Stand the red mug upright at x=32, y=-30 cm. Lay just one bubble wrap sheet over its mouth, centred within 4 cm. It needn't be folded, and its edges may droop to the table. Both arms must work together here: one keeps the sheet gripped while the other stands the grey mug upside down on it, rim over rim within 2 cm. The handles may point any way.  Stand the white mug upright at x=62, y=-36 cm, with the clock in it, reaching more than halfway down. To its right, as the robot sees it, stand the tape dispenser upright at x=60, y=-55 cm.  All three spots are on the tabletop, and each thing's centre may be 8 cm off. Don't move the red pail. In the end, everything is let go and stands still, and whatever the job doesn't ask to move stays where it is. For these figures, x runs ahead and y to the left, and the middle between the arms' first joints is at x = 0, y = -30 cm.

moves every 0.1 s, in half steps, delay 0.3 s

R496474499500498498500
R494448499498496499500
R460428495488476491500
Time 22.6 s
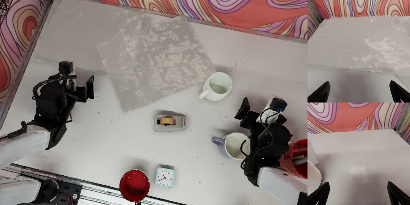C573 R588669301528535589595502470092 L433670328510545589599506486092

R429416494477456483500
R399444491466438477500
R385486482453430474500
R379520473445426474495 L509502494495498487494
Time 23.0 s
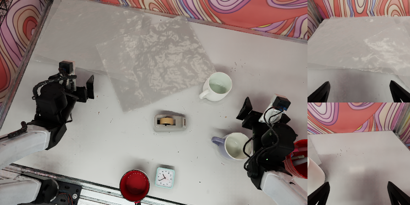C573 R585659301523536590597498476092 L433670328510545589599506486092

R377530465442424473495 L516502490488496476494
R376518463448420473495 L530504480479492456484
R376508462453418474500 L542498476473490439487
R375510460458416477500 L554492475468488425481
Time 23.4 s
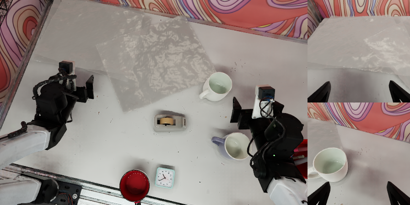C573 R569655300499553585598485511088 L433671327510547588599502487087

R374520456456416480500 L556492475464488418488
R375532451457414483500 L557494472461486415482
R377534449459414485500 L561498469459486413488
R377530449463412490500 L561496469459486413482
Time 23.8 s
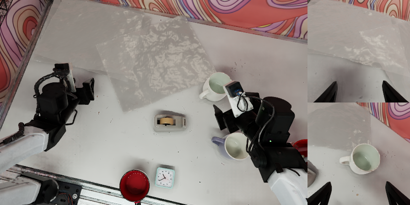C573 R553653299478567571586479547086 L437672324518553583597476494065

R377528449466410494500 L563490471461486413488
R379524448466412496500 L563486473463488414482
R382524446467412498500 L563486471463488414488
R401526445471424499500 L557488472468490423485
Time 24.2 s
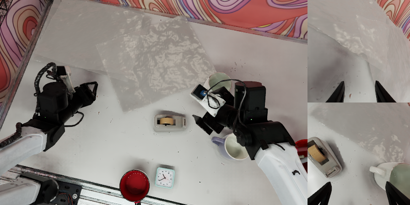C573 R532659295458581540552485584086 L445674318536559573577437513039

R418532448473436500500 L551492473471492431491
R454534451478458501500 L543490482479494447493
R476532460484476504500 L534486488486496458500
R491516469489486505500 L525482494496498472500
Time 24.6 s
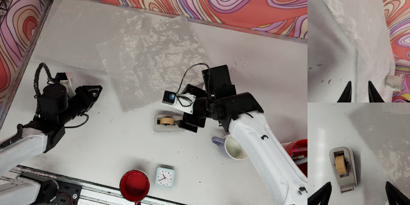C573 R515664292451586513516494599086 L452674314551555566548418531019

R492506475491492504500 L516484498500500482500
R493502479491494504500 L512490499502502489500
R493502479491496504500 L510492500503502493500
R492502481491496504500 L508494500
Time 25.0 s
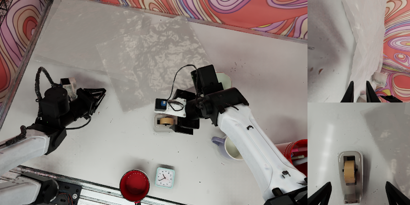C573 R513667290450587506507497600086 L455673313557551565534414537017

R492502481491496504500 L508494498
R493502481491496504500 L506496499
R496502484492498502500 L505498497
R497502488494498501500
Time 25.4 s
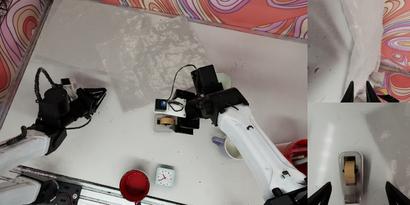C573 R513667290450586505507498600086 L455673313558549565532413537017

R499502494
hold
hold
hold
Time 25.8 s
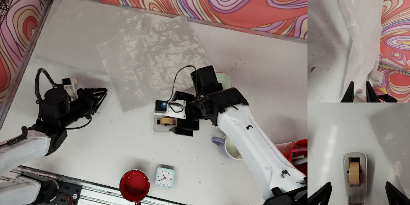C573 R512667288448586502505501600086 L456672313559548565532412536017

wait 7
L506522507
L511544512
L511558514
L510548516
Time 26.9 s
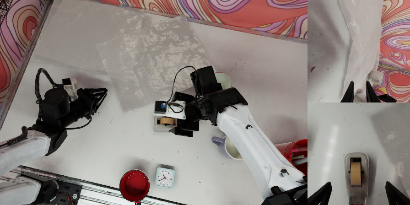C573 R512668287448586501505502600086 L456673313559548565532412536017

L505522521510498498500
L506508523514496497500
L499510515506496499500
L498512509
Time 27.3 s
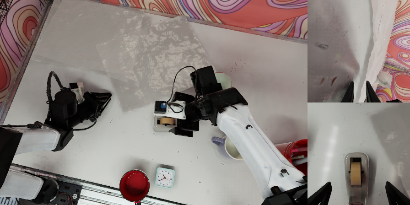C573 R512668287448586501505502600086 L459683313560550562533414538017

R497524497 L495516505
R494548491502496500500 L497520505
R493578489 L503522512497496503500
R491596490 L508522517495496503500
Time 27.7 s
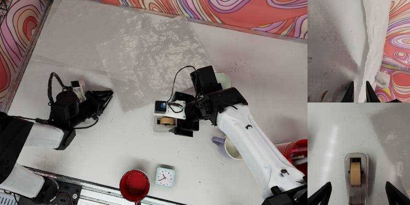C573 R512667287448586501505502600086 L459683315561546564531411534017

R493584497 L513522522493496506500
R495562503 L513522522491496506500
R497532507 L511522520491496506500
R499516504 L508522519491494504500
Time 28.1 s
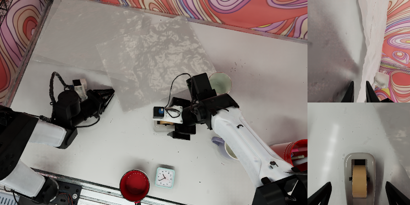C573 R511680285449586498503504600086 L461683317562544565531410532017

R502512500 L503522514491494504500
R503512493 L500522510491494504500
R504514491 L495524505491496506484
R504514489 L492526502491496506484
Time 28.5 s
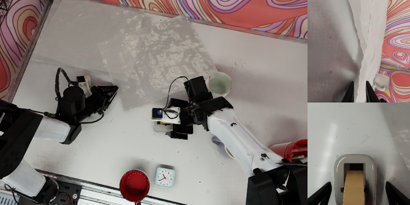C573 R510682287448585502503500600086 L464683320562544565531410532017

R504512491496502499460 L492526502491496506495
R503508495498502499460 L492528500491496506495
R502504500498502499460 L492528500491496506495
R501504498498500499460 L491528498489496507495
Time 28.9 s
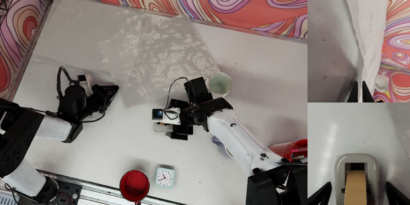C573 R510683286448585501503501600068 L465683320562544565531410532006

R501504498498500499460 L491526498489496507495
R501502498498502500460 L491526498489496507495
R501504498 L491526496489496505495
L491526496489496505495
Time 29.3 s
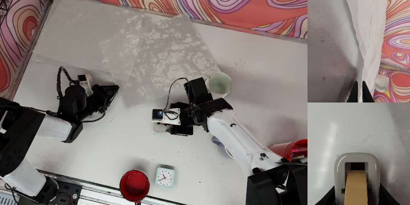C573 R510683286448585501503500600057 L465683321562544565531410531006

L491526496489494505495
L491526496489494505495
L491526496489494505495
L491526496489494505495
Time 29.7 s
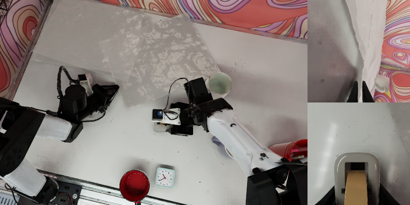C573 R510683286448585501503500600057 L465683321562544565531410531006

R501502498 L491526496489496505495
R501502498 L491526496489494505495
R501504498 L491502498497494497495
L494480499504492491495
L470446503516490480495
L447410509528490469495
R501502498 L417410513528496471496
R501502498 L402414521527502475496
L401434517521512485497
L410452509519522492497
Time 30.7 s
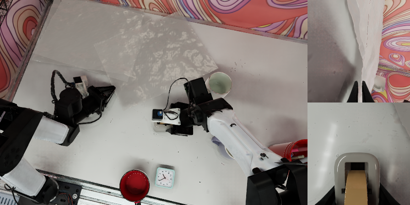C573 R510683286448585501503500600057 L458680320562537569523407529004

R501474498 L424464501514534497498
R500444498 L438472498512544497498
R509396504500504500490 L451478491510554500498
R515350513500506500490 L457486483510558500498
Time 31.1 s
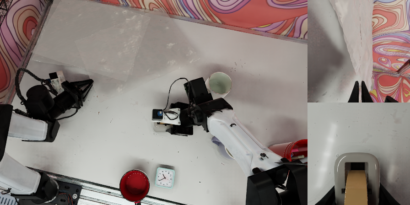C573 R510683286448585501503500600057 L439675325564530571517405526003

R544326547509520502490 L476506477505552505498
R570320572514532505490 L491530471497542507498
R605344588514548505490 L506540466494530508498
R620372591509554502490 L510548465490518509498
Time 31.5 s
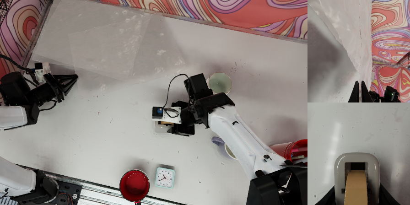C573 R512674287451587497506507600057 L427674329574531559523405520003

R622394590507556503490 L507540468489510505498
R617408594507554503490 L503530477488504503498
R618432599507556503490 L500524484488500503498
R622444601504558501490 L499520486488498503498
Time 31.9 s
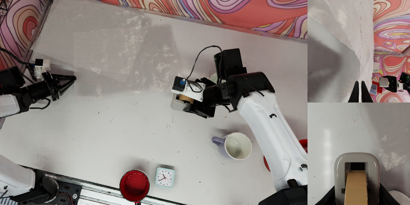C573 R530656302452587514534503594057 L427677326580533550529405515003

R625456604506560501490 L497520488488498503514
R626458608508560500490 L497520488488496503514
R626470606510560500490 L498512492494498501511
R626478606512560497490 L500492502506502501500
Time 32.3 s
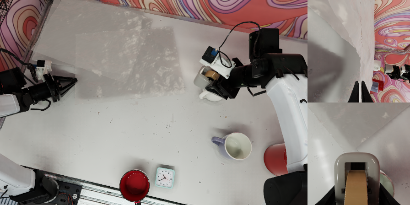C573 R546653316458587525558505582057 L427679325581534548530406516004

R620494599512556497490 L490474482506502501500
R613504595514554497490 L477458464506502501500
R595522578514544497490 L498442422501508514500
R580534567516536496490 L522426392503514528500
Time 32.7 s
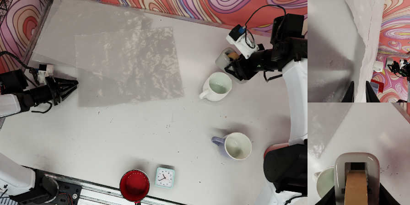C573 R566657332468588535580505560057 L427682324580538547531408523016

R554542555519524495490 L560426371500522543506
R536546549523514494490 L579438364495526550506
R524540542525506492490 L584456361488524554507
R521518546529502491490 L576468361482520556500
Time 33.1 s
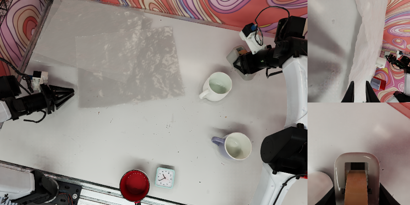C573 R579673340477590537592508539057 L428674309576549543542413526019

R523500554533502490490 L568472363479514558505
R525506554528502489490 L564474364477508559500
R525504554526502490490 L559470369477504561505
R525502554526502488490 L554458380482498562500
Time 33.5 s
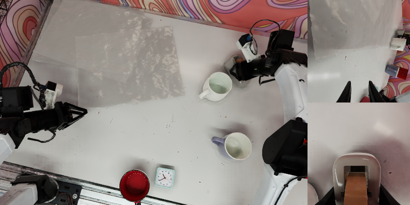C573 R579683338476590536593510537057 L443666289566569529567428518026

R525502552523502486490 L552452391486492561506
R527502551523502486490 L553452395490488560500
R527502551523502486534 L554454397491486560505
R527502551523502486534 L558454398493486555500
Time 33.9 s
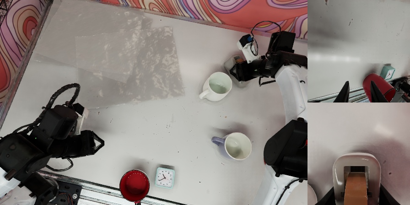C573 R579683339475589538593510537057 L459661260540591507591460507033

R526476547523502486529 L549462412496484544500
R521438526514502490500 L540472425496484534500
R514390505511500493500 L515496457496484519500
R511342495509500496500 L502510481498484509500
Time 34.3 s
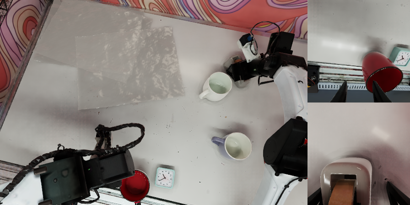C573 R581685343479587543593505536089 L471656242508600501600492501037

R489324463511502495470 L497506497500486498500
R467312432514504497470 L500502498499490496500
R445346396514506499466 L506496499500494492500
R427378390520506499482 L508494498500496492500
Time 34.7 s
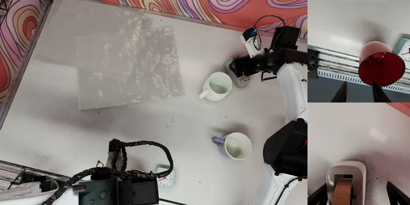C573 R581677344479587544593504536083 L473657236496600500600503505037

R429434410522506499488 L508494498500496492500
R444472435526508498500 L508492500500496492500
R469480474526508498500 L508492500500496492500
R486474495526508496500 L508492500498498492500
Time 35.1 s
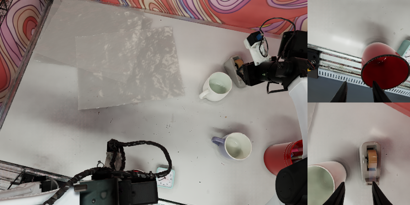C573 R571661322479587544594505533042 L472658237495600500600505507037

R500450518528504496500 L506494499499498494500
R505444519523502494500 L503498497
R504444518519500495500
R504444516518500496500
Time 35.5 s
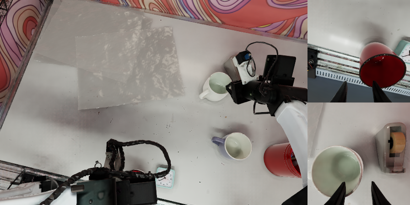C573 R566666315480586548595505530041 L473657237499600501600501509037

R503446512518500496500
R503446512516500496500
R502452510516500496500
R502468508510500498500
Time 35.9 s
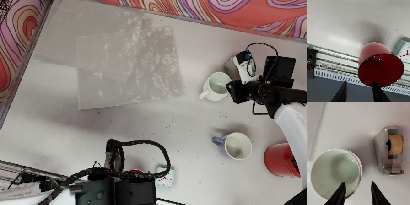C573 R566665317481585550595504530041 L473657237499600501600501509037

R501488504
hold
hold
hold
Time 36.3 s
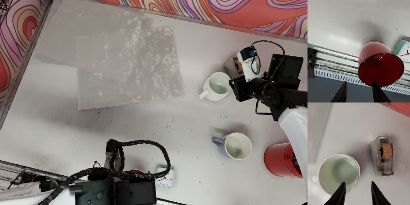C573 R566659318482581556595501530041 L473657236499600500600501509037

R496520507 L498520492
R493536514 L498540484500502500500
R490552527 L499560486
R487572532 L508568490
R490574527492500502500 L514554497
R493560522494502501500 L518542500501500494500
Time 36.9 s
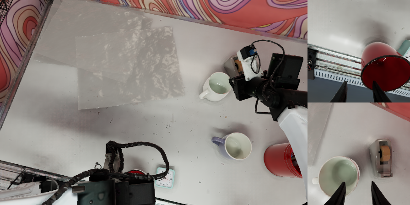C573 R565659320482580558595499531041 L471662235497600500600503508037

R499534515 L520522499
R501518512 L516514498
R500518508 L510508500
R501518504 L506508499
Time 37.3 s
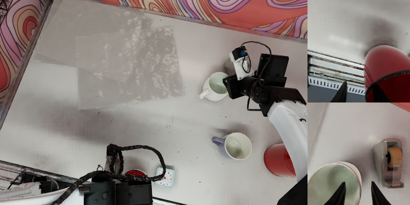C573 R564667323482581556595500531041 L471669235499600500600501509037

R499520502496500501460 L501508498500500502463
R499520502496500501460 L501508498500500502463
R499520502496500501482 L500506498500500502484
R500518498 L500506498
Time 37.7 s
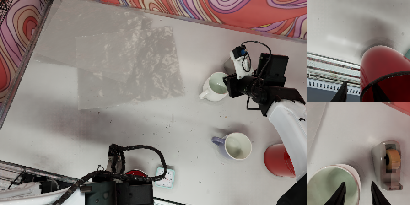C573 R564666323482580557595499530018 L472669235500600500600500509016

R499518496 L500506498
R499518496 L500506498
R501516494 L500506498
R501516494 L500506500
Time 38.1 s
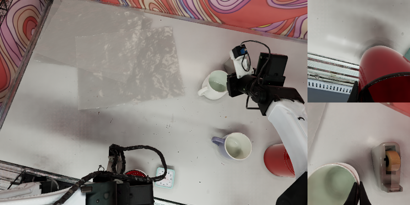C573 R564667324483580557595499530005 L473669235500600500600500509005

R500516492 L500506498
R500516492 L500506498
R500518492 L500506500
R500516492 L500506500
R500516492 L500506500
R500516492 L500506498
R500516492 L500476500
R500516492 L500446500
R500516492 L514416534500498502496
R500516492 L535390568500494498496
R500516492 L552394607501490496496
R500516492 L553410629501488498496
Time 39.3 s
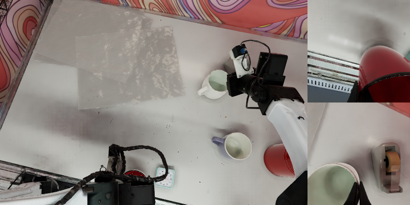C573 R564667325483580557595499530005 L472666235497600500600503509005

R500482492 L547444637502492501496
R500450492 L547466639500492502496
R492436527494516501496 L549496636502494500496
R484422563498532500496 L553516636503494497496
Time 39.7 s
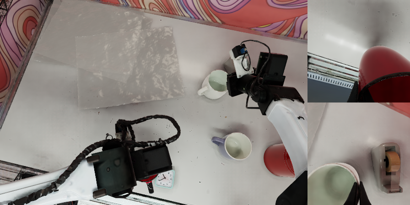C573 R564667325483580557595499530005 L483653254499600499598501521005

R475428613506550501496 L553534627503494495496
R471442636511564502496 L556540622504494493496
R479464630511570502496 L544544590508498490496
R491478617509572502496 L532544558508502490496
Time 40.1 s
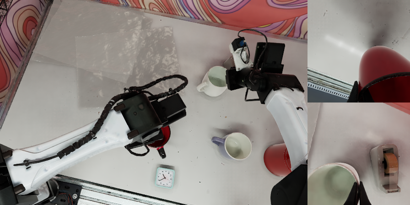C573 R562663333489584553598500521005 L490659275495600496596506528005

R508492570508556500496 L520526530508504490496
R518498535508538500496 L515518519508504490496
R522504499504524499496 L512508516506502492496
R520508497504514499496 L510506514506502492496
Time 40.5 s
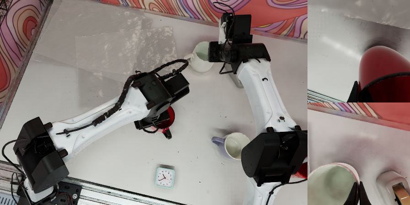C573 R555666354504582556600499493005 L494669285495600496595506531005

R518508496501510498496 L510506514505502495496
R517506492500508498496 L507506513505502495496
R514508490498506499496 L507504511503502497536
R516508488497506497496 L505504511503502497536
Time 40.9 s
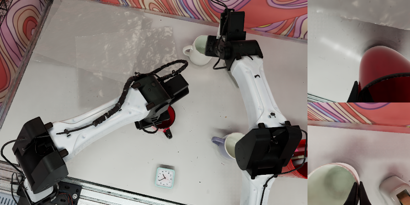C573 R556667356508581558599500486005 L495669286497600497595504531005

R513508487495506497496 L505502511503502497524
R513508487495506497496 L499502506
R516508488495506497496 L497500503
R515506486495506497496
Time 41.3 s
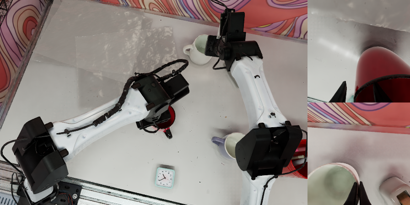C573 R556667356508580559599501485005 L496670287499600499595501531040

R511506487495504497536 L496472501
R511508487495504497536 L496444501
R509482477495504497525 L517408492505514497500
R504446472 L535388483508530492500
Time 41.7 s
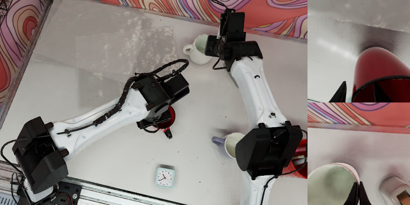C573 R556667356508580559599501485015 L496670287499600499596501530040

R509414444498498499500 L554406467511552487500
R519382415495494497500 L568430449515568486500
R540370392492488500500 L575456443517578486500
R557368386494482499500 L583458450521582483500
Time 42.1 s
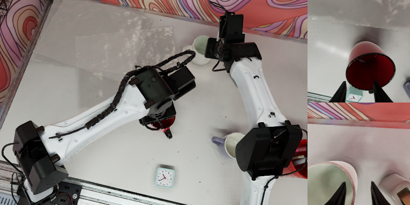C573 R557669352510583555599499483040 L503655287507600504598493519040

R574382378492478502500 L593462459524582478500
R577402375488476503500 L602468463527582473500
R569412373486470503500 L606482463528582473500
R558416371484468504500 L610488462530584470500
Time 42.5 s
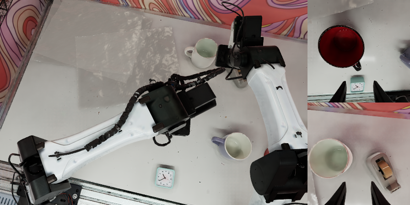C573 R565654334508587548599498487040 L514650277515599507597487478040

R552418371484466504500 L616492462531584468500
R549418369484466504500 L618498462533584465500
R540426382486468503500 L620508459533584465500
R530436394489470505500 L619514455535584465500
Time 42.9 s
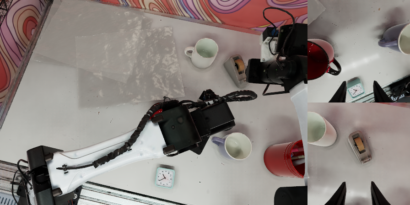C573 R579645316504592539600498495040 L528649270529595510578482440040

R515444423495474503500 L621516455535584465500
R504446446501478504500 L622514453534582463500
R495448468507484503500 L616508458532574464500
R490448484511488502500 L604504461529568464500
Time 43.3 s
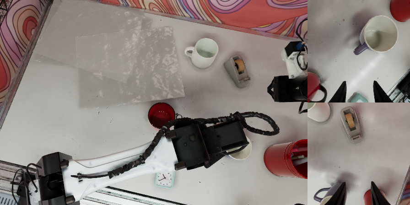C573 R588640300499596529600499505040 L542654263543590509545487412040

R490450492513490501500 L581496470522552470500
R491450498515492501500 L564488477516540474500
R492450500515494501500 L547482483509526479500
R492450500515494501500 L538476487504516483500
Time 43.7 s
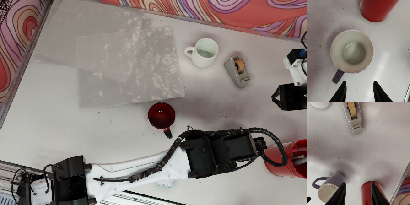C573 R588640296497597526600500509040 L554660258553584504513497401040

R494456499513496501500 L530476489501510485500
R495472497509496502500 L528476489499506486500
R498492499 L526474490499506486500
R500506500 L526472490498506484500
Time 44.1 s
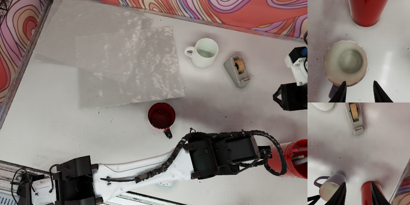C573 R587636296497596529599500511040 L557661257556583503505500400040

R500508502 L525474492499504486500
R500508502 L519478493500502490500
R502508501 L512484497501502494500
R502508501 L504494499
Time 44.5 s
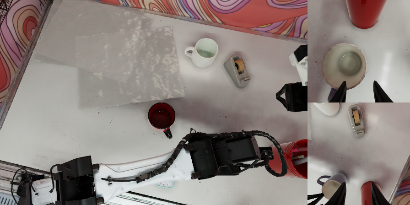C573 R587632296496594533599500513040 L558660256558581502503500400040

R502508501
R502508501 L496506501
R500508502 L496506501
R500508502 L494506501
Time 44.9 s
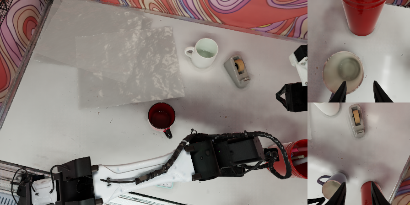C573 R587632296495594532599500513040 L561657256562578501501500400040

R500506502 L494506501
R500506502 L496506501
R500504502 L496506501
L496506501
L496506501
L496506501
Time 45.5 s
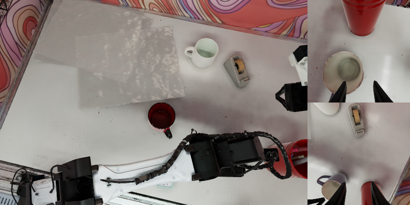C573 R587633296495595532599501512040 L561657256562578501501500400040

L496504501
L496502501
hold
hold
hold
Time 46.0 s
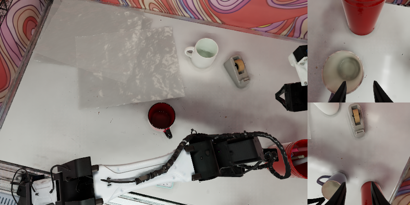C573 R587633296495595532599501512040 L560658255561579501501500400040

hold
L513512493
L527528483
L543548484
L558560486
L552546496
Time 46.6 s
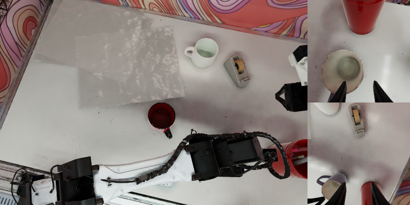C573 R587633296495595532599501512040 L560659255561580501501500400040

L544524502499496494500
L527504502499496494500
L518498500499496494500
L510498500
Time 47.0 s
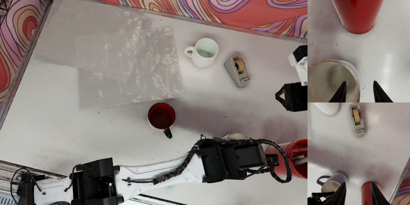C573 R587633296495595532599501512040 L566669253559581500500501400040

L510496500
L510496500
L510498500
L508498498500498498460
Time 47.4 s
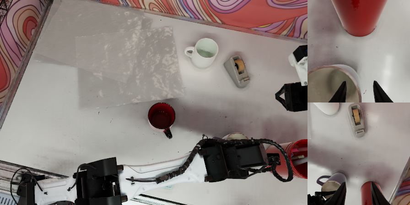C573 R587633296495595532599501512040 L568669254560580501501501400040

L506500499500498498460
L505500497500500500483
L503502497500500500491
L504500499500500500491
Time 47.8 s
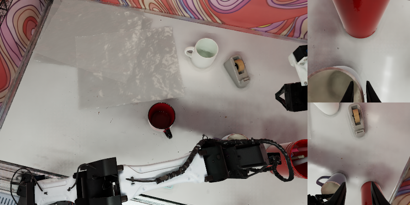C573 R587633296495595532599501512040 L569669254561579501502500400010

L501502498500502500491
hold
hold
hold
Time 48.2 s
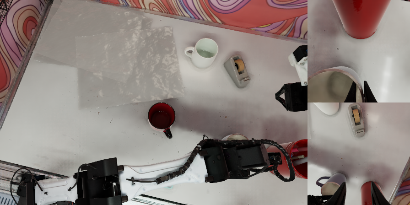C573 R587633296495595532599501512040 L569669254561579502502500400010

hold
L500472498
L500442498
L480396513494494491491
L461352528489484480491
L425334557478468460491
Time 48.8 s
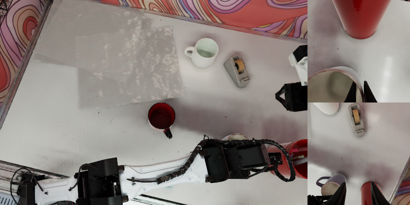C573 R587633296495595532599501512040 L569669254560580501502500400010

L399310584472454441491
L392298610467442421491
L414292621468436409491
L426302614471436402491
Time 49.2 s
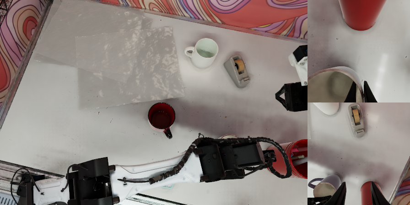C573 R587633296495595532599501512040 L555665255558581499512490401010

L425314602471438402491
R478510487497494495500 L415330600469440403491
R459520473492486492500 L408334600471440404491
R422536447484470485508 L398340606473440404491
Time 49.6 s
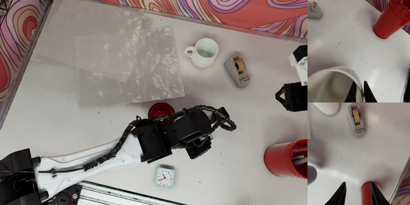C573 R587633296495595532599501512040 L536651274577563512541466415010

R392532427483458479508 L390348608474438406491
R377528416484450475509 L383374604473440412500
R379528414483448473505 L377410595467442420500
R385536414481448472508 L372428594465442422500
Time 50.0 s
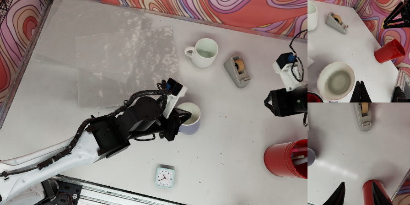C573 R577641290496598521597498524047 L519637289588535533548437439000

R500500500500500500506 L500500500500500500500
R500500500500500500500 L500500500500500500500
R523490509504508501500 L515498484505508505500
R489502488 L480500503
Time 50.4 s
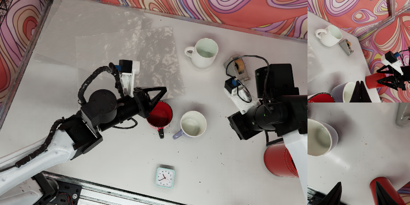C573 R556646279501599512586494551057 L503633304583518553542417463000

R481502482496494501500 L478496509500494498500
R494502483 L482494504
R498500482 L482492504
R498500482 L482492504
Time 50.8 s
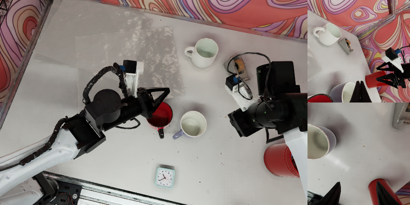C573 R560645282501599515588492546057 L508634300585521548542419459000

R496498484 L484492502
R498496490 L490486500
R498494492 L494484499
R499496494 L498488500
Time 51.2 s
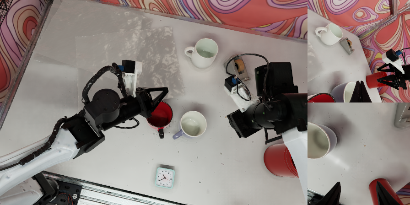C573 R560646282502599514588492546057 L506635301585522548543419461000

R497498497
hold
hold
hold
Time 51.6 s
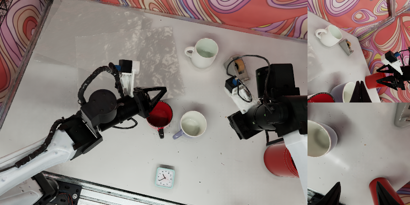C573 R560645281501599515588492546057 L506633301585520549542419460000

hold
L508508492505508511514
L516516482507518521507
L531528466512532540507
L544534453517546556500
L549544445518556566507
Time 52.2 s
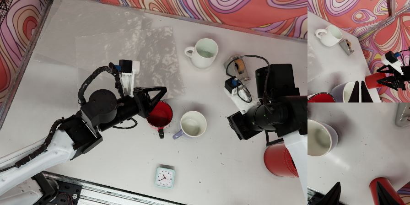C573 R560645280501599514588492546057 L506634301585521548543419459006

L550568435516560576505
R521494509498504500500 L543588428513562583508
R541488517499510502500 L534594426514564585506
R573476530497518507508 L526592426514564587508
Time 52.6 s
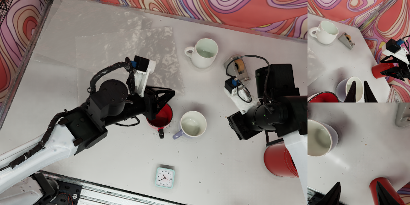C573 R560645280501599514588492546057 L513633297586537534551437441013

R602472540496524509508 L520588427514564585506
R599474536494522510509 L515588426514562587509
R585480527492518510505 L508588430514560587506
R554490512490510509500 L502586432517558589508
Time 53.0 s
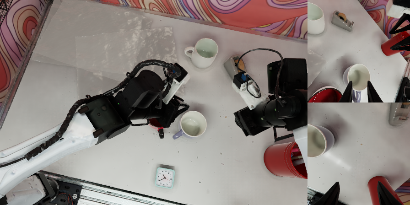C573 R568641285500599515592494538064 L522640289575564516549462422024

R536494506491506506500 L497584435517558589505
R520502497491502506500 L488578439513552583507
R512504497493500504500 L479572445512546575505
R508506498 L465562457507534564500
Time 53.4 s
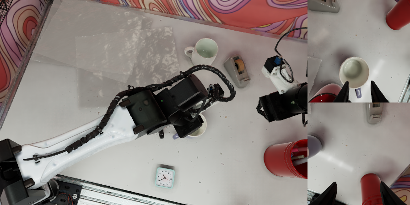C573 R579638289498599514595497530069 L530646281556583506536483408033

R508506500 L459552466504526552500
R509506502 L458538477501516539500
R509506504 L461530483499510529500
R509506502 L470526485497506523500
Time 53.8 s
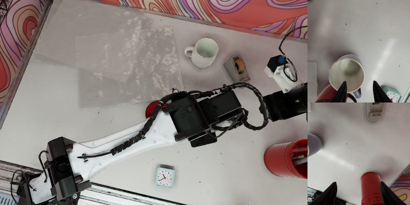C573 R580637289497599512595500530069 L534653275531595504517499401039

R506504501 L478524487498506517500
L485524487497504515500
L484526485495504515500
L487524487497504513500
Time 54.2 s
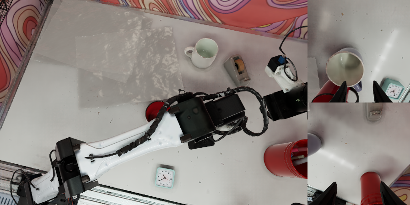C573 R581638289496599511596500530069 L532653274525597504515501401039

L491516490498502509500
L495504495
hold
hold
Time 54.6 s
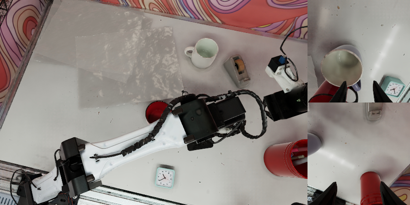C573 R581638289496599511595500530069 L530657272519598503513500401039

hold
hold
L506518499
L512538497497500497500
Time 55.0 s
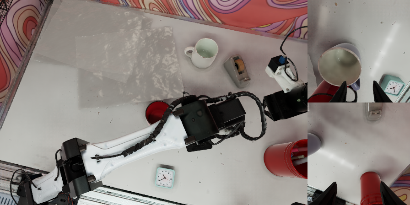C573 R581638289496599511595500530069 L529657272518598502513500401039

L516560498
L523564501
L527546502502500491500
L529534501502500491500
L523522501500500492500
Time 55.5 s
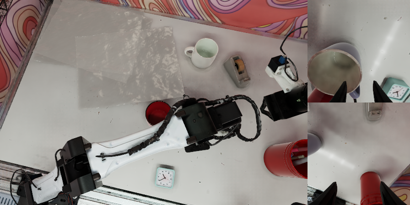C573 R581638289496599511595500530069 L529665272515599501513499401039

L516516500
L508514500
L506512501
L504512499498498499461
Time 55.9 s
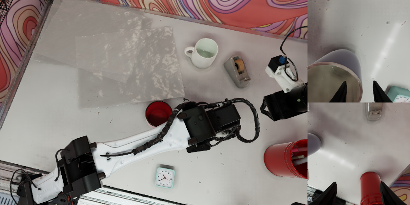C573 R581638289496599511595500530069 L532668272519598503512500401039

L504512499498498499461
L504510499498498500484
L500508500
L500508500
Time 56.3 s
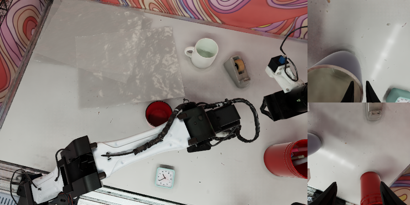C573 R581638289496599511595500530069 L532668272520598503512500401011

L500508500
L500508500
L500508500
L500508500
L500508500
L500508500
L500508500
L500508500
L500508500
L502476500498498499496
L504444499497496497496
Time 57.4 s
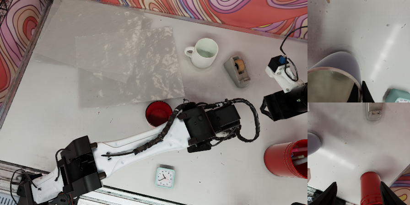C573 R581638289496599511595500530069 L532668272520598502513500401005

L504402509493490487496
L502360518488484476496
L497332540484474459496
L493324565481464445496
L481332576479458439496
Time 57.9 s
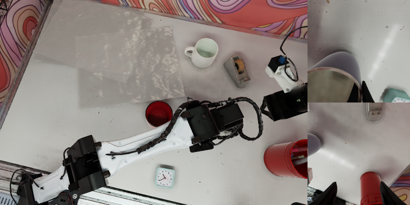C573 R581638289496599511595500530069 L534665272520598499516496401005

L483320576480458431496
L486314571484458422496
L491314566484460415496
R476510487497492497500 L481326566486460413496
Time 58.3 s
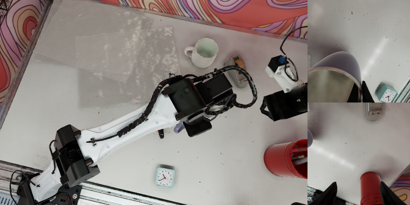C573 R581638289496599511595500530069 L529654284535593493537479410005

R455520474494484493500 L475330570488460413496
R418536448489470486500 L468336573491462412496
R385534431489456480500 L462334575495462409496
R373530423493448477505 L457334570499462408496
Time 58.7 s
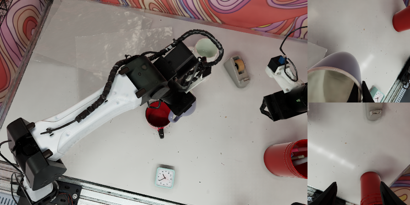C573 R580639288496600509595501530069 L522646294556583493551459424005

R377532424494448475505 L452332565501462407496
R384538427492450473500 L446332558505464408496
R386544426492452473500 L439332554507464408496
R386546424490452474500 L428338544509464409496
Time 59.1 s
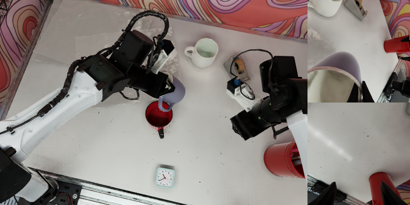C573 R561647277502600498585500553072 L511643305576565503557436448005

R387544422490452474500 L420342535512464411496
R387544424490454474505 L413348525517464414496
R387550422487454472505 L408350520519464415496
R390558419485456471500 L417350515525468422496
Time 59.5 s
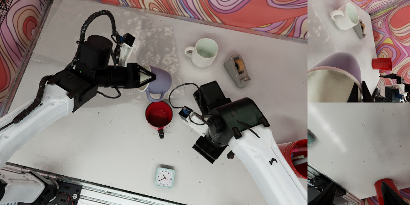C573 R538655264514599492564497577073 L496642314587544520548416475005

R395554420485456471500 L427348513529474431496
R408540433488462474500 L448346508536482444496
R423528442491468478500 L464348502540488453496
R454516455493478481500 L481352496545496465496
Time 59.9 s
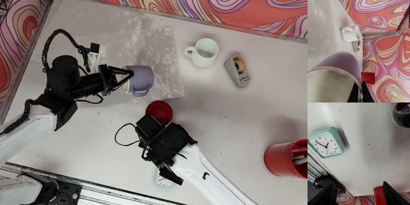C573 R517664251528596491538498593077 L481644317588525540528404498005

R477506464494486483500 L490362494545498473496
R501498477495492487500 L492372494544500479496
R511492485497496488500 L494380491543500484496
R517492486497498488500 L494386491542500486496
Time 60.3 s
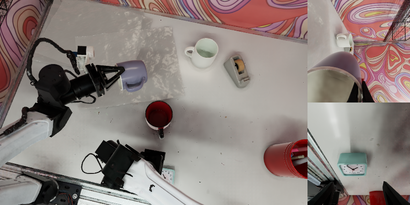C573 R501671243536593493519500598077 L475640319587512548513401502005

R516492488498498490500 L494388491542500486496
R516492488498498490500 L494394493540500486496
R514492489498498490500 L495414495535500490496
R512494491498498492500 L498442499523502493496
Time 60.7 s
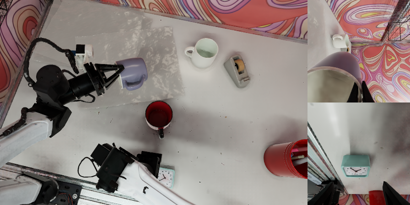C573 R500671243537592493519500598077 L475637319587509548511401499005

R509496494499498494500 L500466500516502496496
R508498498 L503480503508500498496
R504500499 L503488503
L501494504
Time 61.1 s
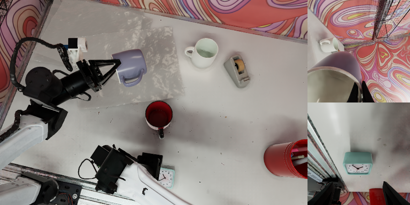C573 R501670241540591492518501598077 L474627318587499549506401486005

hold
hold
hold
R500526500
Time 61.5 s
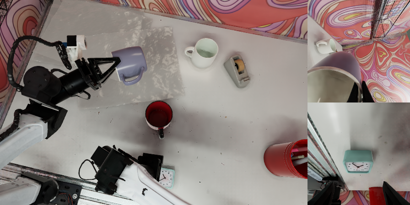C573 R502670241541591492518501598077 L475624318588497548506402483005

R500548500
R500574500
R495590503
R489576507503502505500
R486558510506502507500
R484534510506502509500
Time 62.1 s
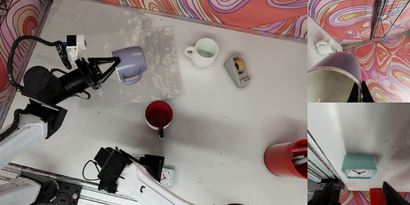C573 R504676240544589490518502598077 L475624318588497548506402483005

R487520507504500507500
R491512506503500505500
R495510503
R497510503
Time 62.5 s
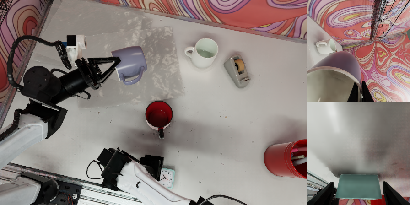C573 R503683241543590491519501598077 L475624318587497548506402483005

R497510503
R496508501500500502460
R498506500500500502460
R500504500500500502460
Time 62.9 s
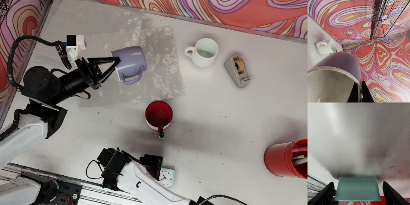C573 R503684241542590491519501598077 L475624318587497549506402483005

R500502500500500502460
R500502500500500502460
R498502500500500502460
hold
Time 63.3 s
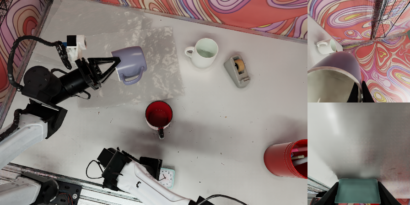C573 R503684241542590492519501598059 L475625318587497549506402483005

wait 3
R498472500
R498444500
R505394513503504505490
R512344526508508508490
R534330564521520520490
R562340596531532528490
R586370621538542530490
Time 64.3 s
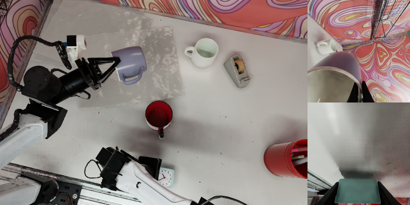C573 R501678242539592493519500598059 L475625318587497549506402483005

R588394635543544533490
R573410643548542538490
R561416652556540544490
R555422664561540549490
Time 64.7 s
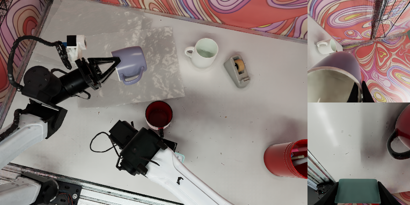C573 R511658259524597501541488590059 L475625318587497549506402483005

R555428670565542550490
R555438672566542552490
R554446674566544554490
R549446682571544555490
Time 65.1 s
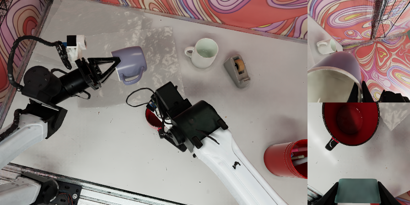C573 R522651279510598518563480575059 L475625318587497549506402483005

R549442688575546556490
R548442692577548558490
R548448696577548558490
R545454681570544551490
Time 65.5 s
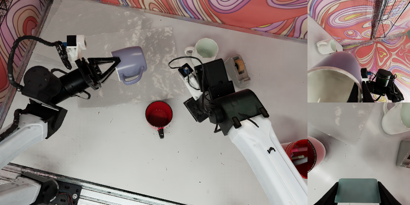C573 R536650304498590544586479547059 L475625318587497549506402483005

R541452663564538546490
R528442629556528538490
R520434602550520529490
R511430571542512521490
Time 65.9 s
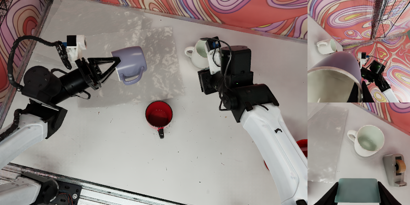C573 R545653327495575566597490520059 L475625318587497549506402483005

R504430552534506515490
R503438540527504510490
R503446532522502507490
R505448530520502506490
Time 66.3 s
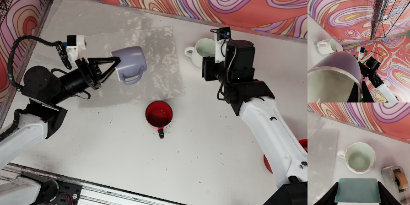C573 R547652336494566575599497511059 L475625318587497549506402483005

R505450530520502506490
R504452528520502506490
R506458523515502505490
R502468516511500502490
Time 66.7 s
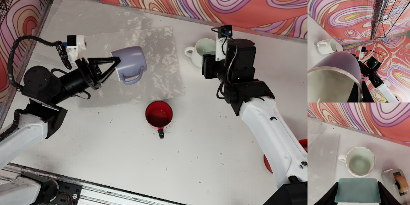C573 R547651337493564576599498510059 L475625318587497549506402483005

R500482508
R498496500
R499504496
R499506496
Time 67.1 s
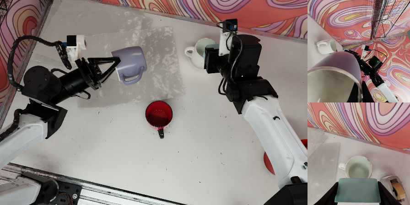C573 R547645341493558581600499509059 L475625318587497549506402483005

R499506496
R499504496
R499504496
R499506496
R499504496
R499504496
R499504496
R499504496
R499504496
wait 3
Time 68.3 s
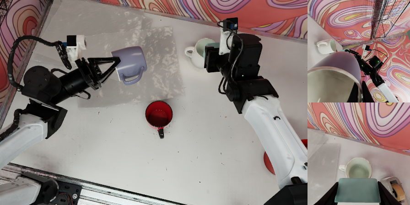C573 R547645341493558581600499509059 L475625318587497549506402483005

R501506520
R499508541
R497512566
R496514577
R498524562
R500532545
R501538522
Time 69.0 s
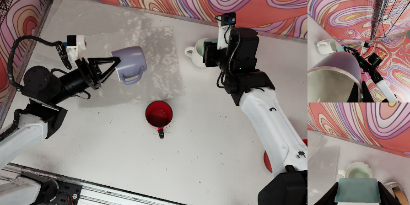C573 R547647349493558581600499509059 L475625318587497549506402483005

R503538514
R503540512
R503548512
R502564510
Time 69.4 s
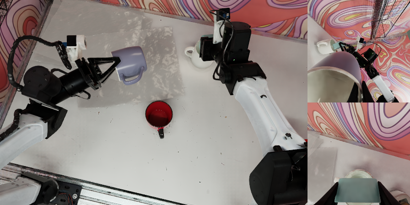C573 R546653353493560579600499509059 L475625318587497549506402483005

R504572509
R504560509
R502544510
R502522510507500503490
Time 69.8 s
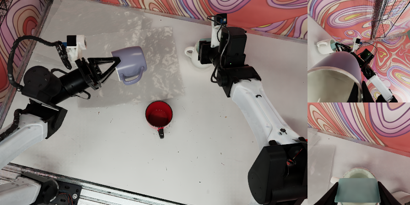C573 R546660353493560579600499509059 L475625318587497549506402483005

R502512510506500501490
R502514508
R503514505
R503514505
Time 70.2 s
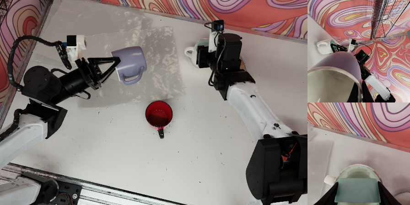C573 R546664353493560580600499509059 L475625318587497549506402483005

R503514505
R503514503500500502514
R502514501498500500510
R501512498498500500509
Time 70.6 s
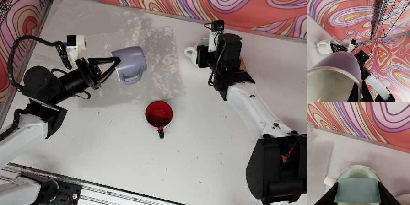C573 R546664354493558581600499509059 L475625318587497549506402483005

R501518494
R503516495
R503516493
R502486489494500499500
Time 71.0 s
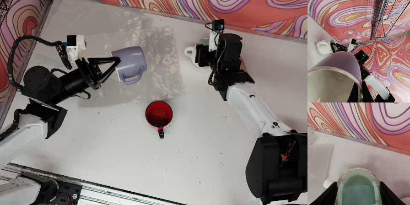C573 R546664355492556582600500510067 L475625318587497549506402483005

R503458485
R477434464486494520500
R451408442479490542500
R423400426476484565507
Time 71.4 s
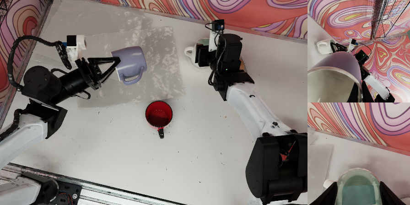C573 R546664355492556582600500510067 L475625318587497549506402483005

R401392421476480582507
R393394422478478591508
R390408419475478594500
R392418417471476595506
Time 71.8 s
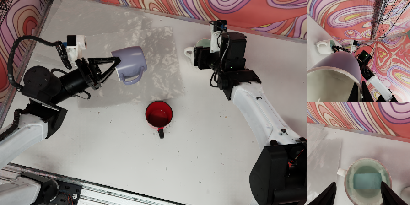C573 R540659347476563573597522513074 L475625318587497549506402483005

R394414418472476597500
R393400422476476598506
R392386427482476599500
R393374431486478598506
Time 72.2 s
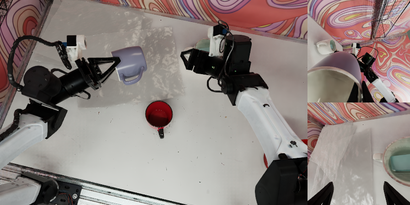C573 R528656337448559562580559512081 L475625318587497549506402483005

R391366431490476597500
R394364435494476590500
R406362440498478581500
R430368457505482563500
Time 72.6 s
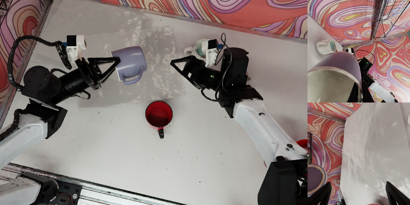C573 R514654325421537548541591497089 L475625318587497549506402483005

R449380469510486549500
R471400480514490532500
R482426484513494520500
R487444487511496512500
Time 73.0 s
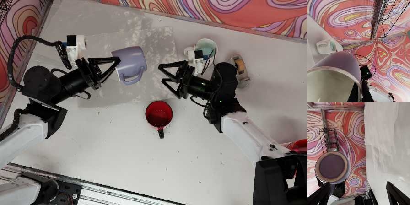C573 R502645318410512542510599492089 L475625318587497549506402483005

R487454489510496508500
R488456491512496505500
R486458491511496504500
R488462491511496502500
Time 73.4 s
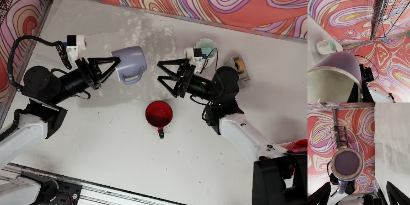C573 R502641318409506541503600493089 L475625318587497549506402483005

R492466494509496502500
R499468496509498502500
R502472500507500503500
R502480501
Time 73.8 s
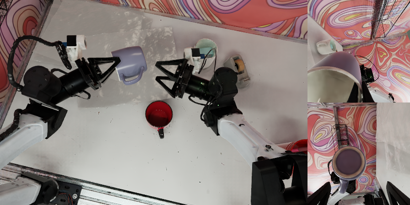C573 R500639317408504540502600494089 L475625318587497549506402483005

R501488504
R501496504
hold
R500502502
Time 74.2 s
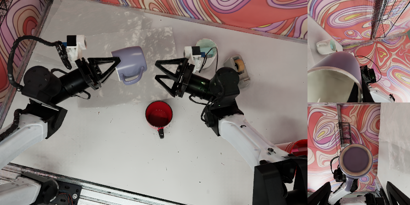C573 R500636316408502539501600497089 L475625318587497549506402483005

R502504501
R500504502
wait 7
R500502500500500498492
R500502500500500498492
R500502500500500498495
hold
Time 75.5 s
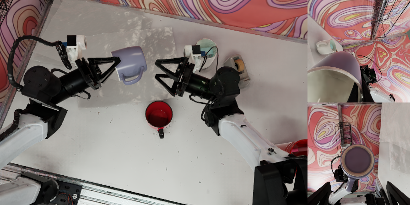C573 R500635316408502539501600498086 L475625318587497549506402483005

hold
hold
R500500500502500500511 L522500489
R500498500502500500511 L544502477
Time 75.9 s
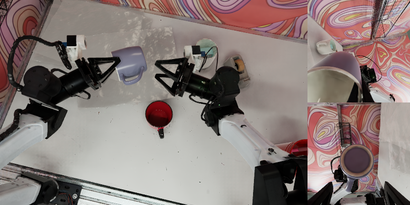C573 R500636316408502539501600497082 L475625318587497549506402483005

R500498500500500500507 L561502469
L564502468
L554502477
L546502485500492502496
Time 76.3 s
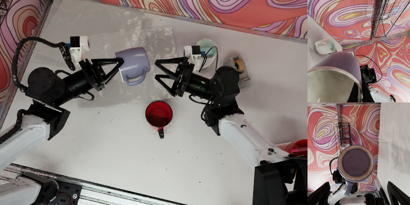C573 R500636316408503539501600497091 L481625315588497547505402483005

L535502494500490502496
L528504497500492502496
L515502505500492502496
L507502511500494502496
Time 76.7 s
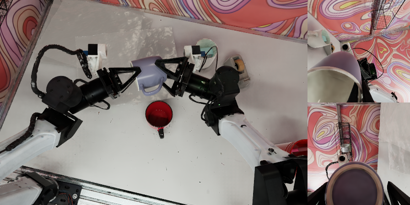C573 R500636316408503539502600497091 L489624310589497545505402483005

L503502512500494502496
L502504510
R500498500500500502460 L502504508
R500498500500500502460 L504504507
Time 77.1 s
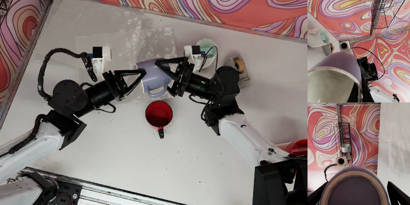C573 R500636317408503539502600497091 L492624309588497547505402483005

R502502500500500500460 L503500505
R502502500500500500460 L503500505
R500502500500500500460 L503500505
L501500504
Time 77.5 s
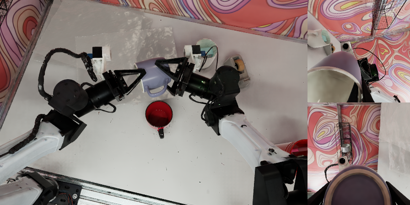C573 R500635317408502540501600497084 L492625310588497548506402484005

L501500504
R498502499 L499500504502498501538
R497502497 L499500504502498501538
R497502497 L499508502499500502525
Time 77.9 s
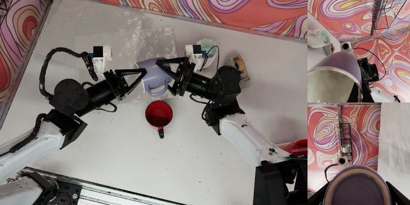C573 R500635317408502540501600498084 L492625310588497548506402483005

R497498495 L497528497491502504500
R497498495 L497528497491502504500
R497498497 L497528497491502504500
R518494498503498497490 L474530488491502504500
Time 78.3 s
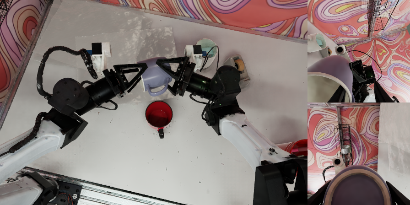C573 R500636317409503541501600496084 L492621311587494549505402479042

R541488501505496495490 L452530479491502504500
R558466476514494474490 L433558469481486507500
R569436451526494453490 L429574461473474508500
R560412424538492435490 L446608461460458512489
R541400406546486425490 L459638473450444514489
R530428400545484420490 L463656482443436518487
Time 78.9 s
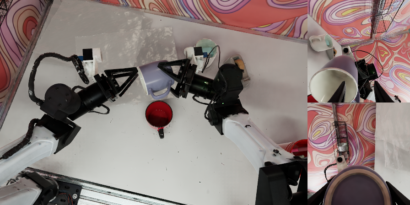C573 R505637314408512538511599495084 L483627308584497555508402483042

R529474399535486414490 L453662491441426518493
R529506395526488410490 L444658497443422520492
R531510396523490408490 L439662494443420522495
R537492395528490409490 L437650492449426520494
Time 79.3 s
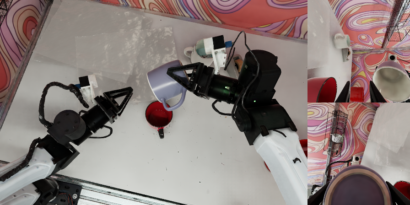C573 R510617302414532540544586525084 L481644301568515571515401507025

R541472396532490410490 L437632492455434519500
R544462399535490412490 L446594496468448514500
R547462403535492414490 L458566498478460509500
R548470417531494421490 L468542495485474508500
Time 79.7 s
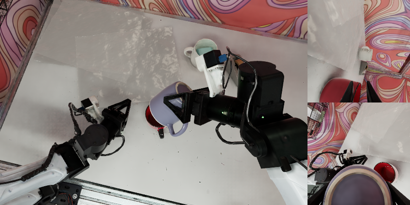C573 R511616286432561540573556539084 L476665299541539582517408535017

R551478430527498430490 L476532493487484507500
R551482455520504446490 L480526494490490509500
R547486472515506459490 L486522493492494508500
R539486491510508473490 L488522495492496508500
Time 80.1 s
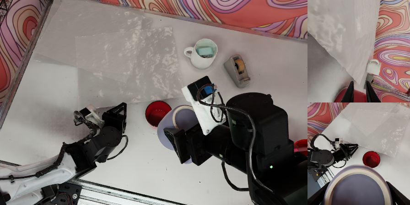C573 R512610272450573546582523553084 L473670299529544585512410542017

R529486499508508484490 L488522493492496508500
R521484503508506492490 L490520494494498508500
R515484505507506494490 L492516494496498507500
R514482505505504497490 L495512497497500505500
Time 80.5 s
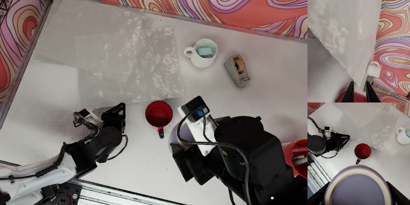C573 R516610266464579550584503555084 L472671299527545585511411544017

R513482503506504499490 L498506499
R509484504504504499490
R507492503
R505496503
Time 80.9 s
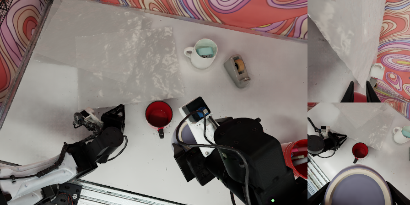C573 R517609266466579551584501554084 L471673298525548584514412546017

R502500501
R502500501
hold
L503522503
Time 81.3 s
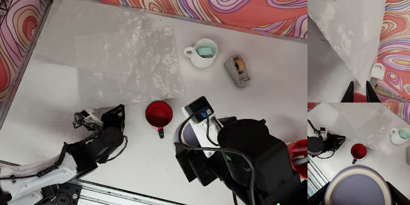C573 R518608266467579553585500553084 L471673298525548584514412546017

L506544509
L507556511
L505550513
L505530511504502493500
L508518508504502491500
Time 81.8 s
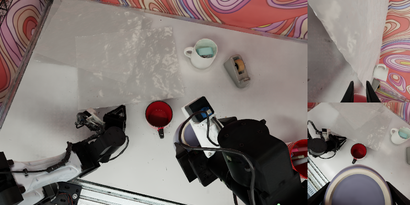C573 R518608266467579553585500553084 L471680299523550583516414548017

L505512503503502495500
L500514498
L495518497
L495522497
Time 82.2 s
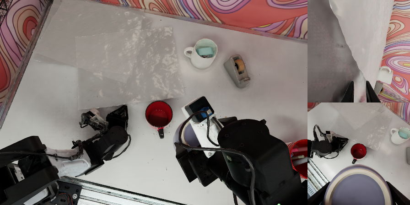C573 R518608266467579553585500553084 L473683301524548585513412546017

L497524505495504503500
L497524513495504505500
L500524518494504508500
L503524520494504508500
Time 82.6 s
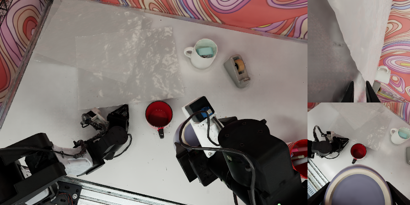C573 R518608266467579553585499553084 L473683302525545586510411544017

L502524516492506508500
L499524515492506508500
L497524507492506508500
L499524502492506510500
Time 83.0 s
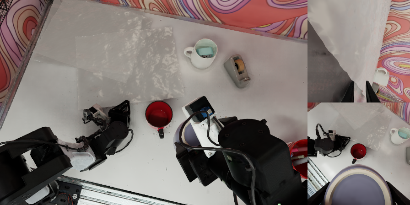C573 R518608266467579553585499553084 L475683307525544586509410543017

L497526495492506510484
L494530491492504508484
L494528491492504508495
L494528491492504508500
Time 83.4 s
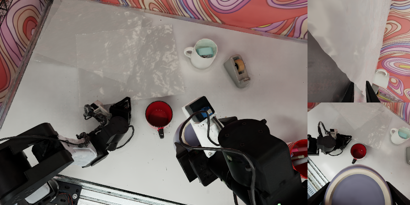C573 R518608266467579553585500553084 L475683309525545586510410543006

L493528489492504508500
L493528489492504508496
L491528490492504508496
L491528490492504508496
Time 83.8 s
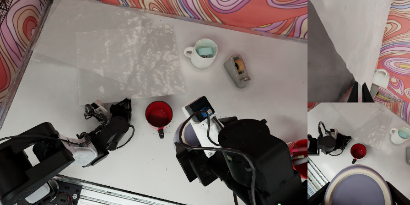C573 R518608266467579553585500553084 L475683309525544586510410543005

L491528490492502508496
L491528490492502508496
L489528490492502508496
L489528490490502509496
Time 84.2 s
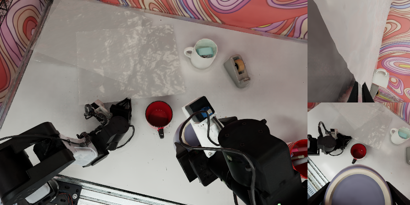C573 R518608266467579553585500553084 L476683309525544586510410542005

L492510494501502506496
L493492497511500502496
L493456506530498497496
L492420510545496491496
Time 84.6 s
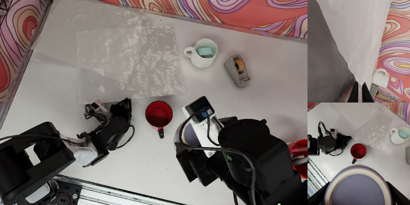C573 R518608266467579553585500553084 L476683309526543586510410542005

L488380517553494490497
L489346523558494484497
L494326518549504482498
L496312511542512480498
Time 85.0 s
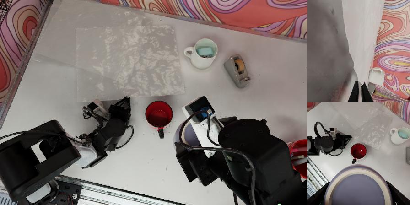C573 R518608266467579553585500553084 L475680310526534590510406533004

L498342490529532483498
L503394470519550492498
L511454450507566503498
L521478442501574504498
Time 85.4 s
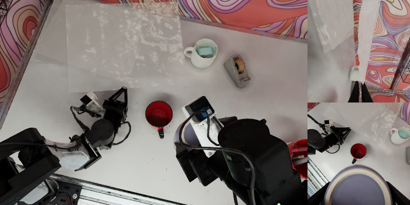C573 R518608266467579553585499553084 L474654312531510594501400510003

L527478432502580501498
L528474426504582499498
L521480417504584499498
L518482411505586497498
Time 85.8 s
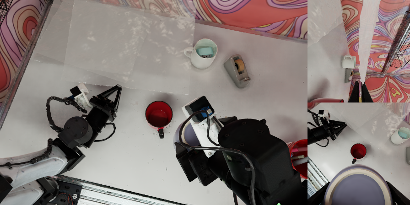C573 R518608266467579553585499553084 L472650308556511582505401510003

L512488403505588497498
L509492397507588496498
L503492392508588498498
L498492389510588498498
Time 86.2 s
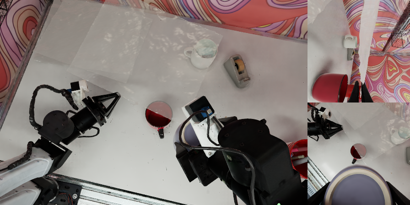C573 R518608266467579553585499553084 L471651300580513558508401511003

L495496399512580497498
L493496411512570497498
L497494435514554499498
L497498453512542499498
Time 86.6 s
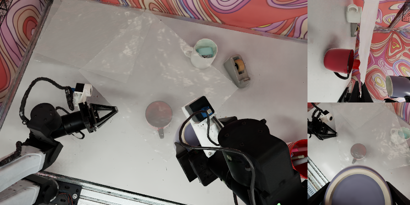C573 R518608266467579553585499553084 L469654288595515526512401512003

L498494467512528499498
L499490480512518497498
L501488485511510495498
L501482494513508495498
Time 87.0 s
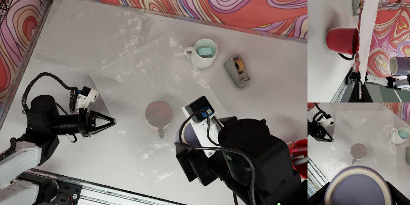C573 R518608266467579553585500553084 L468656281599516506516402508003

L501480496513506495498
L501480496511506495498
L502480500511504495498
L500482502509502496498
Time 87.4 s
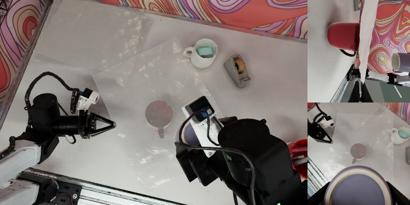C573 R518608266467579553585499553084 L468657280599516503516402507003

L500486502507502496498
L501490504
L501494504
L500496502
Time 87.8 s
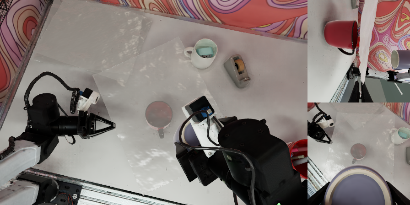C573 R518608266467579553585499553084 L468655279599515501514401504003

hold
hold
hold
L494512501493498504498
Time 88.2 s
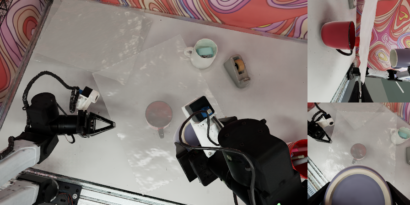C573 R518608266467579553585499553084 L468654280599514501514401502003

L490522502487500505498
R490518517 L486534501481500507498
R479534532 L485542497477502507498
R459566563 L488548491477502507498
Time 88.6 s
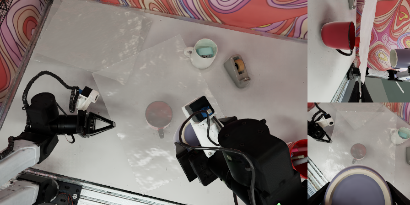C573 R518608266467579553585499553084 L468654280599514502514401503003

R446592585 L493546487481504505498
R436606602 L497540486486504503498
R433604608 L497534488490502502498
R439596599510500506490 L498522490494502501498
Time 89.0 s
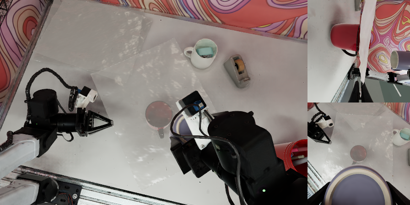C573 R515613271468579552585499553084 L466658281599517502517402509003

R447592589512500505490 L498516490
R463590560510500506490 L500514490496502499509
R475588541510500506490 L500512490494502499500
R487574522508500506490 L500512490494502499500
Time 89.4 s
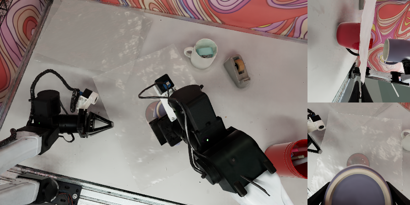C573 R506632286470581550585499553084 L466662281598518501518402512003

R493558512507500504490 L499512488492502500500
R493538512507500504490 L499512488492502500500
R494528510507500504490 L499510488494500499500
R497524505 L498508492
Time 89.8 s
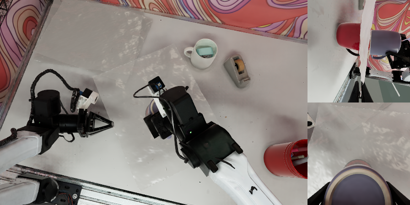C573 R503648291469580551585499553084 L466662281598518500517402511003

R500522500 L499506496
R503522495
R505522495
R504522493
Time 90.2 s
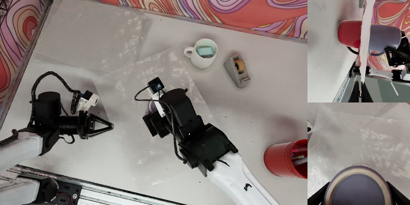C573 R502649293467577554585499553084 L466663280599517499517402512003

R504522493495500497490
R506520490493498496490
R505520488493498496490
R505520488493500496490
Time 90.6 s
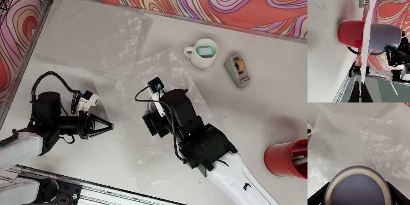C573 R501649293466576555585499553084 L466663280599517499517402512003

R505518488493500496490
R505518488493500496490
R505518488493500496490
R505518488493500496490
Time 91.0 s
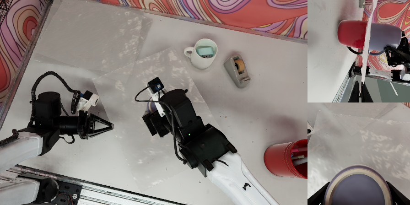C573 R501649293466576556585499553084 L466663280599517499517402513003

R506516490493500496490
R506516490493500496490
R506516490493500496514
R506516490493500496509
R506516490493500497508
hold
R493476512508500506500
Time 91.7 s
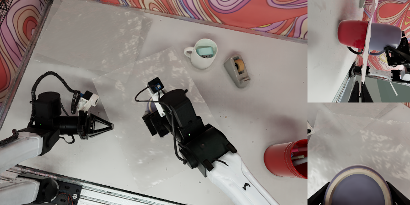C573 R502651292468578553585499553091 L466663280599517499517402513003

R490470517510500508500
R497454505510500506500
R504438493510500506500
R515420476510500506500
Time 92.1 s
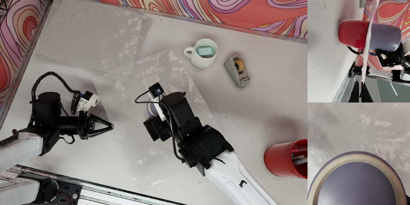C573 R503655290470581549585499553091 L466663280599517500517402513003

R522406464510500506500
R528394454507500504500 L500500500500500502521
R533392449 L500500500500500502521
R531402449 L480496501504502499513
R531414449 L460488503508504498500
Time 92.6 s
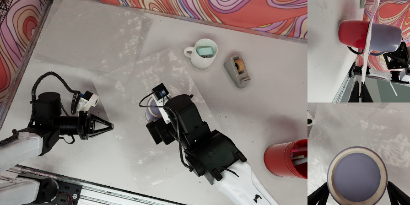C573 R506644286468579552585499553091 L466664280598518500518403515011

R527440459 L450460506511504495500
R521458466 L451434491509508494500
R515476476 L466434471504510491500
R509484486 L477438464499510488500
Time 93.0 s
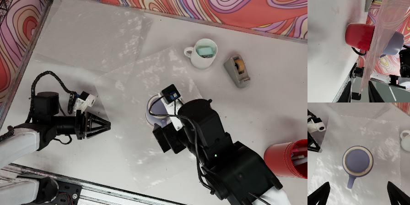C573 R509631281466577554585499553091 L461665282598522502521404517024

R506484490 L488452468499506488500
R503480493 L497464478501504487500
R503478495 L501472487504502489500
R501478498 L501474498505500488500
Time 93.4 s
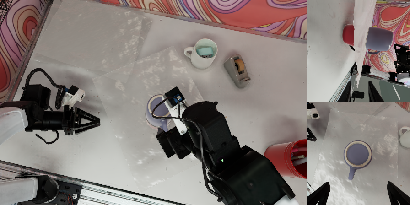C573 R511629278468580551585499553091 L455658281597523499523404515024

R501480498505500503500 L501476506505498488500
R500486500 L502476510506498490500
R500494500 L502480510504498491500
L502486508503498493500
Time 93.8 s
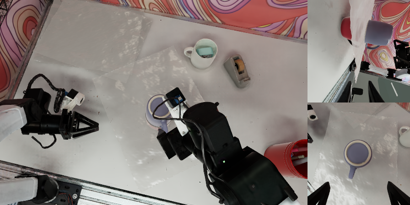C573 R511627277468579552585499553091 L455657279598521497522404515024

L501492504
hold
hold
hold
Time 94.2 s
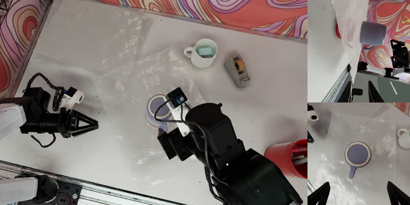C573 R511626277467578553585499553091 L455655280598518498518403513024

hold
hold
hold
hold
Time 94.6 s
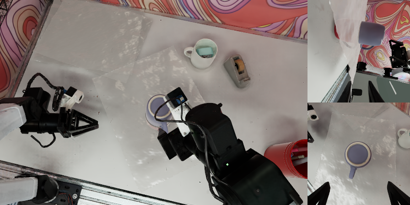C573 R511626277467578553585499553091 L455654280599517499517402513024

hold
hold
hold
hold
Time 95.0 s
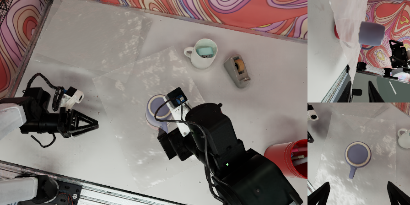C573 R511626277467578553585499553091 L455654280599517499517402513024

hold
hold
hold
hold
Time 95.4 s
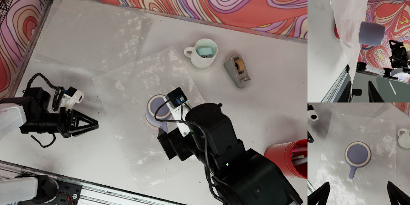C573 R511626277467578553585499553091 L455654280599517499517402514024

done
